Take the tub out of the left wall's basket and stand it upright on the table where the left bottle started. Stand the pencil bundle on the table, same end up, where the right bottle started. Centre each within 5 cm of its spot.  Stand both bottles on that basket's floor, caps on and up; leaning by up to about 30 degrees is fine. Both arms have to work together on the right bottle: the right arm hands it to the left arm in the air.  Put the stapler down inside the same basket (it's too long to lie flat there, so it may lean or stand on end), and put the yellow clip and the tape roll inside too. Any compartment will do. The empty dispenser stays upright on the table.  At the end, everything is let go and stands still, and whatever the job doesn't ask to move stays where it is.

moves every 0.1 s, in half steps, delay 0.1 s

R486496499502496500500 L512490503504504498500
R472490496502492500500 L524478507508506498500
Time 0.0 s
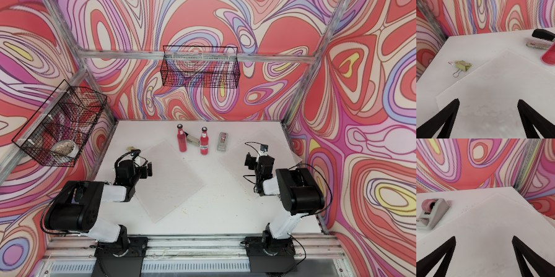C550 R574698387512535593599501487094 L420703375495550587600506502094

R436478493506480500500 L557446515520514493500
R403464487510470501500 L587414525533522490500
R369448487516460503500 L614384542545530486493
R352440488520456503500 L627364557555532483493
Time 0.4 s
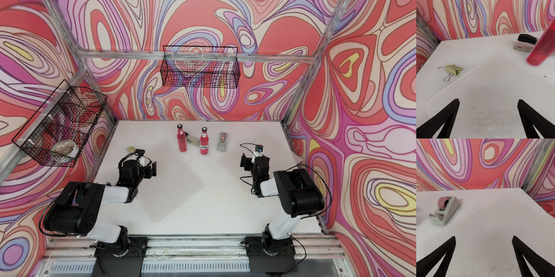C550 R561696386500533594600502500094 L431699376506544590600504492092

R342444497522452503500 L636360577559534481481
R339446505524452503500 L639366588561534479484
R339448521526452503492 L626388585555530481479
R338454531526452503492 L612398574551528483487
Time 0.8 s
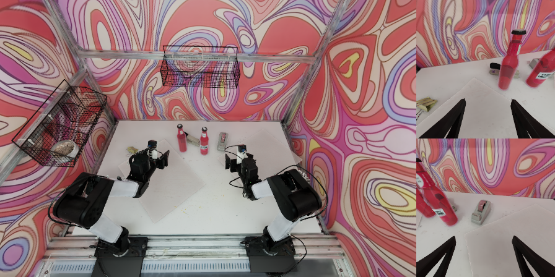C550 R535691385474526593596503526091 L453685388525522594597500475067

R356462528524458503493 L581410552543522484489
R375464523522462503500 L558420535537516488495
R411466517518472503500 L535440518527510491500
R435470513516480503500 L524456509518508493500
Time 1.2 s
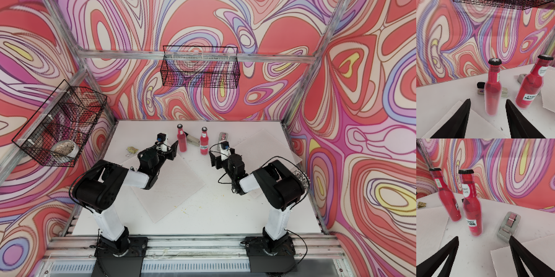C550 R515689388455519587589502545084 L462677395533506594594499467057

R462476508512488503500 L516468505514506495500
R476482505510492503500 L514474505510504497500
R484484503508496500500 L512476505510504497500
R488482505508496500500 L512478505508504498500
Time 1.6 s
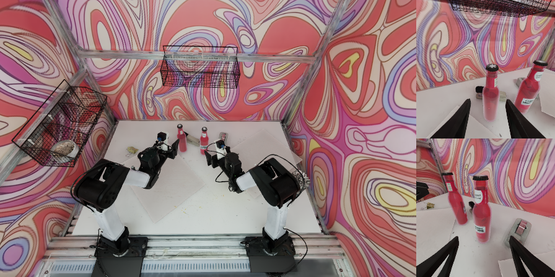C550 R512688389452517586587501549084 L463675395534504594594499466057

R488484505508498500500 L510480505508504498500
R490484505506498502500 L508486502506502498500
R490486503506498502500 L504494500
R494492502
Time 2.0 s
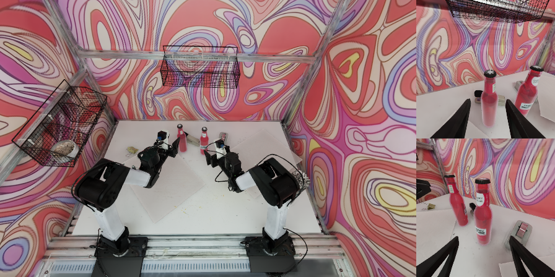C550 R511686389451514586587501550084 L464673395535500594594499465057

R496496500
hold
hold
hold
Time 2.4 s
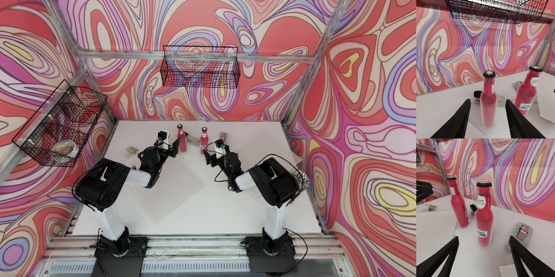C550 R510686389450514586587500550084 L464673395535500594594499465057

hold
R493506512 L507506514
R489512521 L516508531
R473528547 L531508562500502500500
R462538564 L540508582
R456536574 L534508574
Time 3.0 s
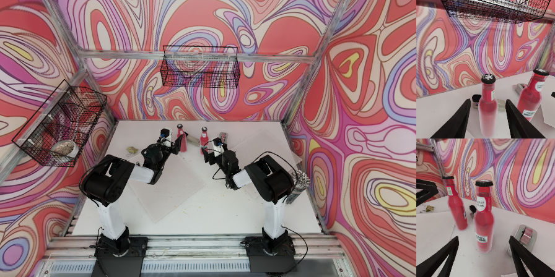C550 R506689396450513586587500550084 L468672404536497593593499464057

R456530574 L525516553494502504500
R469522554 L513520523490502503500
R478524537494500498500 L507522510490500503500
R491526516492500496500 L504520502492500504500
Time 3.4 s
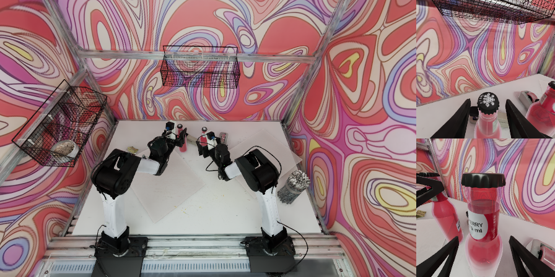C550 R500690407450509586586500550084 L471672411536497593593500464057

R498526506490500495500 L502518502492500504500
R502524500492500496500 L502516502494500502500
R502522498492500496500 L502516502494500502500
R502520498494500496500 L502512502
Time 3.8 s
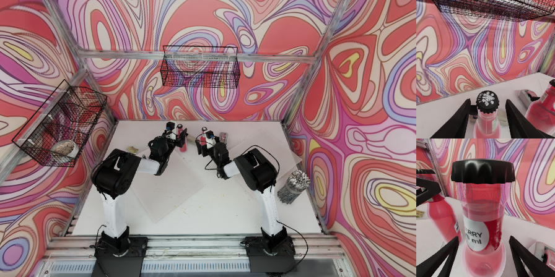C550 R499691408450511586586500550084 L471673411536499593593500464057

R502518498494500498500 L500510502
R502516498494500498460 L500504500498500502460
R502514500496500498460 L500502500500500500460
R502508500496500498460 L500500500500500500463
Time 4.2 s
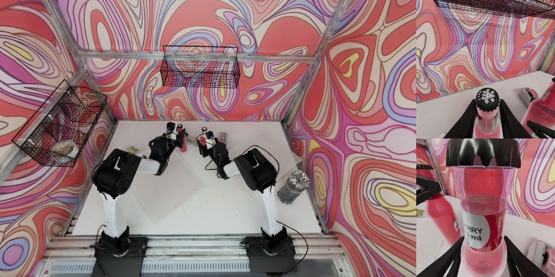C550 R499693408450513586586500550047 L471675411536500593593500464029

R502506500498500500460 L500498500500500500472
R500508500498500500460 L500498500500500500472
R500506500498500500460 L500498500500500500472
R502496500 L500488500
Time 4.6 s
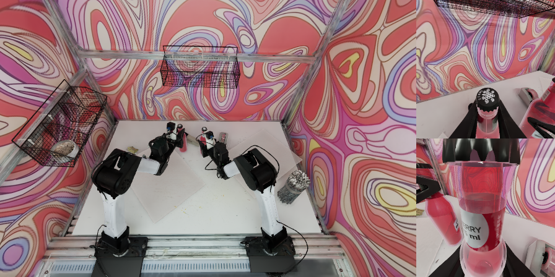C550 R499693408450513586586500550047 L471675411536500593593500464029

R502484498 L500476498
R504452496 L498446496
R504420492 L497414490
R507396490 L495390488
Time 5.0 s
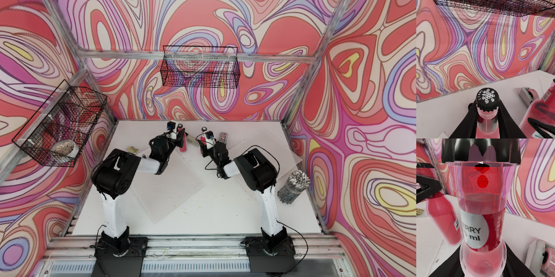C550 R500693407450517585586500551047 L471674411536505593593499464030

R506370492506500504490 L495366486508500496490
R504362496514500509490 L496358492518500493490
R502354502523500513490 L496350494527500489490
R498352508529502518490 L498350496533500488490
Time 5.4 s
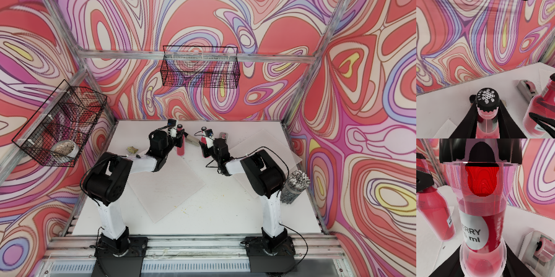C550 R501693405452531582586500551047 L471675409536519592593499464030

R495352512535502520490 L498348498537500486490
R495350514537502520490 L498348498539500484490
R493350516537502522490 L498346500541500484490
R493350516537500522490 L498346500543500484490
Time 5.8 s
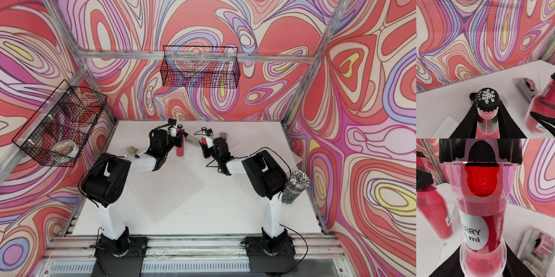C550 R501693404452533581586501551047 L471675409536521591593499464030

R493350516537500522490 L498346498543500484490
R493352516539500522490 L498352498541500484490
R493362516537502520490 L498368498539500486490
R493388514533502518490 L500398500531500488490
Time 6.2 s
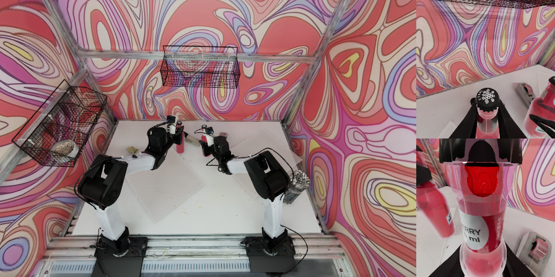C550 R501687404451529582586501551047 L471666409536514592593499464030

R495422510525500513490 L500438500523500491490
R498458506516500509490 L500474500512500495490
R500484502508500504490 L500494500506500498490
R500494502
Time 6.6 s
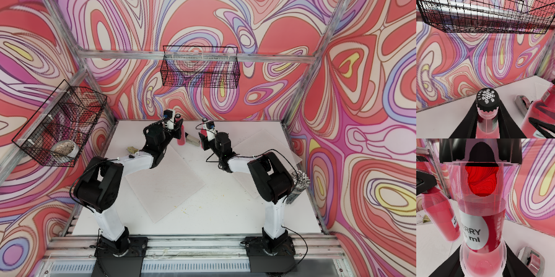C550 R500675406450516585586500551047 L471655409536502593593500464030

L500506500
L500510500
R500506500 L500512500
R502508500 L500516500
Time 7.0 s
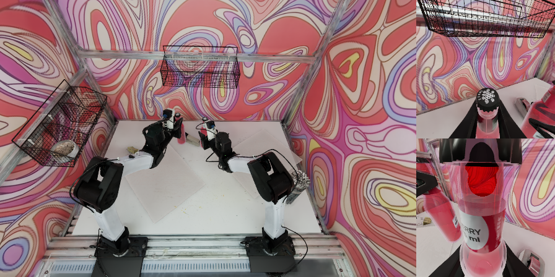C550 R500673406450514585586500551047 L471654409536500593593500464030

R502510500 L500516500
R502510500 L500516500
R500510500 L500516500
R500510500 L500516500
R500510500 L500516500
R502510500 L500512500
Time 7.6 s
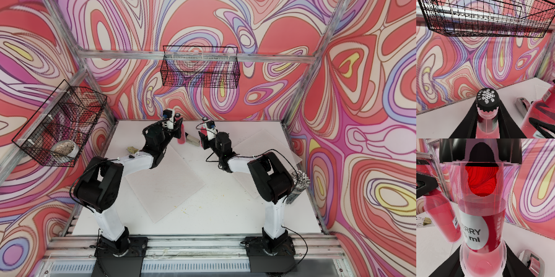C550 R500673406450514585586500551047 L471654409536500593593500464030

R500510500 L500510502
R500510500 L500508502
R500510498 L500506502
R500510500 L500506502
R500510500 L500506502
R500510498 L500506502
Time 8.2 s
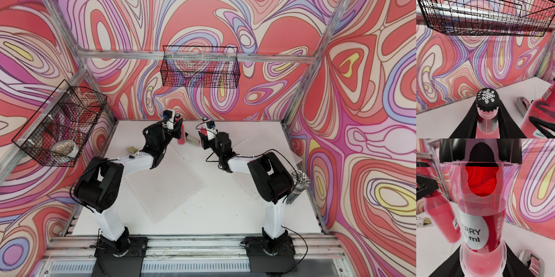C550 R500673406450514585586500551047 L471655409536501593593500464030

R500508498 L500504502
R500510500
R500508500
R500508500
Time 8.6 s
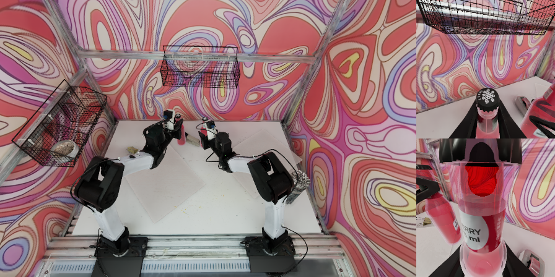C550 R500673406450514585586500551047 L471656409536501593593500464030

R500508498
R500508500 L490488499500498500490
R500508500 L480476499502494500490
R500508500 L456446496502490500490
R500506498 L432416492504484498490
L400374489506476498490
L381334484512472497490
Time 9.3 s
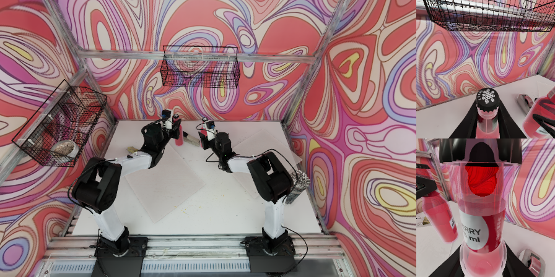C550 R500674406450514585586500551047 L465654409532505594595500467030

L377314481516470497490
L379310481516470497490
L381324480512470497490
L383342480508472498490
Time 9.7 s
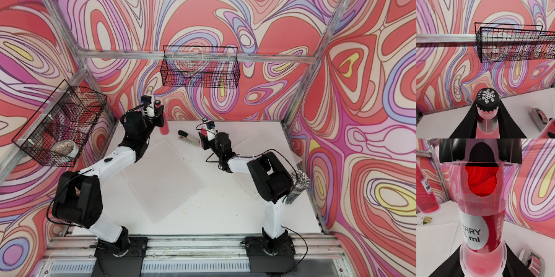C550 R500675406450515585586500551047 L446628409519496598598500481030

R494490496500494500490 L381356478504472498490
R488480491500488500490 L381358476502470500490
R473454481502472500490 L383356472502470500490
R458426470502458500490 L386350466504472498490
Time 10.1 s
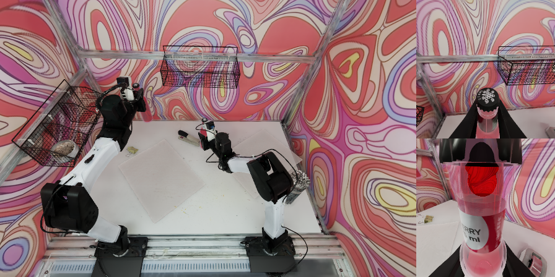C550 R499676405446517583584500555047 L428609409504495600600500496030

R440386459506442502490 L382354466506472498490
R428344454510430505490 L377368471504470498490
R415324451514424509490 L368408489498468498490
R407332445514420509490 L361448506490468497490
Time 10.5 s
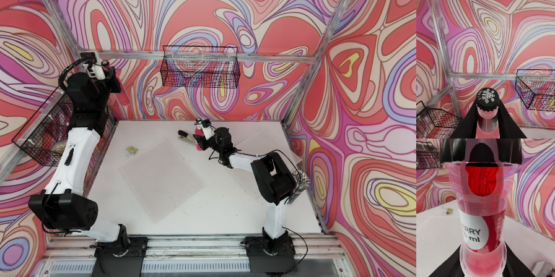C550 R489666401425519564565502576047 L408582404489485598599500512030

R399370440508420504490 L352494524484468495490
R395410438502422500490 L348518532480468493490
R401452447496430496490 L354532532482470493490
R405492451490436491490 L362530529486472493490
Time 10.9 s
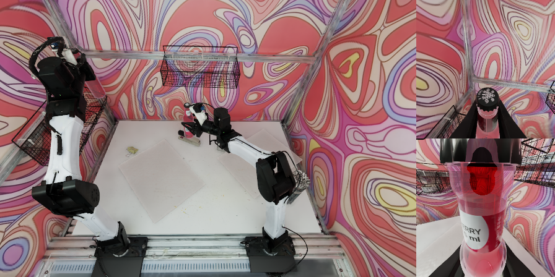C550 R475643397407509536535495593047 L383581410470490595595501530030

R426518454485448489490 L385540524490478493490
R448516461486462491490 L401546521492482494490
R474508471488476493490 L421556520494486494490
R487494479494484498490 L431558524496488494490
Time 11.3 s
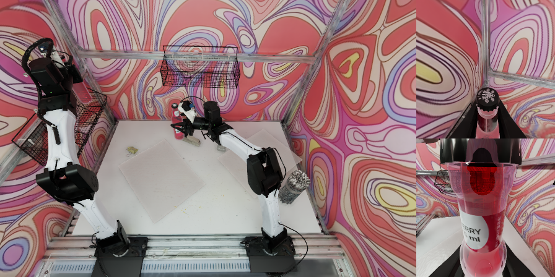C550 R466647393402514516516499599047 L365592415460499592592501540030

R493488484496490498490 L445556521498490496490
R495488486498492500490 L455556518502492498490
R495488488496492500490 L468546508504494498490
R495488488496492500490 L478532503508496500490
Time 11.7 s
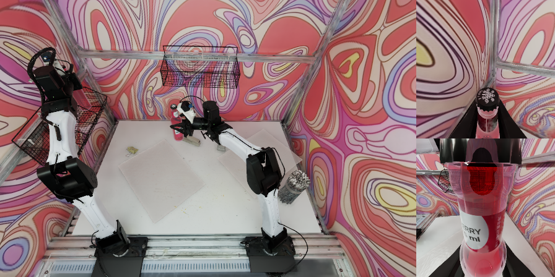C550 R466646392402514514514499599047 L358606419457506590590501543030

R495490490498494500490 L486510495510496501490
R496496494 L492502492510496501490
R496504496 L497504488506498498490
R496504496 L497504486
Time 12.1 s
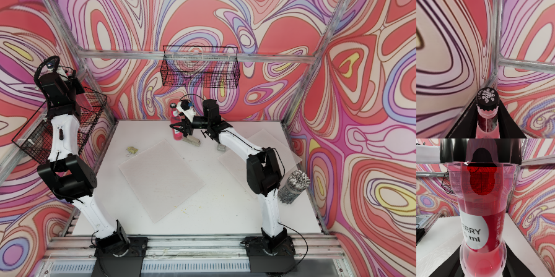C550 R465645391402514512512500599047 L356608421456500590590501544030

R498502498 L497504486
L497504486
L499506488496498496530
L499506488496498496530
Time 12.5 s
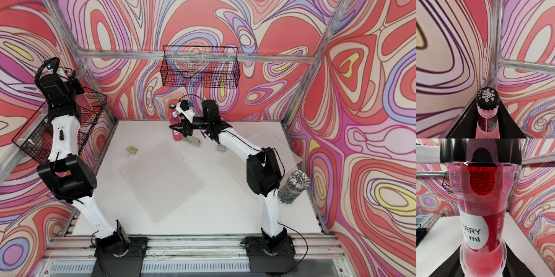C550 R465645391402514511511501599047 L356607421456499590590500544032

L499506488496498496525
L496526494490498493500
L492550504484498491500
L489564513480498491500
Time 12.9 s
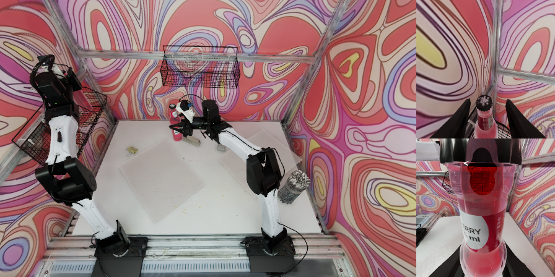C550 R465645391402514511511501599047 L357600417456492589590500544057

L491560514482498491500
L491548512484498493500
L493540512488500495500
L495530512492500498500
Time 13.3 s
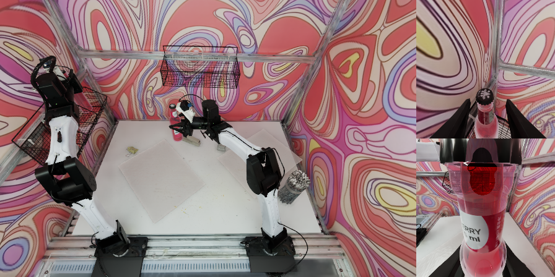C550 R465645391402514511511501599047 L357605418456498590590500544057

L495522510
L496514508
L498504504
hold
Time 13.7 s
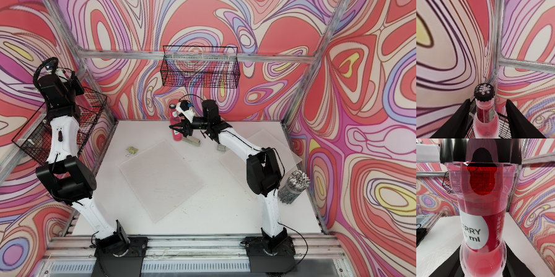C550 R465645391402514511511501599047 L356608419456501590590500544057

L500494500
L500494498
L500494498
L500494498
L500494500
L500494500
L500494498
L500494500
L507494486
L514492473
L536488436
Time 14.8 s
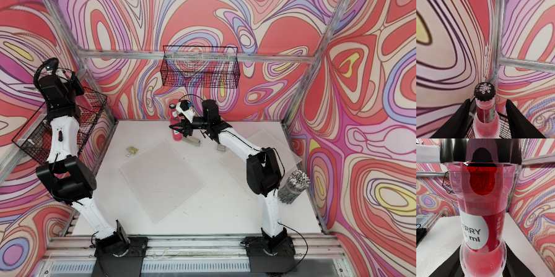C550 R465645391402514511511500599047 L356611419456503590590500544057

L558464397506504502500
L599440381512520505500
L500500500500500500500
L500500500500500500500
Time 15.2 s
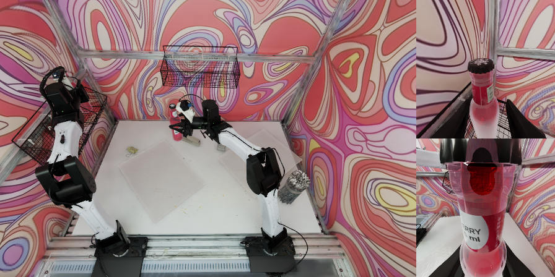C550 R465645391402514511511500599047 L363617418465501594594502535058

L458502502492484494500
L462498498492486494500
L478502497494492496500
L496504500494496496500
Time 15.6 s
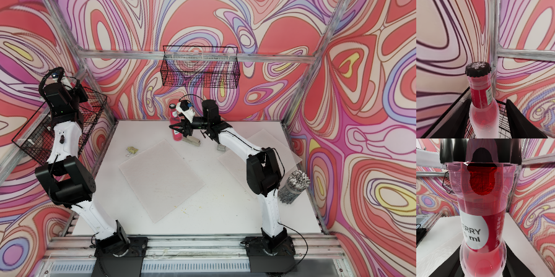C550 R465645391402514511511500599047 L357617418459504591591502541058

L504502500
L504502500
L504502500
L504500500
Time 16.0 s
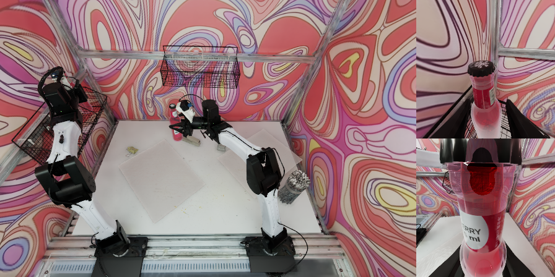C550 R465645391402514511511500599047 L357617418459505591591502541058

hold
hold
hold
hold
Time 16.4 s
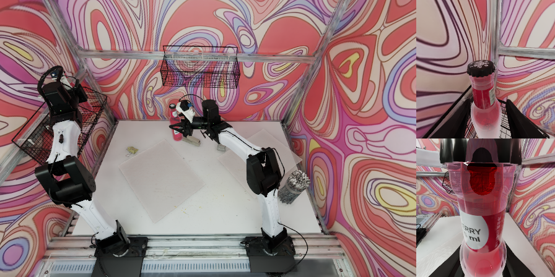C550 R465645391402514511511500599047 L357617418458506591591501542058

hold
hold
hold
L502490496
L504480492
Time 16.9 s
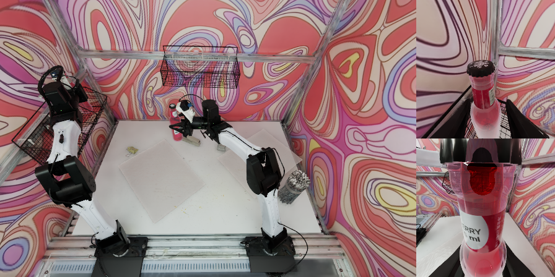C550 R465645391402514511512500599047 L357617418458506591591501542058

L511454481
L514430469
L527414437506502502500
L541404412512504505500
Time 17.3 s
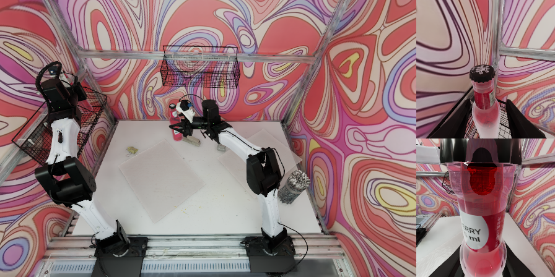C550 R465645391402514511512500599047 L357614416456510589590501544058

L568410394514512505500
L584424390516520505500
L613468414514542505500
L637506441510560503500
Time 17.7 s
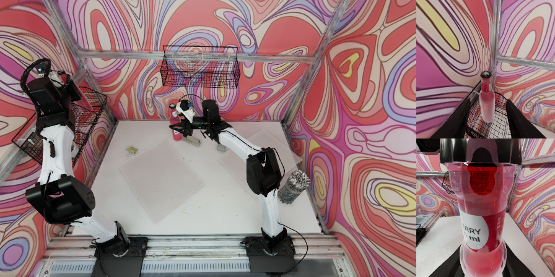C550 R465645391402514511512500599047 L367601398459505591591499541058

L660530469508576504500
L675534481508586504500
L687526480512592505500
L692516472516594507500
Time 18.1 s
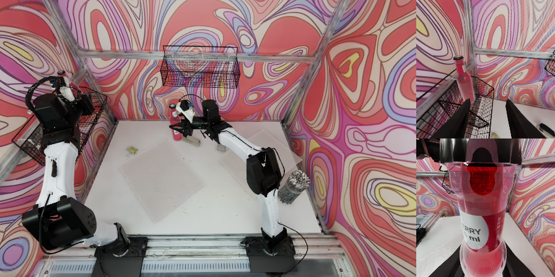C550 R465645391402514511512500599047 L389612393491509599600496509058

L694512464518594507500
L694510460520594505500
L691514456520594505500
L687518454520594505500
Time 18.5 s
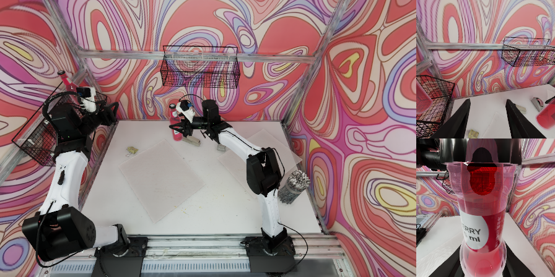C550 R465645391402514511512500599047 L415619390532507594595494468058

L681518452518592505500
L677520454518590503500
L654522462518580503500
L632530469514570503500
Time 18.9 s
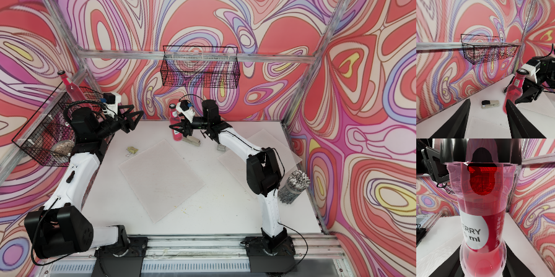C550 R465645391402514511512500599047 L442622386567503574574495433058

L594524473512554503500
L566512474512542501500
L537502476514528501500
L523496479514520501500
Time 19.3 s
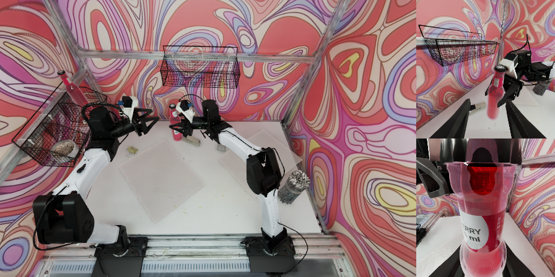C550 R465645391402514511512500599047 L452626385579503561561495421058

L517498483512516503500
L515502485510514503500
L515504485508512502500
L513504485508512500500
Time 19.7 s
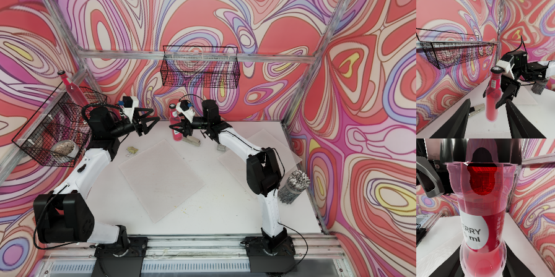C550 R465645391402514511512500599047 L453625384581501558558497419058

L511504489506510500500
L506504492504508502500
L504502496
hold
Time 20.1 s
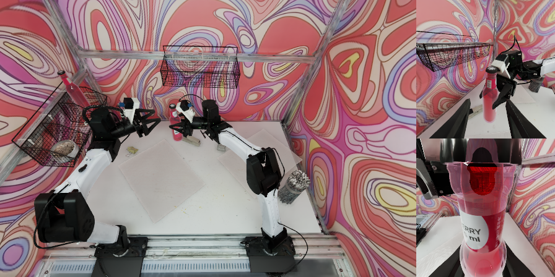C550 R465645391402514511512500599047 L454626383584500555555499416058

hold
hold
hold
L508498504
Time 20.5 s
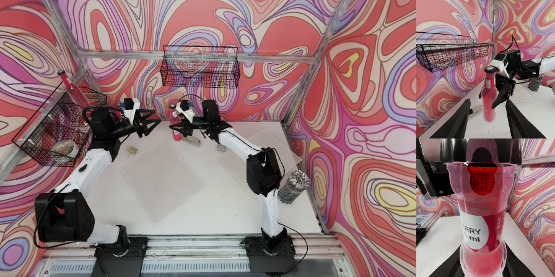C550 R465645391402514511512500599047 L455626382584500554554500416058

L518498507
L543496518500498498493
L560492529500496498493
L566486542502494498495
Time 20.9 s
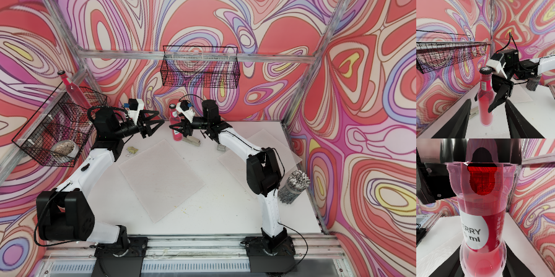C550 R465645391402514511512500599047 L462628383586501551551498414052

L557478549504490498500
L536476544504488498500
L520478535504488498500
L505478522504490498500
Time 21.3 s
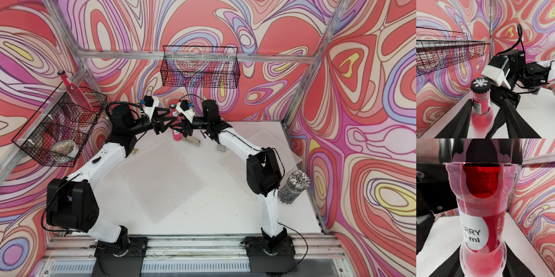C550 R465645391402514512512500599047 L471628388586502551551498414051

L497480516504492498500
L493480512504494498500
L493482510504494498500
L495482510504496498500
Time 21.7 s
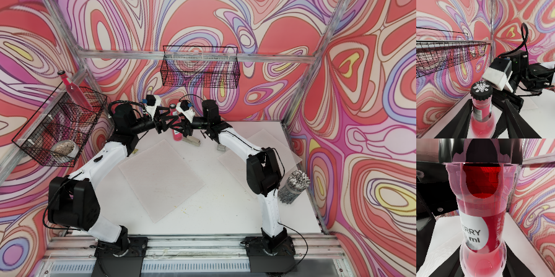C550 R465645391402514512512500599047 L472628389585502552552499415051

L495482510504496498500
L496484508502496498460
L496488506502496498460
L498494502500498498469
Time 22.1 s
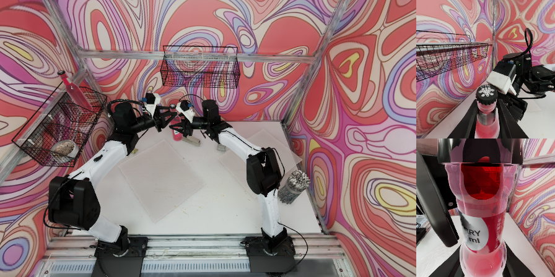C550 R465645391402514511511500599047 L471626391584501555555500416029

L500494498500502498472
L500494498500502498472
L500494500500500498472
L500494498
L500494498
L500494498
L500494500
L500496500
L500496498
L500496498
L500496498
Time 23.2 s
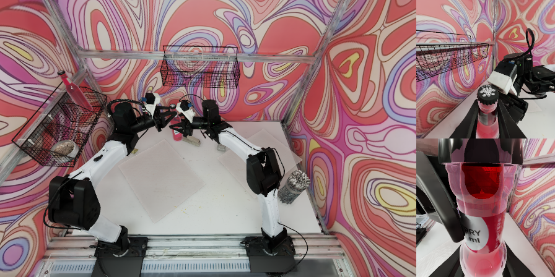C550 R465645391402514511511500599047 L471626391584500555555499416029

L500496498
L500496498
L500496498
L500496498
L500496498
R500502500500500500536 L500496498
R500500500500500498536
R500502500498500498531
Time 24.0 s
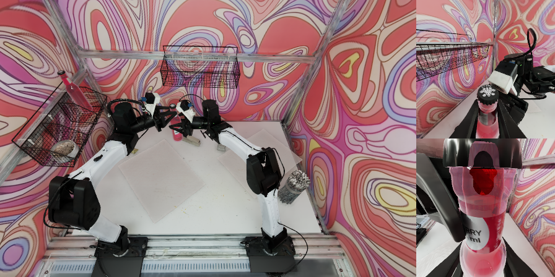C550 R465644391401512511511499599065 L471626391584501555555497416029

R500514498492500496500 L500492498508500502490
R516516497490500493500 L490482499512496503490
R528516496490500493500 L478474503512490503490
R567510488492500494500 L445450509512472503490
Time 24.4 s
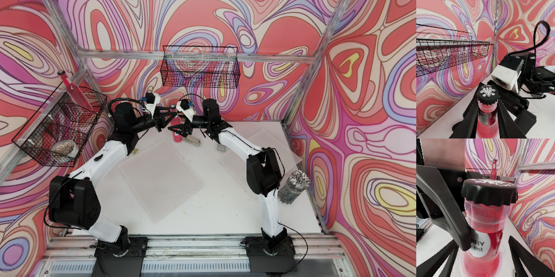C550 R465642391401511511511497599082 L471627391584502555555495417029

R603508484492500494500 L417428514514458501490
R634510469490508493500 L379396517516440501490
R643512456488516493500 L355362516522428501490
R636528429486530491500 L347342514526424501490
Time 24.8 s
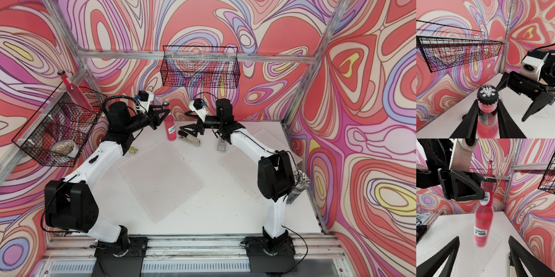C550 R485641388403514519519498598082 L457624396569505572573493432029

R629534417486542491500 L347332512528422502490
R629542415485556489500 L347340510526420501490
R632544423485566489500 L345350510520420501490
R638550431481572489500 L343358508518420501490
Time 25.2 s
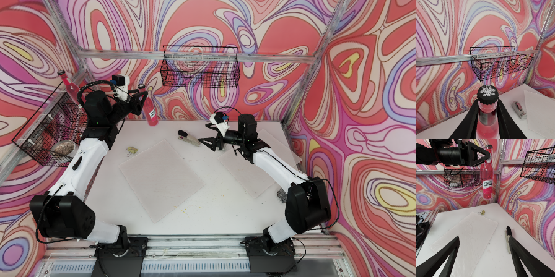C550 R505642371410517540540499592082 L436605401538499592592497462029

R644562436477576489500 L339360507518418501490
R646574436471578488500 L333378513516422503490
R648584434467578486500 L329404517510426503490
R650590432463578488500 L323436514504434502490
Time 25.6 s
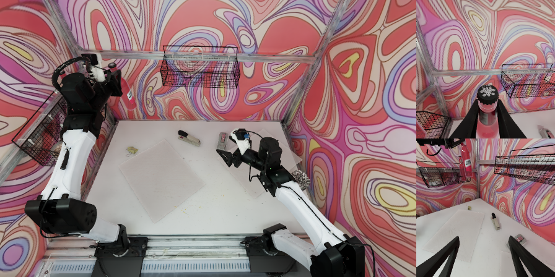C550 R527642357430518569570498572082 L414586404503492600600497497029

R652598428459580488500 L323454508502440504490
R656608426457582488500 L330468501502450504490
R658614426453582487500 L338470495502458506490
R662620431450586491500 L364488493502466506490
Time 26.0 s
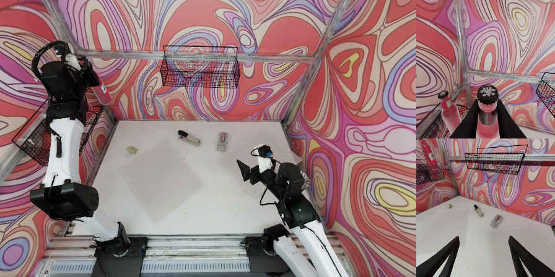C550 R549644343460521589591499541082 L386587408475498597597496525029

R660622435448588493500 L386502492502472506490
R656620438448588497508 L422530492502480506490
R651612440452586501508 L446550495502484506490
R645604442456584504508 L464558496502488506490
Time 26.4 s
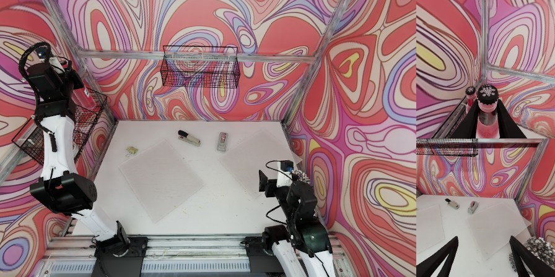C550 R573654334503535594600501497089 L370598409463505593593497538029

R633598441460578508500 L475532487508490508490
R599606453468560508500 L487484475519494511490
R570616466473542511500 L497488476515496511490
R531602484479520509500 L499496480512498509490
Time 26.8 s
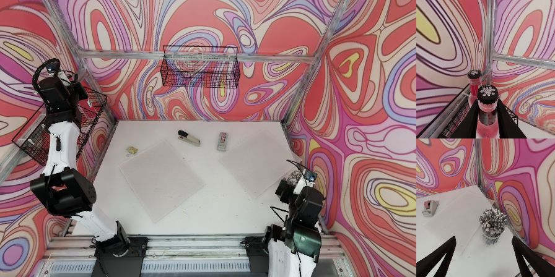C550 R593663327539544581590500456093 L366607409459506591591498541029

R519576491486512507500 L497506486508498506490
R506544500492502506500 L497506488504498506490
R504530500494502504500 L497504490
R502524502494500504500 L497504490
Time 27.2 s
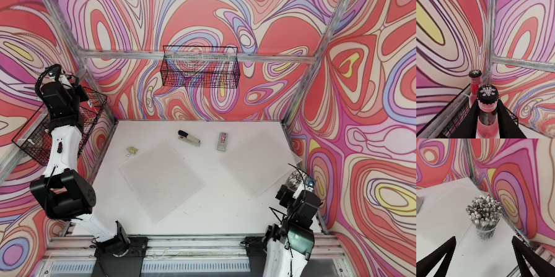C550 R597672325545549575586500448093 L367607409459500591591497541029

R498524504494498504500 L497506490
R496524504494498506500 L497506490496498504530
R496526504494498506500 L497506490496498504530
R496522502494498506500 L496506492496498502525
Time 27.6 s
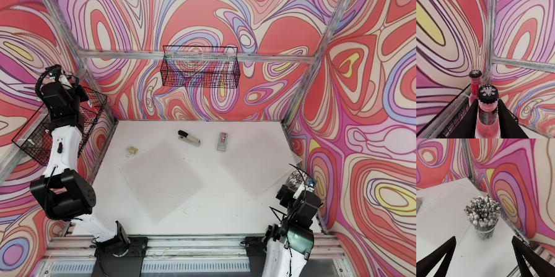C550 R597672325545549575586500449093 L367606408459498591591497541044

R498516502496498504500 L494520496492498500500
R498508502 L492534502488498497500
R498508500 L492538506488498497500
R500504500 L494532506490498497500
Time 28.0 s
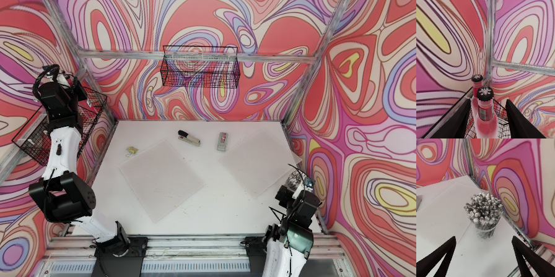C550 R597674325544551574586500449093 L367604407459496591591499541057

L496524506492498498500
L498520506494500498500
L498514506
L498512506
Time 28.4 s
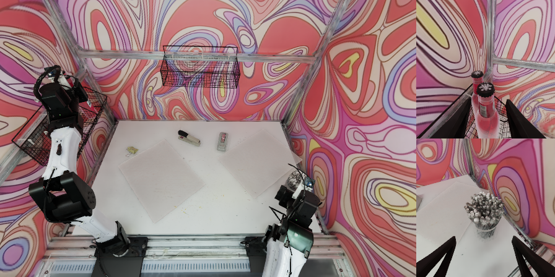C550 R597675325543551574586501450093 L367606407459499591591499541057

L498508504
L498506504
L498506504
L498506504
L498506504
L500504504
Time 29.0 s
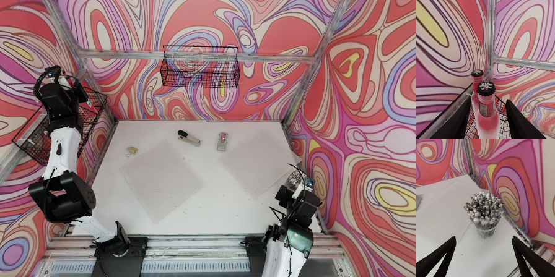C550 R597675325543551574586500450093 L367607407459500591591499541057

hold
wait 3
L505488490
L509480480
L522456455
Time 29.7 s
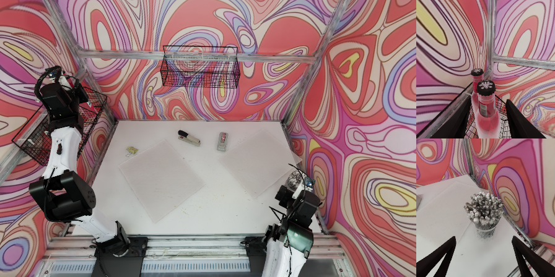C550 R597675325543551574586500450093 L366608407459500591591500541057

L536430428
L561422411502498500500
L583424404
L610474424500498498500
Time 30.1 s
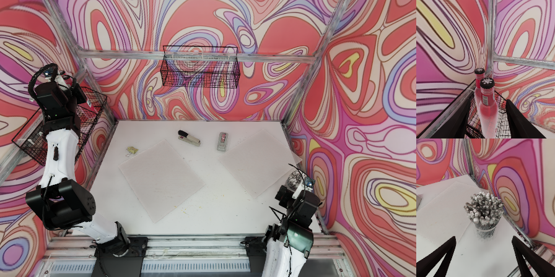C550 R597675325543551574586500450093 L372600397457501590590499543057

L627530447494498494500
L630574469488494491500
L624588475486490491500
L613582478490486491500
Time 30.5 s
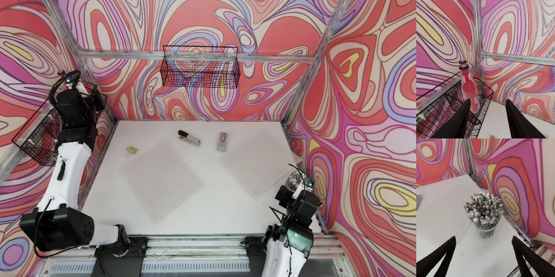C550 R597675325543551574586500450093 L397610393462509592592501538057

L605570480498482492500
L597564487504480492500
L590564495507480490500
L586572509507480490506
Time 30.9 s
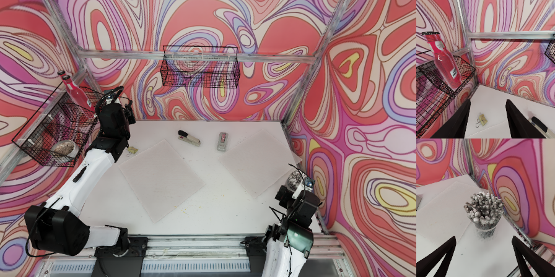C550 R597675325543551574586500450093 L418627393460516590592503540057

L587586521503482490506
L591596523501482490506
L595596523501484488500
L595592521503484486500
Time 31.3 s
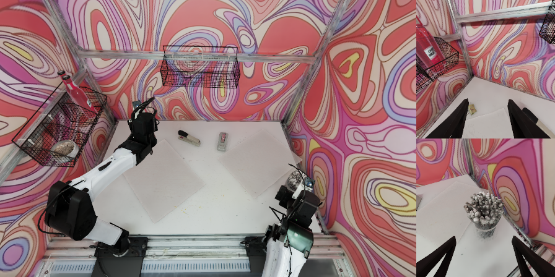C550 R597675325543551574586500450093 L435645398457522587590504544065

L597590523503484486500
L599584525505486486505
L603574528507486484505
L603576528507486484505
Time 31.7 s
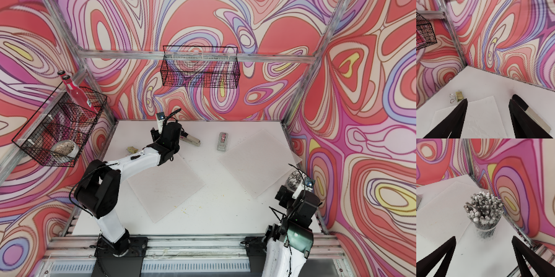C550 R597675325543551574586500450093 L452666402454528584589505546069

L605580528503486486500
L603590526499486488500
L603598522497488490500
L601600518494488492505
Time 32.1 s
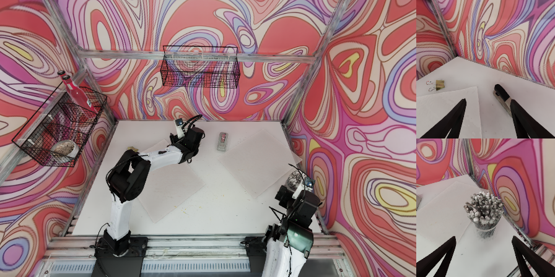C550 R597675325543551574586500450093 L471682409454532583587499549071

L597602515492488496505
L582586510492488498500
L562572501492490500500
L538550494494490502500
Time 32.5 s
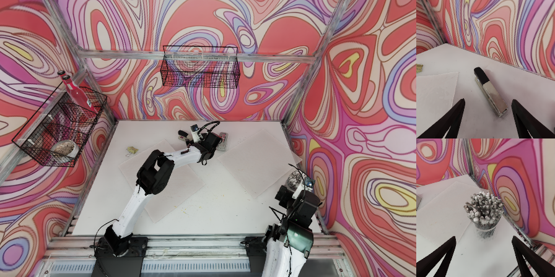C550 R597675325543551574586500450093 L487699413453537580586497551076

L528534494496492504500
L515516491498494504500
L505506488498494506500
L499500486498496508500
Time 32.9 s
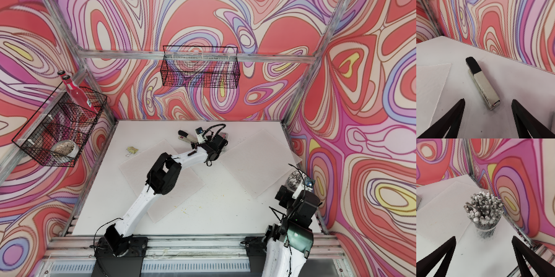C550 R597675325543551574586500450093 L490703414452539578585497553076

L501496490500496506500
L501498490500496506500
L500496492502498506500
L502498492502498506500
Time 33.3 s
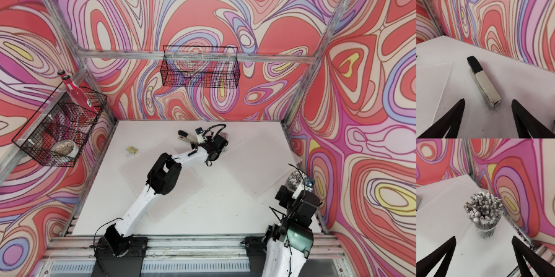C550 R597675325543551574586500450093 L490703413451539578584498554076

L500500492
L498502496
hold
L498502502
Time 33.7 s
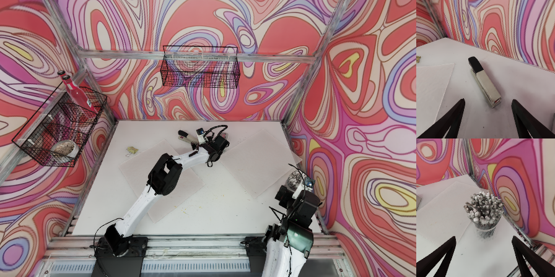C550 R597675325543551574586500450093 L491702412450538578584499554076

L498504502
hold
hold
hold
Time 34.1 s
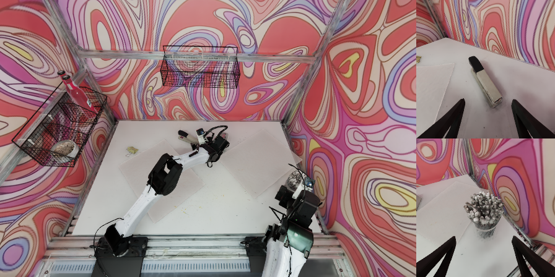C550 R597675325543551574586500450093 L491703412450538578584500555076

hold
L495512510
L493528518
L484552539
L471570557
L467562560
L473542555
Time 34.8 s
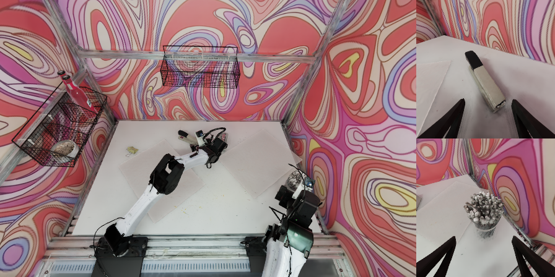C550 R597675325543551574586500450093 L488712416448537577583502555076

L494510538502504492500
L511492525504506492500
L515488515502506492500
L513494511500506494500
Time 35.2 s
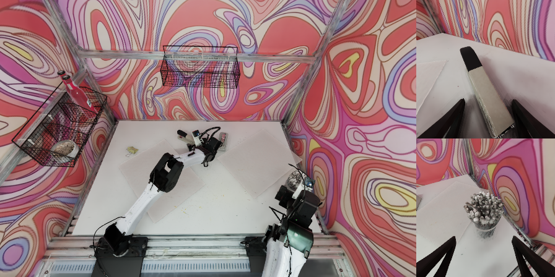C550 R597675325543551574586500450093 L484716421447537577583501556076

L512496509500506494460
L512496509500506496460
L510498507500504496460
L506498504500504498462
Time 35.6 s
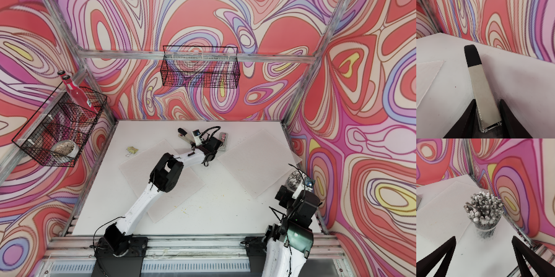C550 R597675325543551574586500450093 L485715422449537578584500555033

L504500502500502498469
L500504500498502500474
L498502500500500500474
L498502498500500500474
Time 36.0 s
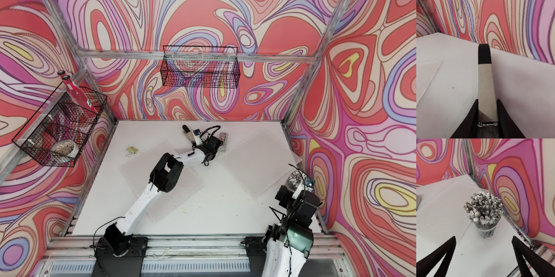C550 R597675325543551574586500450093 L486715422450537578584499554028

L498494498
L500482496
L504454494
L509426490
L509404488
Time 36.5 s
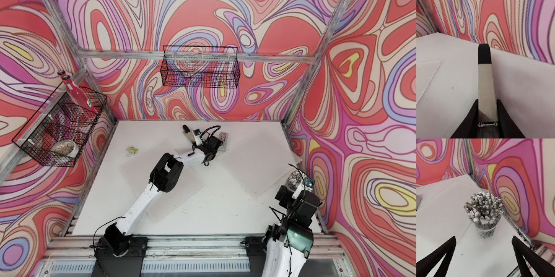C550 R597675325543551574586500450093 L486715422450538578584501554028

L511382491
L514378493506498494490
L516374497510498493490
L512386497514496493490
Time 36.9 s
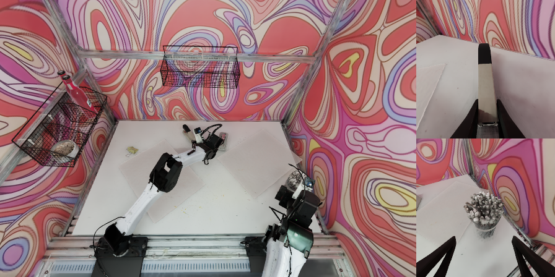C550 R597675325543551574586500450093 L486711421450542576585506553028

L508400498514496493490
L506410500516496493490
L506412502516496493490
L506412502517496491490
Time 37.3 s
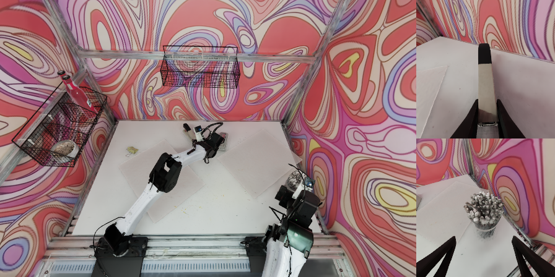C550 R597675325543551574586500450093 L486710420450542576585507552028

L506410502517496491490
L506416502516496493490
L504432502514496495490
L500460502510496499490
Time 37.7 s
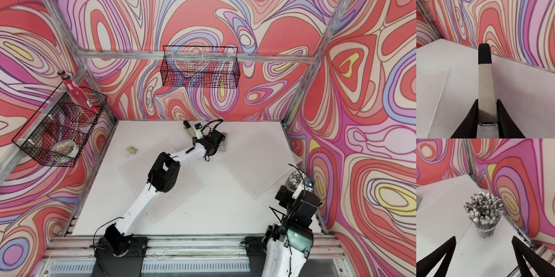C550 R597675325543551574586500450093 L488700421452540578585500553028

L496492500504496502490
L494514500
L494518500
L496518500
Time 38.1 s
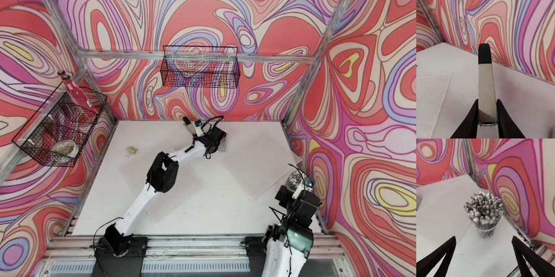C550 R597675325543551574586500450093 L488696421450538578584498554028

L498518500
L498518500
L498518500
L498518500
L498516500
L498516500
L490506495
L481492489498498500490
L460460470500494498490
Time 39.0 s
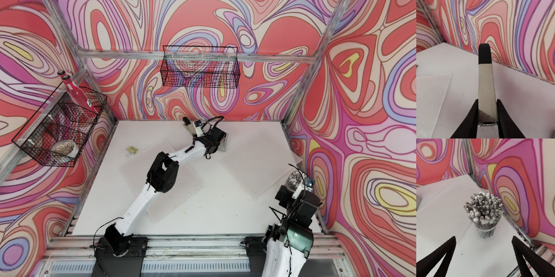C550 R597675325543551574586500450093 L487698420450538578584501554028

L440418457502490496490
L421354448509486488490
L407308445517482485490
L393298438517480485490
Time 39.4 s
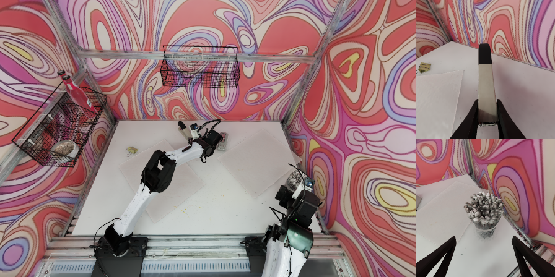C550 R597675325543551574586500450093 L478691412446541574582503557028

L386318430513480489490
L384348424506480492490
L384370420500480496490
L386376418498482498490
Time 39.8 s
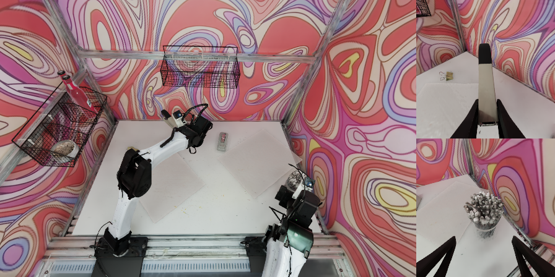C550 R597675325543551574586500450093 L465665405443539572576493564028

L385374414498482498490
L381370409498482498490
L379366407498482498490
L375370409498480496490
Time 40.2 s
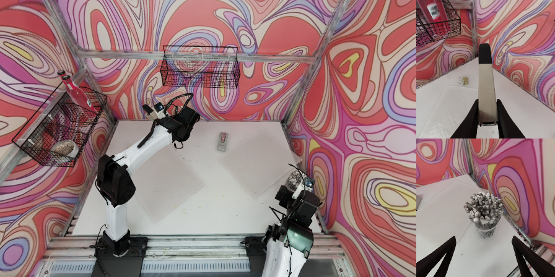C550 R597675325543551574586500450093 L447645393437540566569491571028

L373374411498480492490
L363396410497478484490
L357416410495478478490
L356442414494482468490
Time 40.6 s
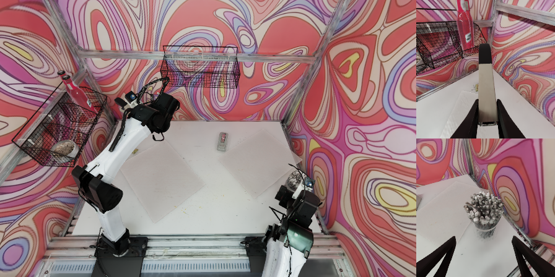C550 R597675325543551574586500450093 L430628385431542560560486579028

L362458418494484462490
L378472431497494452490
L391480444499504446490
L408490459501514442490
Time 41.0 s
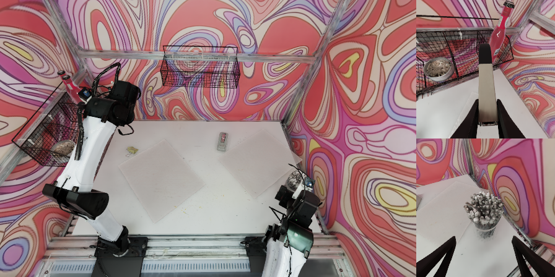C550 R597675325543551574586500450093 L404620374431553549544476587028

L425494472503522440490
L452504493505526446490
L475516511506528454490
L494530530504528462490
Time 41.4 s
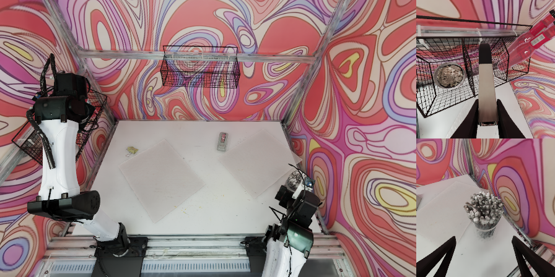C550 R597675325543551574586500450093 L383618367446569549532463587027

L500538542502526468490
L495536548504522472490
L487528547507520476490
L486518545511518479490
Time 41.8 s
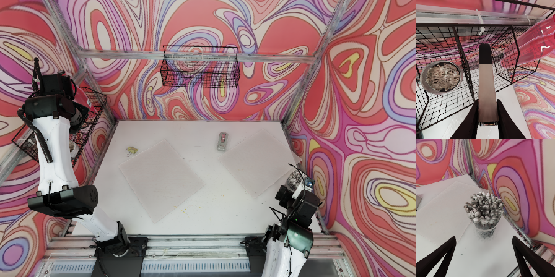C550 R597675325543551574586500450093 L380626371458577548531463587027

L484510545513516481490
L486506543515514483490
L488502541515514485490
L492494532515512491490
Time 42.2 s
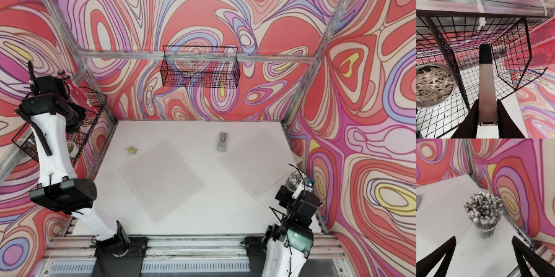C550 R597675325543551574586500450093 L376631375467581549530460587027

L493492526512508495490
L495492522510506499490
L495494520510506499490
L495494520510506499519
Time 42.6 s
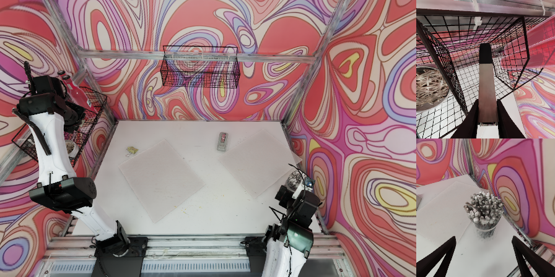C550 R597675325543551574586500450093 L376631376469581551530458586027

L495494520510506499519
L497494518508504498517
L507502510504506496500
L512510505498506496500
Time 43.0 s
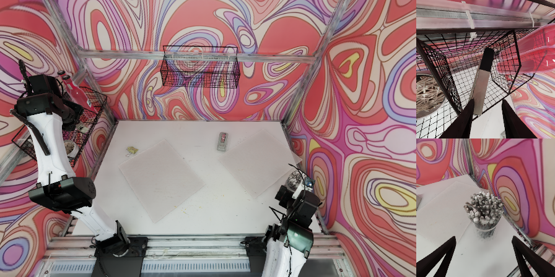C550 R597675325543551574586500450093 L374628378468577555531453583045

L512512499496504496500
L510508495
L508508494
L506506494
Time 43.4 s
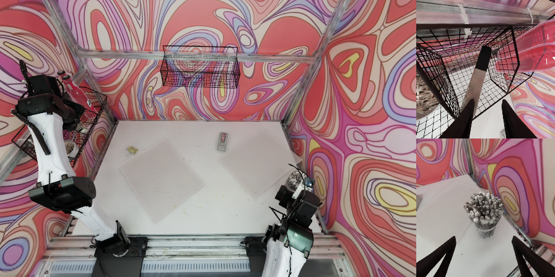C550 R597675325543551574586500450093 L374629379470577556532453582045

L504506494
L502504494
L502502494
L502504494
L502502494
L502502494
L502504494
L502502494
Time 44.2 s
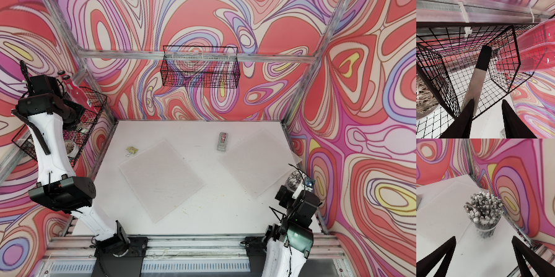C550 R597675325543551574586500450093 L375629379470578555532453583045

L502502494
L502502496
hold
hold
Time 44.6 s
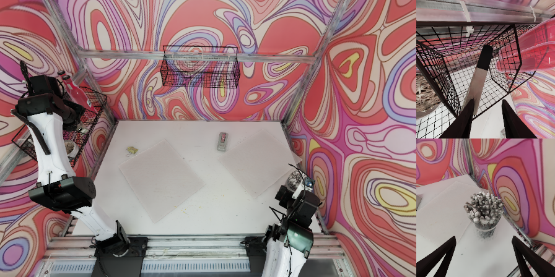C550 R597675325543551574586500450093 L375629378470578555531454583045

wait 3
L502492496500500506500
L505484490499498512500
L509468476499496526500
L514448465500494538500
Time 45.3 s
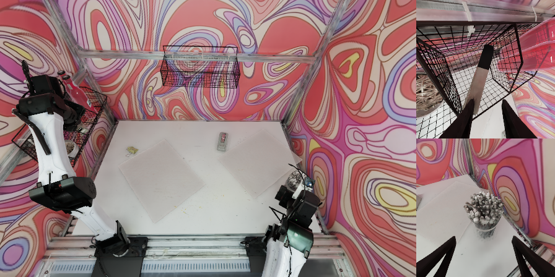C550 R597675325543551574586500450093 L375630377467579552532457584045

L515438451499504550500
L503430444499514558500
L489438445497532560500
L482444459495546558500
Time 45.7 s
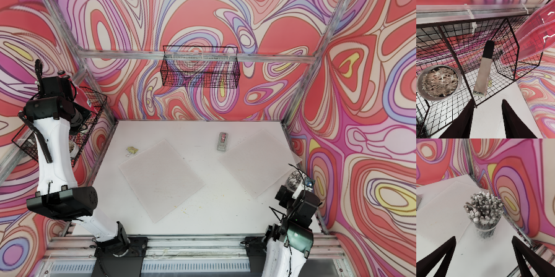C550 R597675325543551574586500450093 L381625368457575550546471584045

L478456469489560553506
L475464477487568551506
L469472478485574547515
L473476479484580543512
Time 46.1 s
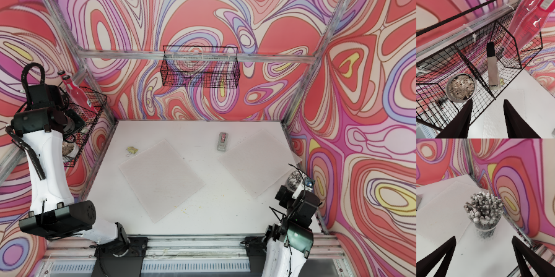C550 R597675325543551574586500450093 L378625360458573553572492569055

L469476480486584541521
L469480480484588539516
L477482481486582535519
L485482485488576531511
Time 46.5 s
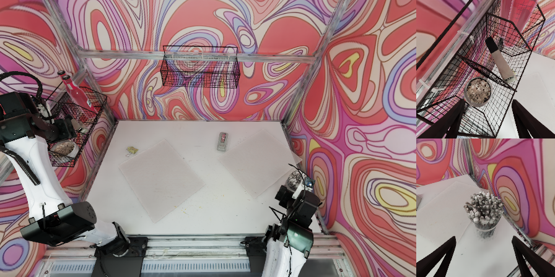C550 R597675325543551574586500450093 L371625354467576557591509540081

L492482500493562526509
L494486504497548520500
L497484510501532516500
L497482510505520512500
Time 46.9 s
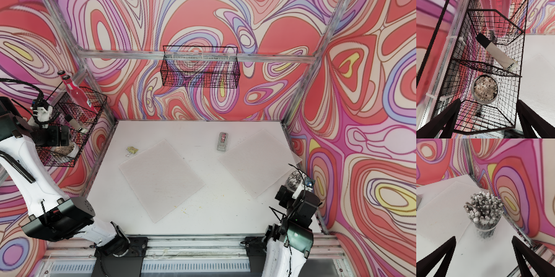C550 R597675325543551574586500450093 L370626352476578558597517517090

L495476512509512511500
L493476512512508509500
L491476512512506509500
L489476511512506509500
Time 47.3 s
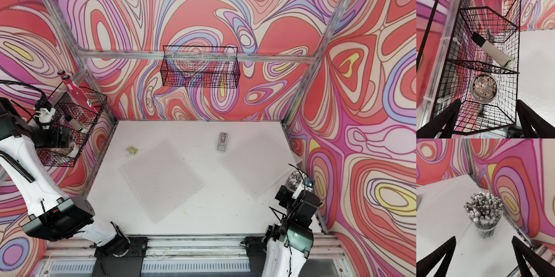C550 R597675325543551574586500450093 L371626352478578558598518512090

L489476511512504509500
L489480511510502509500
L493486510508500506500
L496490506
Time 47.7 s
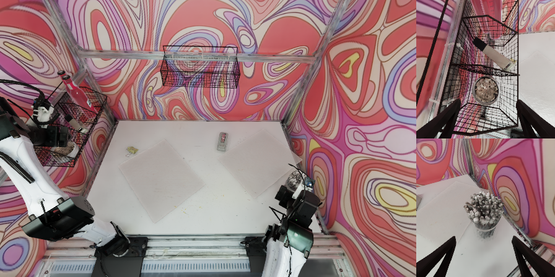C550 R597675325543551574586500450093 L370624353477576561597520511090

L498494502
hold
hold
hold
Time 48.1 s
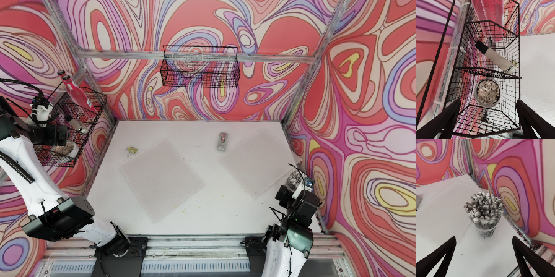C550 R597675325543551574586500450093 L369623353476574562597522512090

L502500496
L502500496
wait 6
L500504500
L500504500
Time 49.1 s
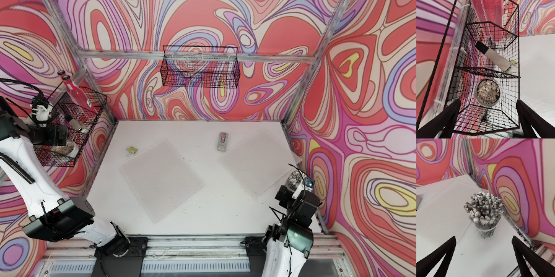C550 R597675325543551574586500450093 L370623353476574562597522512090

L500504500
L496514506496500498500
L491524514492502500500
L482548531486504501500
L469572546478504503500
L463590556474506503500
L459596558476506505500
L466584540482504505500
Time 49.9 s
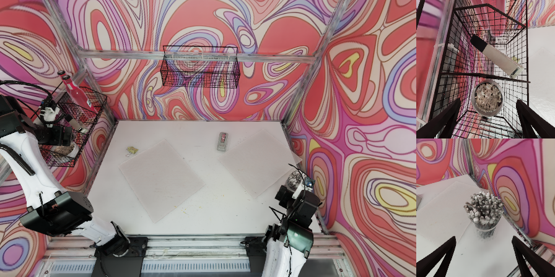C550 R597675325543551574586500450093 L366635359478581554597521508090

L474570529490504507500
L483552515490504505500
L490538507488504501500
L496520502486504499500
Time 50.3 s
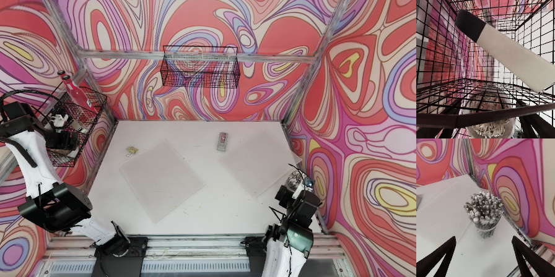C550 R597675325543551574586500450093 L364644360478585549597521506090

L498520498484504495500
L500522494482504493500
L503522490480506493500
L503518490484504495500
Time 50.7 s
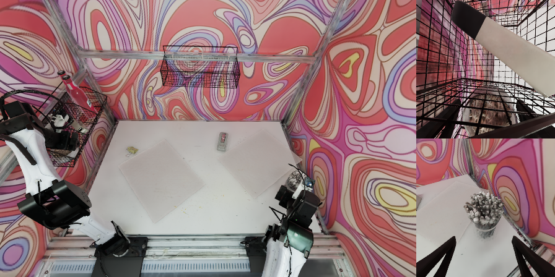C550 R597675325543551574586500450093 L364645360481587545598519505090

L502514494488504497500
L502514496490504497500
L500512498492504498500
L498510500494502500500
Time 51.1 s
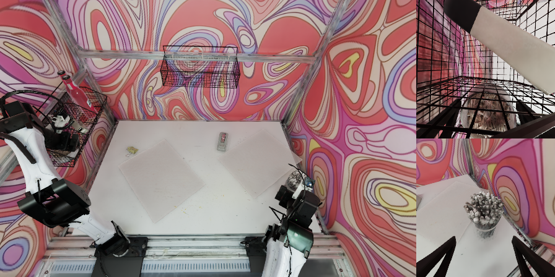C550 R597675325543551574586500450093 L364646359482589543598518503090

L498510502494502500500
L498510502494502500460
L498508502496502500460
L500506500498502500460
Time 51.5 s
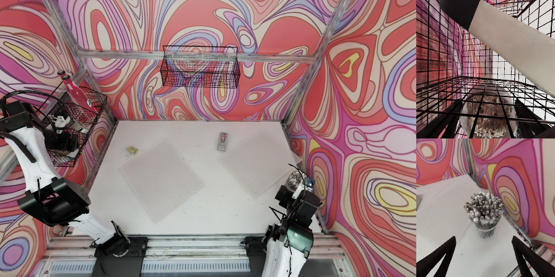C550 R597675325543551574586500450093 L364647359482589541598519503084

L502506500498500500460
L504492500500500498460
L504478500504502498490
L512446499510502497490
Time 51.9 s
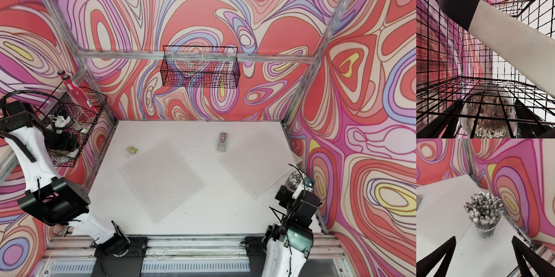C550 R597675325543551574586500450093 L364646359483590541598518502084

L520414499520504495490
L538396502532506494490
L552398499538508492490
L550424499535506490490
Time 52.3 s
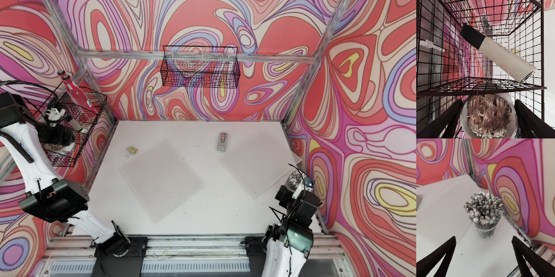C550 R597675325543551574586500450093 L366635360484586549598518501084

L544430500532506492490
L532438502528504496490
L522450501524502497490
L516460503520500499490
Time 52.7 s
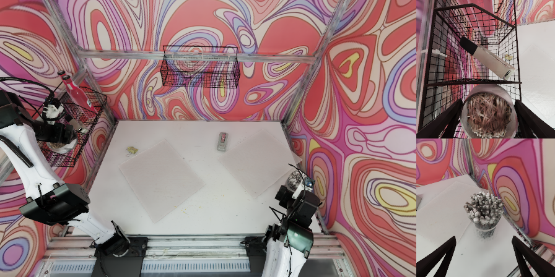C550 R597675325543551574586500450093 L370630359487583555599515500084

L512464503518500499490
L510464503518500501490
L510466503518500501490
L508468502516500501490
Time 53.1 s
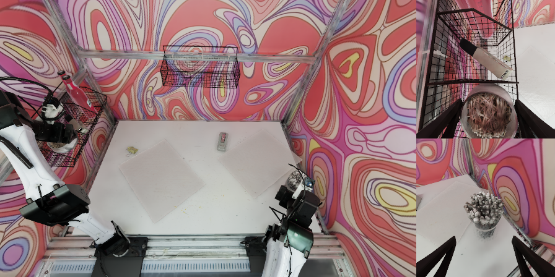C550 R597675325543551574586500450093 L371629359488581557599514501084

L504478504512500501490
L498494504
L494506504
L494508500
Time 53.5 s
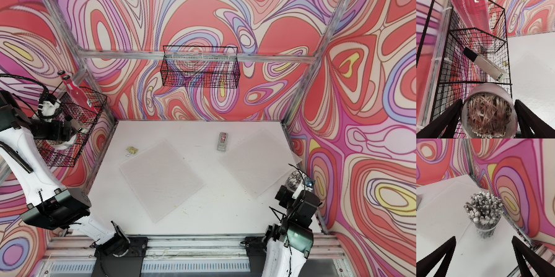C550 R597675325543551574586500450093 L373625360488577563599515501084

L496510500
L496510500
L496510500
L496506502
L498506502
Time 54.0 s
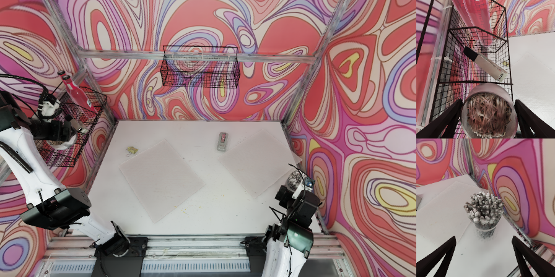C550 R597675325543551574586500450093 L372625359488577562599514502084

L498504502
L498504502
L506492500500500500490
L516480499504502500490
L552462499510502497490
L584446501516502495490
L634454511517504491490
L663464517517504491490
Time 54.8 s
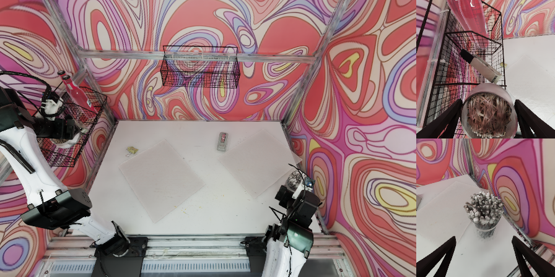C550 R597675325543551574586500450093 L382622362491576565599511500084

L661504525510500493490
L638534538504496494490
L605568556498494500490
L586584571498494504490
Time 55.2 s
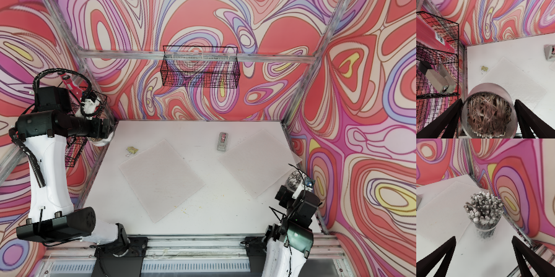C550 R597675325543551574586500450093 L411629367501577564599507490084

L578590576498496506490
L582588581500500506490
L586588585502502506490
L590594585500504506490
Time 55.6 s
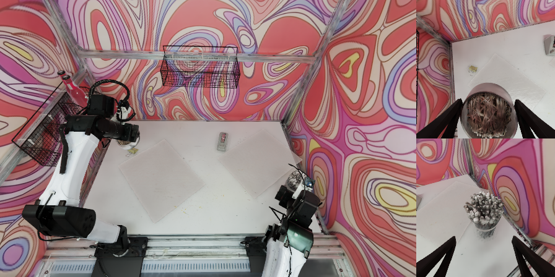C550 R597675325543551574586500450093 L427648377503582557598508484084

L592596583498506506490
L594594585498508506490
L596596583498508506490
L600600580498510506490
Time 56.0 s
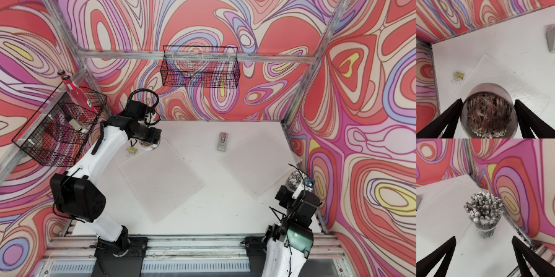C550 R597675325543551574586500450093 L443667389504586550597509476084

L600596580498510506490
L602588582498510504490
L604580586500510504490
L604580584500510502490
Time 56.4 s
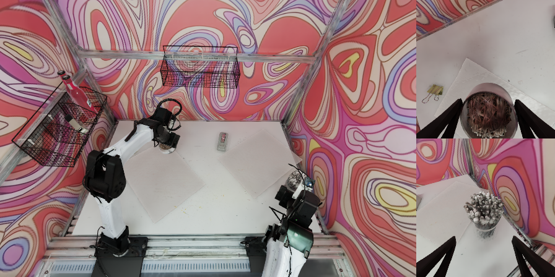C550 R597675325543551574586500450093 L460688400505590543594510468084

L586582575500508502490
L568586568500506502490
L543578556
L529568552
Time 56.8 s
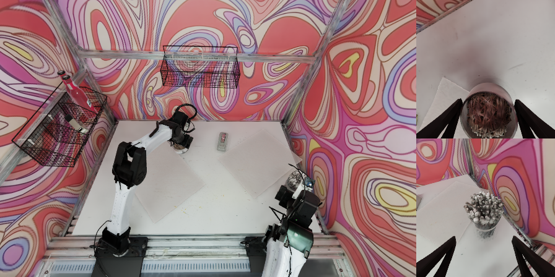C550 R597675325543551574586500450093 L472706411506592540593510464085

L520546535
L517526525
L513504517
L511500513
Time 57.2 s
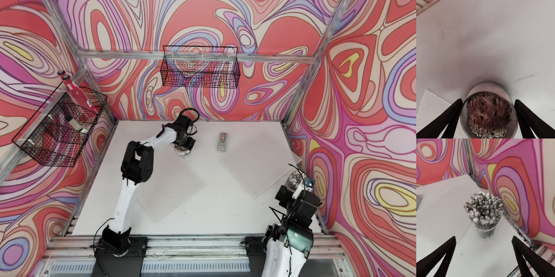C550 R597675325543551574586500450093 L473712414506591541593510464085

L510502509
L508502504
L508500502500500502514
L506502502500500502511
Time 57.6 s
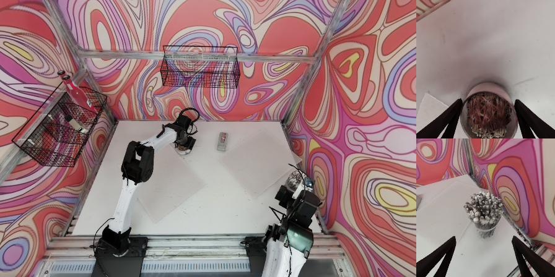C550 R597675325543551574586500450093 L473713415507591542593510464085

L506500500500500502510
L502502496
L500502496
L498502498
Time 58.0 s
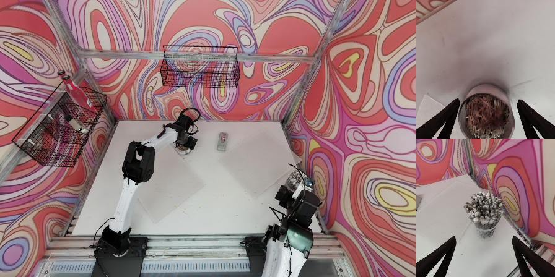C550 R597675325543551574586500450093 L475712415507590542593510464093

L496504498
L496504496
L496506496
L496504496
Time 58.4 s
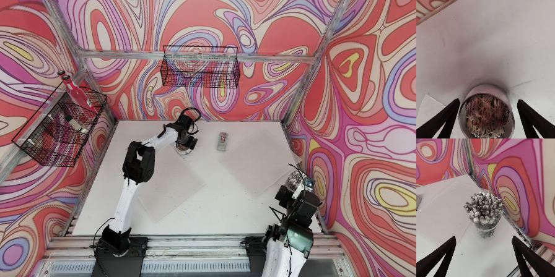C550 R597675325543551574586500450093 L474713415506591542593511464093

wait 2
L498486498
L498470498
L506434498504500498500
L514402499508500496500
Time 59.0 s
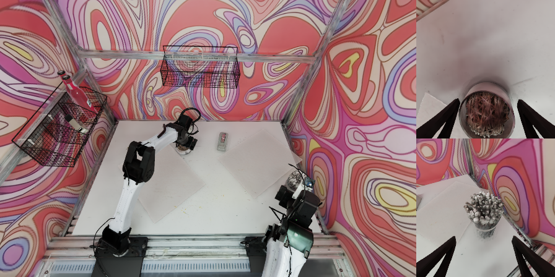C550 R597675325543551574586500450093 L474711415505591541593511464093

L554396493527496489500
L593392483543494480500
L637392477564490471495
L667386487582488460494
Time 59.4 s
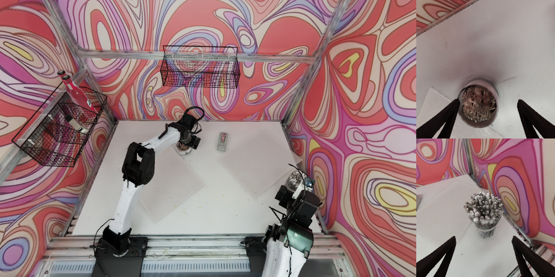C550 R597675325543551574586500450093 L485705409507587549593512465092

L676394504595482453476
L670404513599478449479
L645412520593476449470
L625422525585476453480
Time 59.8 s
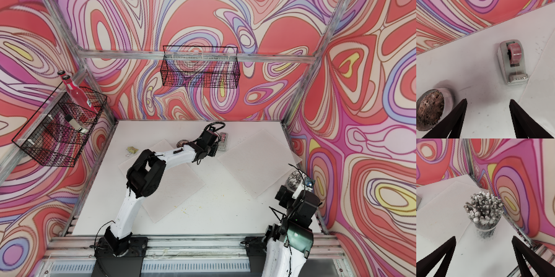C550 R597675325543551574586500450093 L515698404519559578595509471059

L581450522564478461483
L547466519548482473493
L519454523533486478500
L505438524525488479500
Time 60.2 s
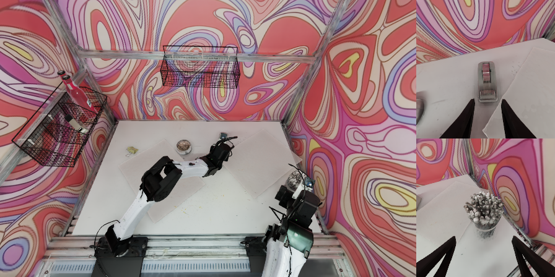C550 R597675325543551574586500450093 L526700404519539590597505478043

L503438520519492483500
L501450516515496487500
L501460512511498491500
L501466510511498491500
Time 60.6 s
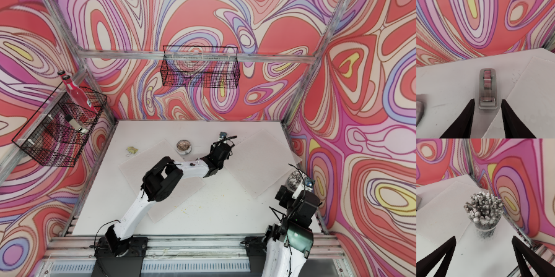C550 R597675325543551574586500450093 L526697405518534593598502480043

L502470508508498492500
L502476506506498494500
L500482504
L500488502
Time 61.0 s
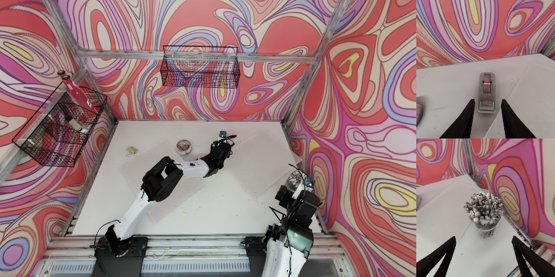C550 R597675325543551574586500450093 L527694406518530594598499482043

L500494500
L500494500
L500496500
L498494500
L498496500
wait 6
R507506512 L501504512
R515512523 L503510524500502500500
R528526544 L507528552
R537538560 L512556577498506502500
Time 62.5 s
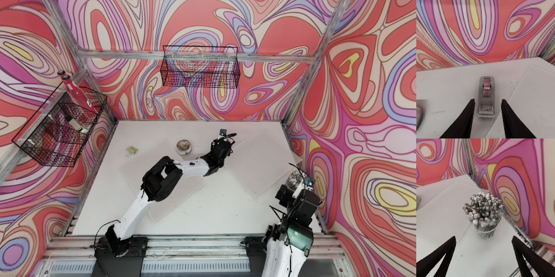C550 R598677327543552573586501449093 L527688409518526595598497482043

R540538568 L516596583494506508500
R542528572506498494500 L514628573487506513500
R537508562512498493500 L513626547485506515500
R531496554515498491500 L517604527487508513500
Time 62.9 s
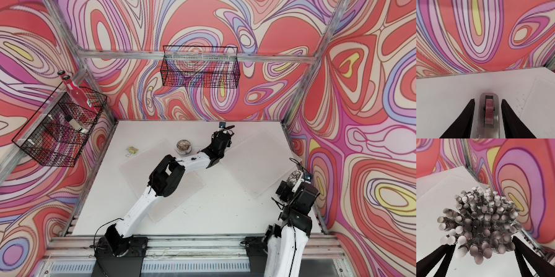C550 R604687336541558570586501449093 L528695424517524596599496483043

R520484535515498491500 L514576509489508509500
R511482523511498491500 L510558503492506508500
R505486512508498492500 L506556498492504506500
R504494508504498496500 L504558498492504506500
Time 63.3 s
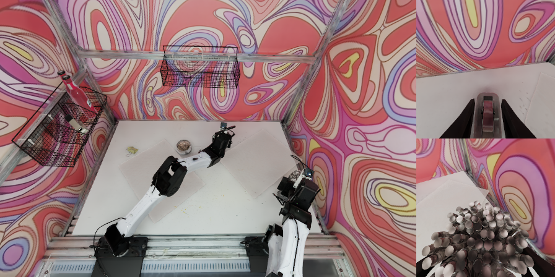C550 R606685340543553573586501449093 L530696425519525595598497481043

R502498504 L502560498492504508500
L502562498492504508500
R500504502500500498460 L500558498492502506460
R500504502500500498460 L500542500494502506460
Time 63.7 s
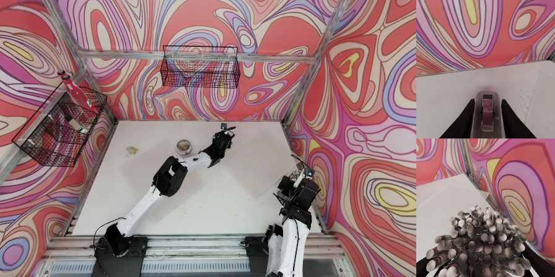C550 R606684340543551574586501449084 L530702425519528594598499480021

R500504500498500500460 L500518500498500502480
R502504498498502500460 L498512500498500502485
R500504498498502500460 L496512500498500502485
R500504498 L498512500498500502485
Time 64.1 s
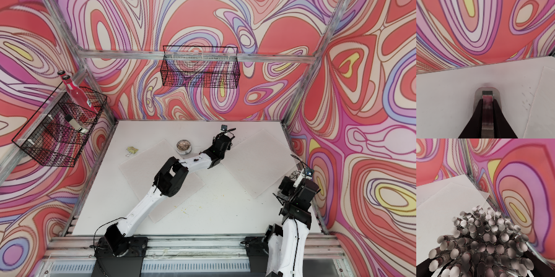C550 R606684341543551575586501450084 L530702425519528594598499480016

R500496498 L498498500
R500486496 L496486500
R500464496 L496456500
R500444496 L496428498
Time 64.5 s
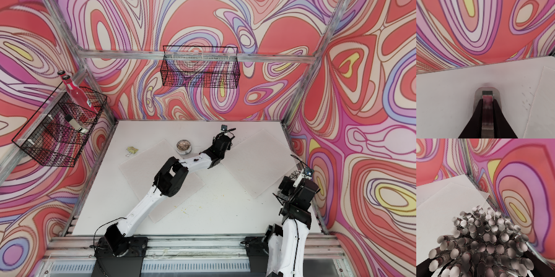C550 R606684340543552574586500449084 L530702425519529594598499480016

R500438498 L496420498
R502432502 L496412498
R504434508510500495490 L498412498
R505440510514500495490 L498412498504498494490
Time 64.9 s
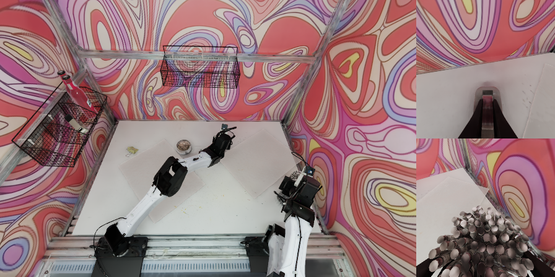C550 R605684339542558570586500449084 L530703425520533592598501479016

R507440512516500493490 L498412498506498494490
R507440514517500491490 L498412498508498492490
R505440514517498491490 L498412500508498492490
R507440514516500493490 L498412500508498492490
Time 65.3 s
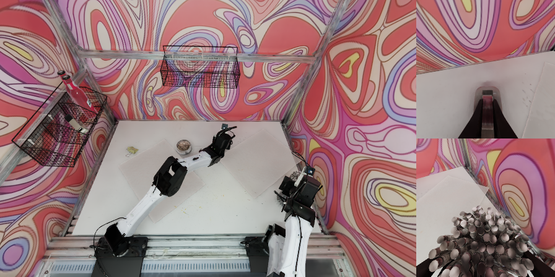C550 R605683338541560569586500449084 L530702424519535592598502478016

R507440514517500491490 L500414500511498491490
R507446516517500491490 L502418502511498491490
R505462512514500493490 L502436502511498491490
R504480508510500497490 L502472500506498494490
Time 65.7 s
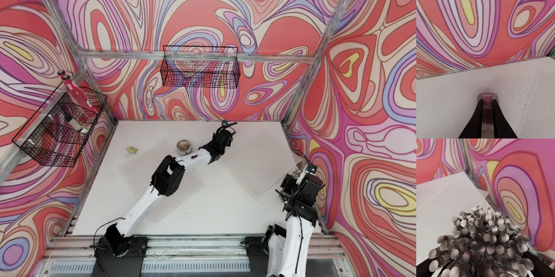C550 R606678339543555572586500449084 L530691425520531593598500479016

R504488506506500498490 L502504500
R502492506 L502520500
R502496504 L504522498
R502498504 L504522498
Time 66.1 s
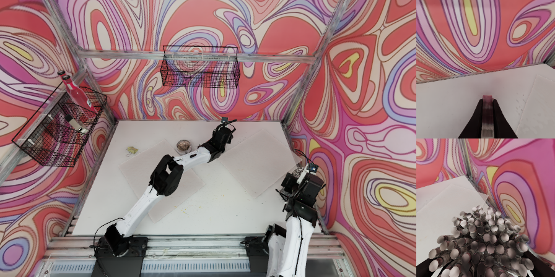C550 R606676340543553573586500449084 L530689425519529594598499480016

R500500502 L504524498
L502524498
L502526498
L500526500
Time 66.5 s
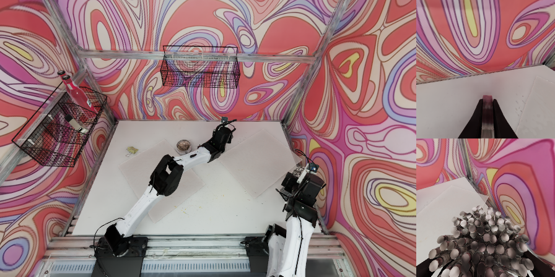C550 R606676340544552573586500449084 L530688425520528594598499480016

L500522500
L500522500
L500516500
L500508500
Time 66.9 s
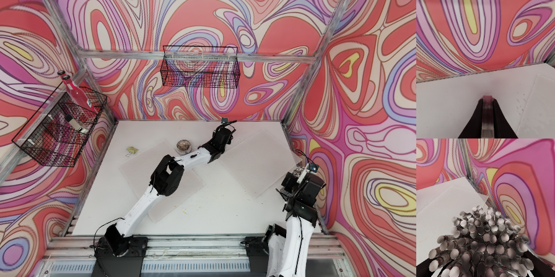C550 R606676340544553573586500448084 L530691425519529594598499480016

hold
hold
hold
R489500511500496500490 L498486492
R481496523500492500490 L497474482498500500490
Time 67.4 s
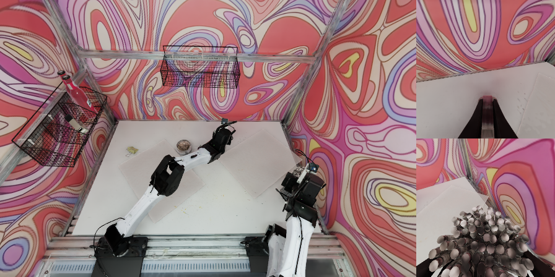C550 R606676340543553573586501449084 L529692425519530594598500480016

R457486556500482500490 L490436457494498500490
R442474579502478498490 L487382437494496498490
R430458602506474496490 L471336412490494497490
R430450610510474497490 L461300402492492494490
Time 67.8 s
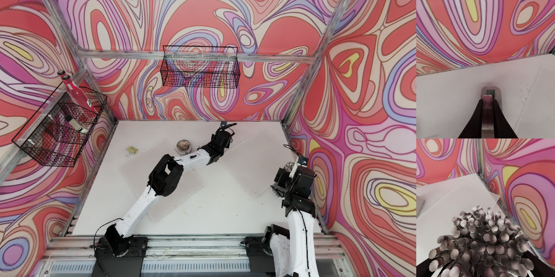C550 R595677352529557577593501464084 L527691418517538591598503481016

R430450610510476497490 L425306402490490493490
R428448610510476497490 L391330410488488495490
R416452606510474497490 L360378418484486499490
R408458601510472497490 L344408427482488503490
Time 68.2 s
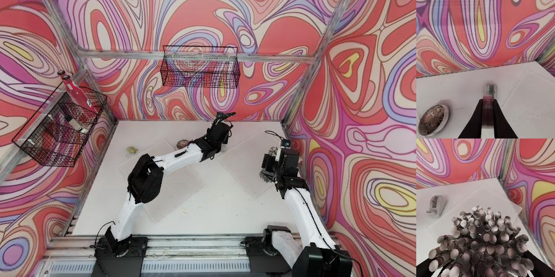C550 R580672369514556581598502482084 L516663403516541590599498483016

R397466591508470496490 L335424435482488503490
R391472584508470496490 L333422435482490503490
R382478572506468498490 L342414429482492499490
R376480565506468498490 L346412424482494499490
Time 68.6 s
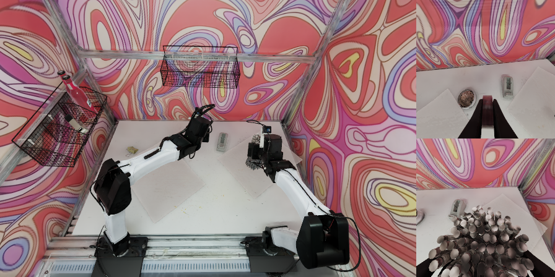C550 R562669383498555583600501501084 L491653395508549587600499491016

R371484555506466498490 L348418420482494499490
R365488549506466498490 L346428416480496503490
R361490543506464498490 L346438414478496505490
R360492540506464498490 L349442412476498505490
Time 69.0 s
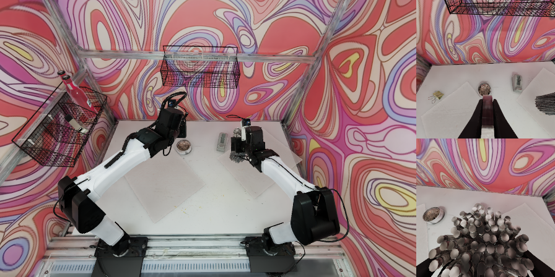C550 R540670392482555582598502520084 L467639386504553585600497498016

R360490540506464498490 L351442410476500507490
R360490540506464498490 L353434408478502505490
R362492539506464498490 L355428408480500507490
R366496537506464498490 L355430406481500509490
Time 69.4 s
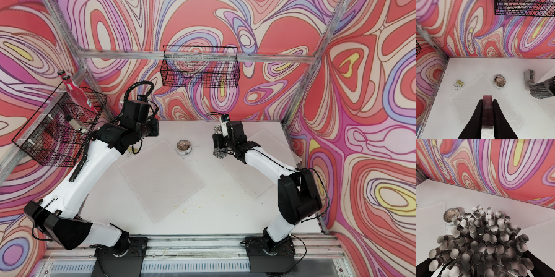C550 R517670399467555577593503538084 L441630377497561579600498505016

R394520530506470496490 L357442408481498517490
R422544528504478496490 L357456410479496523490
R457564522504486496490 L356468416478496529490
R475574521504492496490 L356472420478496531490
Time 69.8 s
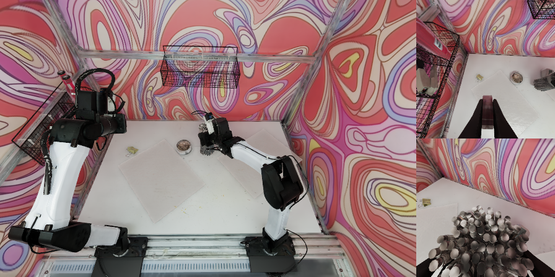C550 R503677403458555572587503549084 L414622368484566573599508515016

R485554515506496498490 L359488434474500531490
R492538506506496498490 L367498447470504528490
R496522500504496498490 L372514463467510524490
R498514496 L377524471465516522490
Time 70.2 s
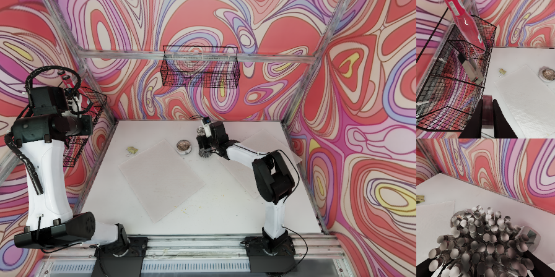C550 R501684406457554573587502549084 L387621361467571562594524522016

R498512494 L391534480465518516490
R500516494 L405538487469520512490
R500520492500498494514 L424548496474518505490
R500520492500498494511 L434556502478514499490
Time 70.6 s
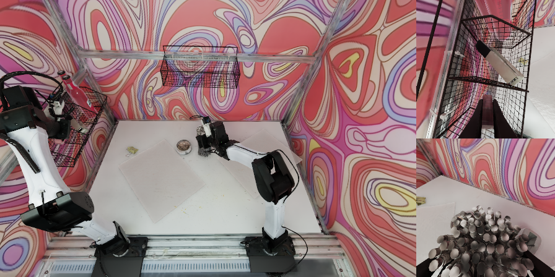C550 R501683406457552574587502549084 L365630360464580549593533515016

R502520492498498494510 L454554505484512495490
R505534484492498492500 L468550508488508493490
R509546478485500489500 L484534505494506496490
R509546478484500491500 L492526504498506496490
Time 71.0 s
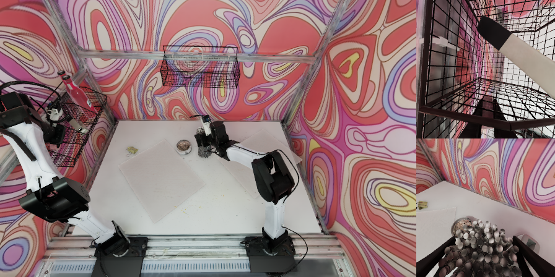C550 R500680408455547576586501551093 L358640362467585541594531510016

R507534484486500491500 L500510500
R509528488488500493500
R506520492492502496500 L504492498
R504512496 L506494496
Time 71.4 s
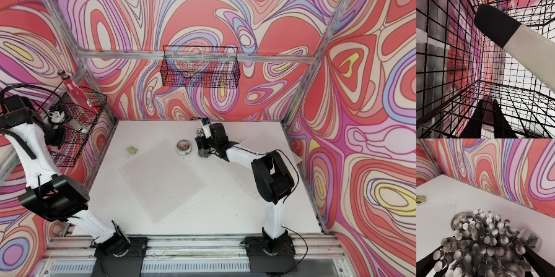C550 R501684405456552573586501551093 L356643362468586540595531509016

R502506498 L508494496502502498517
L508494494502502498517
L506494494502502498515
L506494494
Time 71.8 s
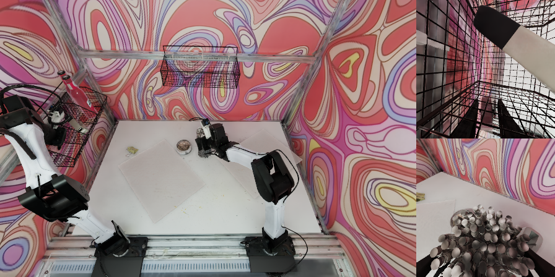C550 R501685405457553573586500551093 L357643362470586541595530508032

L506494494
L506494494
L504494494
L504492496
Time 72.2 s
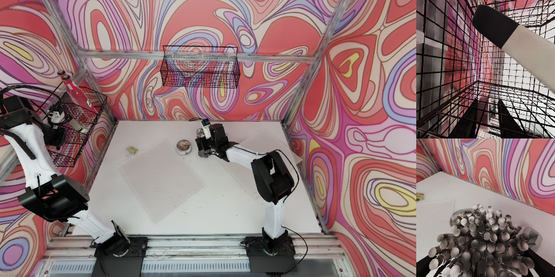C550 R501685405457553573586500550093 L357643362470586542595529508032

L504494496
L502498498
hold
hold
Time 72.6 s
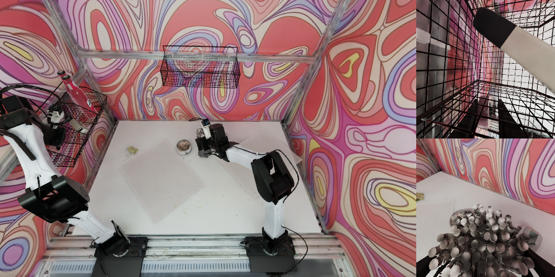C550 R501685405457553573586500550093 L357643362470586542595529508032

hold
R507498490 L504486492502500502500
R513496479 L509472486506500502500
R529492451 L529438478514502505500
R540470434 L548408473522504505500
R546442420510498507500 L587392483530504504500
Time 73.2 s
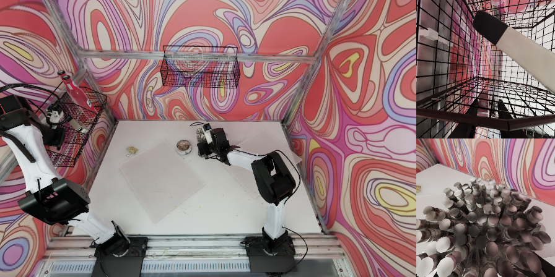C550 R506691397459558570586500550093 L360637359469584545595530508032

R546428420512498507500 L620392497534504500500
R544428422512498507500 L652428512535500488500
R544438424510498505500 L659460521535492478500
R533456440506498502500 L637510527534478470500
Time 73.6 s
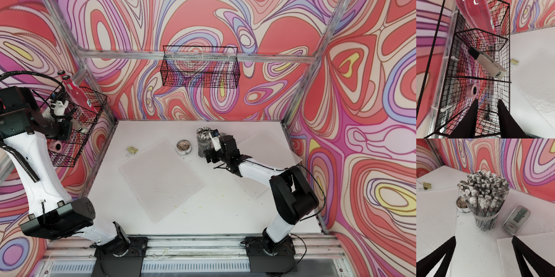C550 R513682384457553573586501550093 L385621358474574562596528508032

R524472455 L612538542534466466500
R513488477 L573576562540450460500
R509498484 L548596581548438457500
R505500490 L529614590555430455500
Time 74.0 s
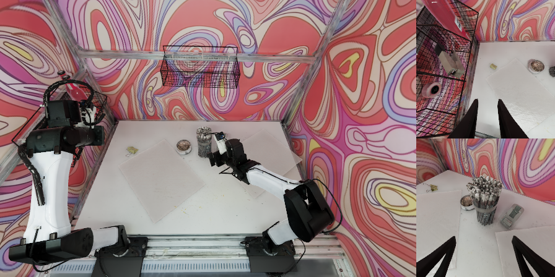C550 R516679379457552574586501550093 L405637361480573566598508520032

R504496492 L523608599563428453500
R502492494 L510600603569426452500
R502492494 L500596602573426450500
R502492496 L485594597575426450500
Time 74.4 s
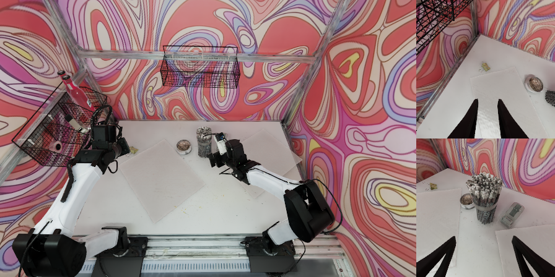C550 R516680379457553573586501550093 L410661368475568569588487545032

R500494498 L475602597573428450500
R500496498 L461608592571432452500
L455606586573434452500
L454582576570442458500
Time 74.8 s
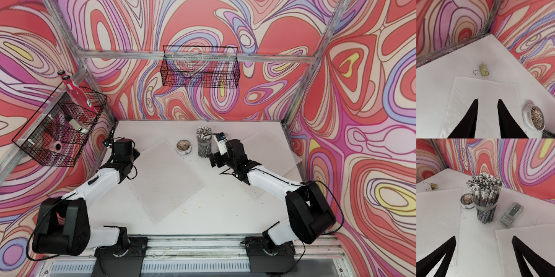C550 R517679378457553573586501550093 L407690379464558573561455566032

L454562568566446462500
L459524556558456471500
L468504542549466481500
L475490525535476488500
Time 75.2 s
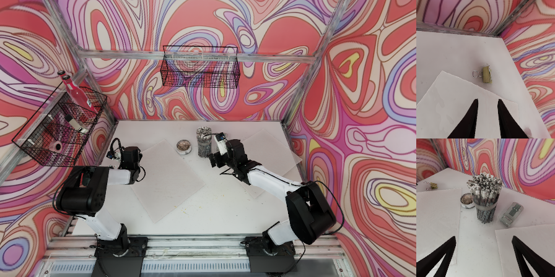C550 R517679378457553573586500551093 L403702387458549576538434564032

L479488513524484495500
L482494503514488499500
L484504499508490500500
L484512495502490500500
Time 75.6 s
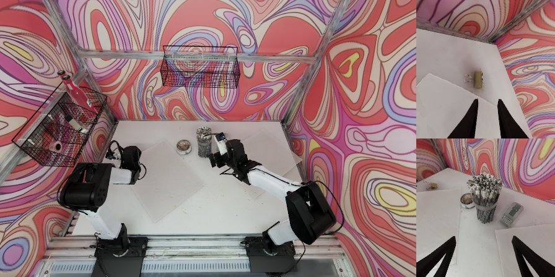C550 R517679378457553573586500551093 L403699389457543579534426558032

L484514493500490502500
L488514493498492502500
L492510496
L496502498
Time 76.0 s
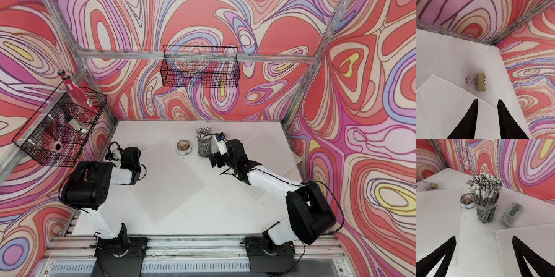C550 R517679378457553573586500551093 L401700389454543578533427559032

hold
hold
hold
hold
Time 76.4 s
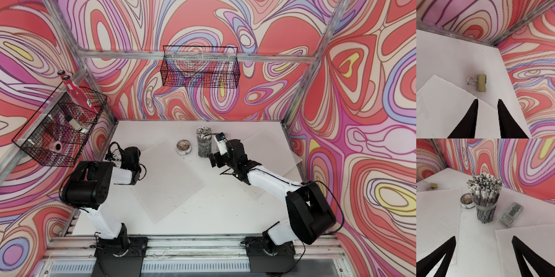C550 R517679378457553573586500551093 L400701389453542577532426560032

L494506508
L487510513500498500500
L474520533
L467524552502496500500
L466518568
L472514573506502500500
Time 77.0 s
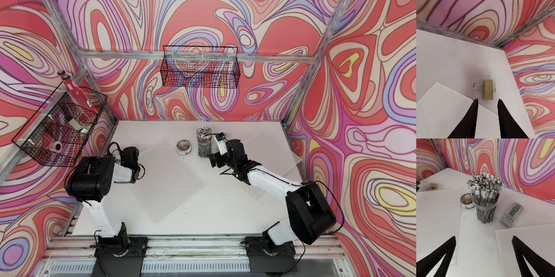C550 R517679378457553573586500551093 L394707393449544573529428563032

L483506559506506500500
L491502548506508500500
L500496532504508500500
L505492524504508502500
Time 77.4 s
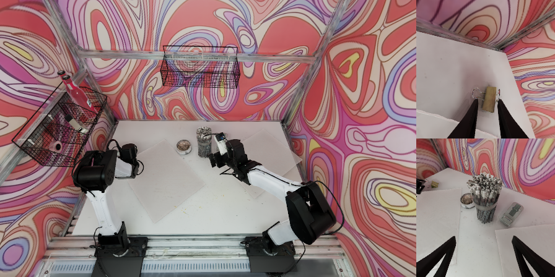C550 R517679378457553573586500551093 L391710398449544574528427563032

L507490520504508502500
L507490518502508502500
L507492516502506500500
L507492516502506500500
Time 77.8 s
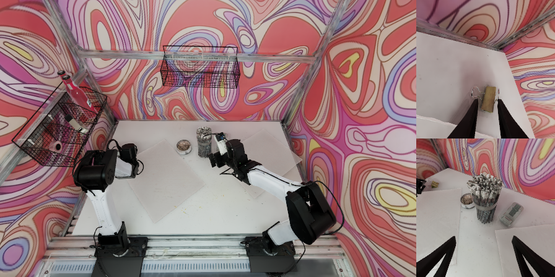C550 R517679378457553573586500551093 L391710399449543575529427562032

L505494514500506500468
L504498508500504502468
L502506500498502500487
L501518490492500500500
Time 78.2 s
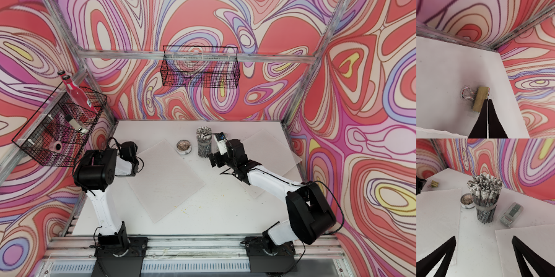C550 R517679378457553573586500551093 L391707402451540577531425559002

L500512492
L500514492
L505500484
L509488478
L518464465
L527438453
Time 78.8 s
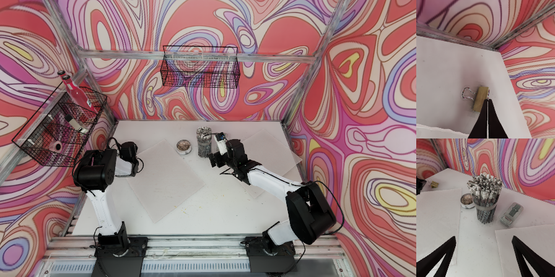C550 R517679378457553573586500551093 L392707401451542577531426560002

L524430461
L521426477506498500500
L511446491508496500500
L506468492508496500500
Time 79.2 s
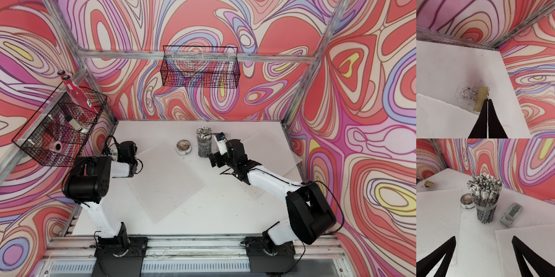C550 R517679378457553573586500551093 L395700395452545575531429563002

L504476494508496500500
L504472498510496499500
L504466504512496499500
L504464506512496501500
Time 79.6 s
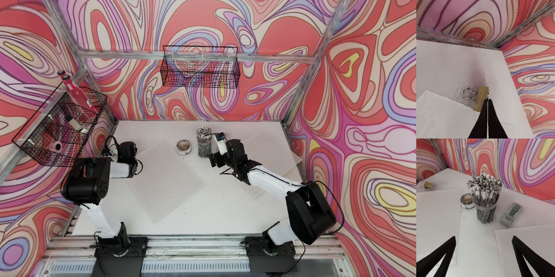C550 R517679378457553573586500551093 L395701393452547574531430564002

L504464506512498501500
L502470506510498501500
L500480504508498500500
L500490504
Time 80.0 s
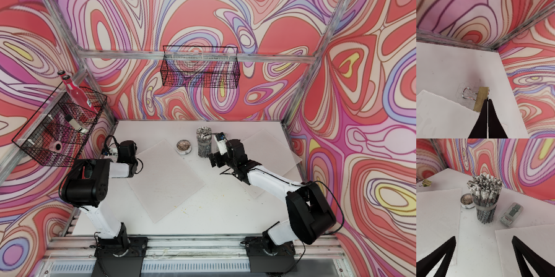C550 R517679378457553573586500551093 L395698394450544575530428562002

L500496504
L500496504
L502498502
hold
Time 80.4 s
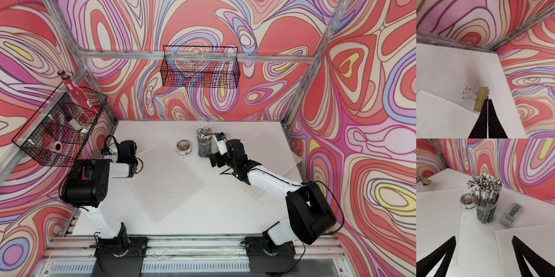C550 R517679378457553573586500551093 L395697394450542576530427561002

hold
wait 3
L506492494496504504500
L515480491492508506500
L535444476483520517500
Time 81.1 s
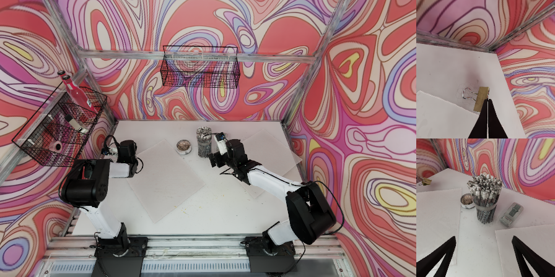C550 R517679378457553573586500551093 L396696394451542576531426560002

L552416463473530527500
L569392448462540536500
L575388438452544543500
L564388433443548549500
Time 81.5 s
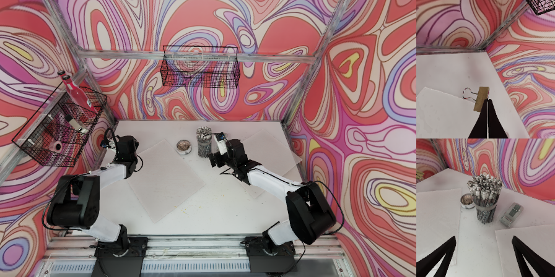C550 R517679378457553573586500551093 L406675389458540581550435558002

L550390427437550553500
L519396417433552556500
L503402410429554558500
L477408407427556558500
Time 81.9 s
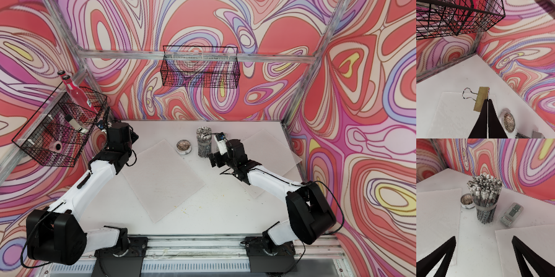C550 R517679378457553573586500551093 L413648381466546582576461553002

L455412405427558558500
L437416402429558556500
L439420403431560552500
L441438409435568549500
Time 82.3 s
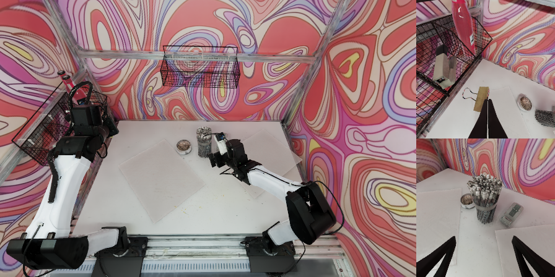C550 R517679378457553573586500551093 L401623369468554578591496541001

L441458415440574543500
L444492425446576533500
L457510438457578524500
L472552464455566510500
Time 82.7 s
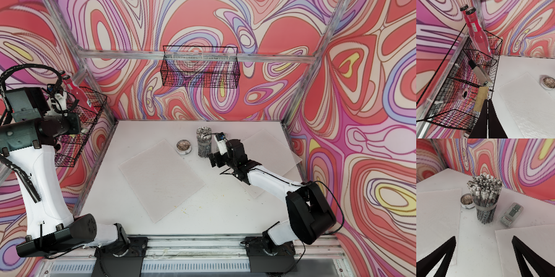C550 R517679378457553573586500551093 L384612357471563572596523518001

L479578485454550502500
L484598501454532498500
L478602505454516496500
L474586501462504498500
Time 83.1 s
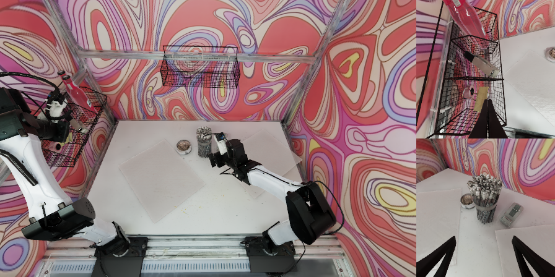C550 R517679378457553573586500551093 L379623357481577561596527496001

L472574498466498498500
L476562497472498496500
L480554495476498497500
L490542495482500495500
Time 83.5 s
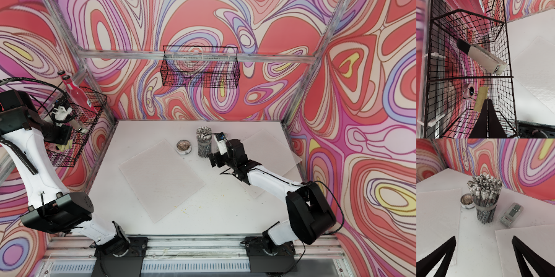C550 R517679378457553573586500551093 L374631357478583551596528495001

L498532494486500493500
L500522496490500493500
L502522496492502494500
L504522496492502492516
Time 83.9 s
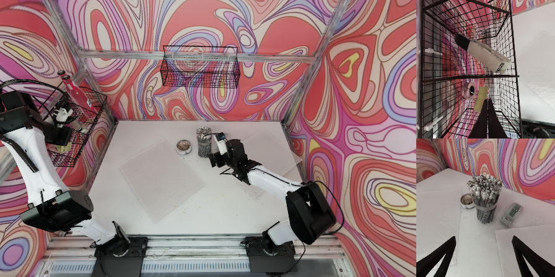C550 R517679378457553573586500551093 L373632357477584549596529495001

L504522496492502492516
L504516498494502494512
L506514498494502494500
L506510498496502494500
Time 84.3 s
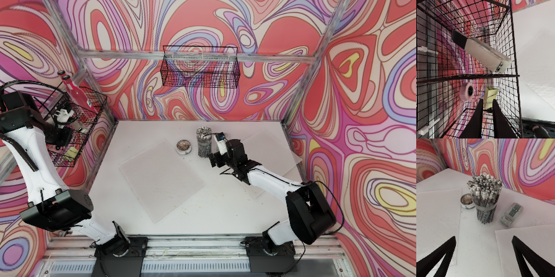C550 R517679378457553573586500551093 L373634357478586547596528494016

L506504498
L504500500
hold
L500496502
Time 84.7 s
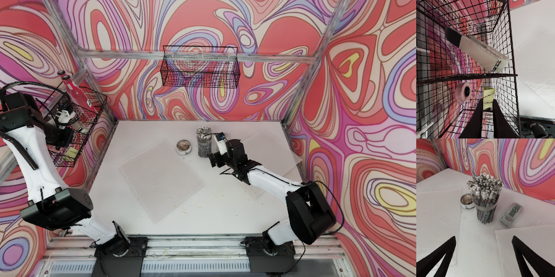C550 R517679378457553573586500551093 L374635357481587545597525493016

L498496502
L498496500
L498496500
L498496500
L498496500
L498496500
L504484498506502502500
L510472499512502501500
L528444494524506499500
L545418488534510498500
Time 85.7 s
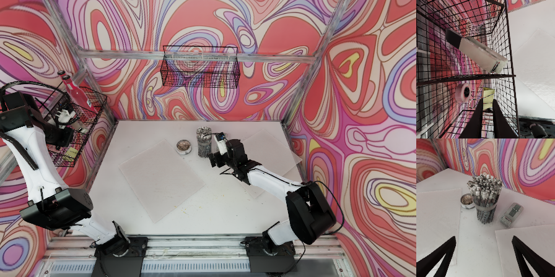C550 R517679378457553573586500551093 L375634357483586548597524492016

L555398483542512498500
L561388481546512498500
L547414483536504496522
L529444486524494495522
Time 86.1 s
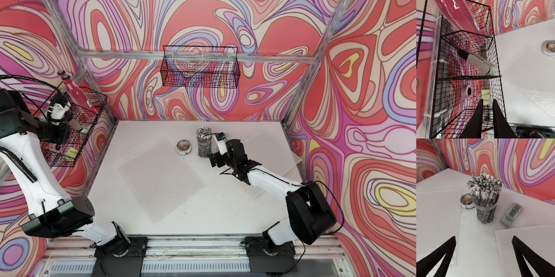C550 R517679378457553573586500551093 L381621355485576563596526492021

L505478490510482495534
L490496493504474496523
L480504493500470498534
L474508491498466502523
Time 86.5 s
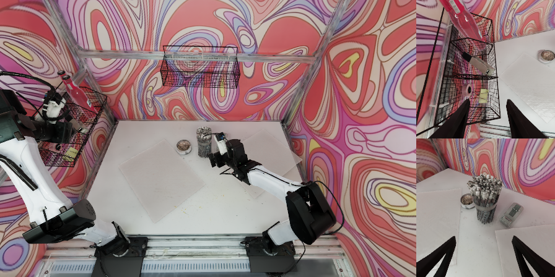C550 R517679378457553573586500551093 L382618353482573566597523501070

L474506493498470502524
L478504493498474504513
L484498495500480504507
L490498497502488504500
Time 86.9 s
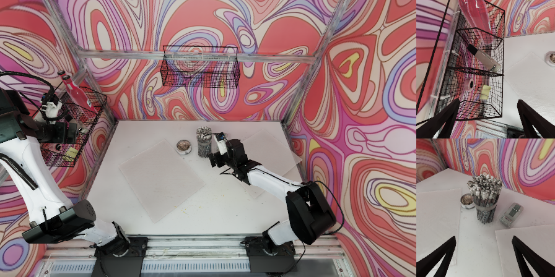C550 R517679378457553573586500551093 L379619352475575561597523512093

L494496500502492504500
L496496500504494504500
L496496500504494504500
L498496502504496504500
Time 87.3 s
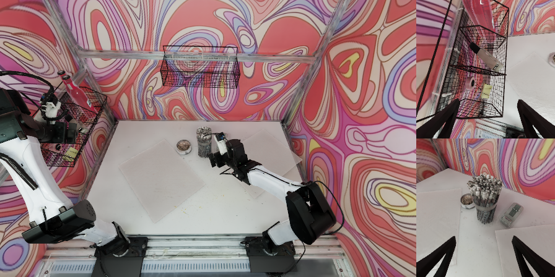C550 R517679378457553573586500551093 L378620352473575560596523514093

L498492500504496504500
L500492500
L500494500
hold
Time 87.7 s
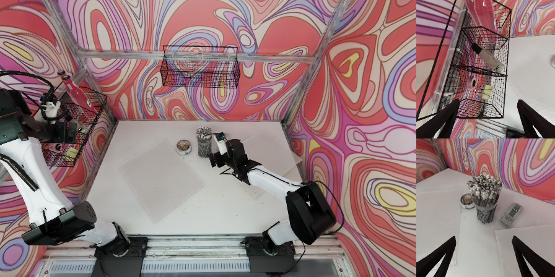C550 R517679378457553573586500551093 L378619352471574561596525516093

hold
hold
hold
hold
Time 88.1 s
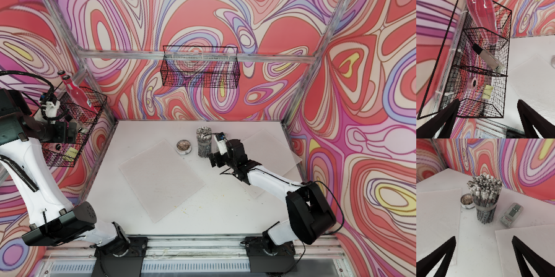C550 R517679378457553573586500551093 L378618352470574561595525516093

hold
hold
hold
hold
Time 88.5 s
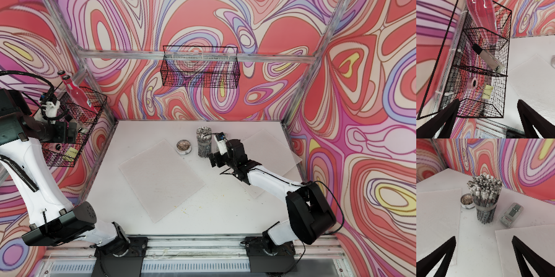C550 R517679378457553573586500551093 L378618352470574561595525516093

hold
hold
hold
hold
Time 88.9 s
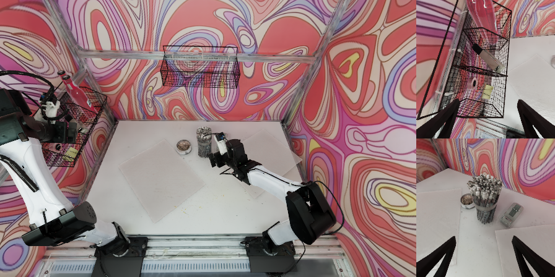C550 R517679378457553573586500551093 L378618352470574561595525516093

hold
hold
hold
hold
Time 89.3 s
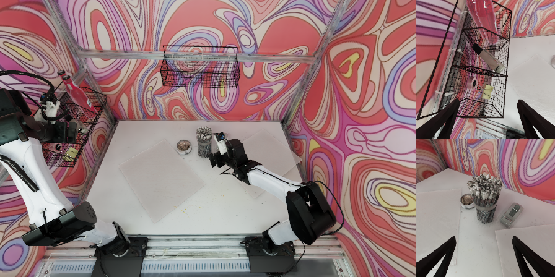C550 R517679378457553573586500551093 L378618352470574561595525516093

done
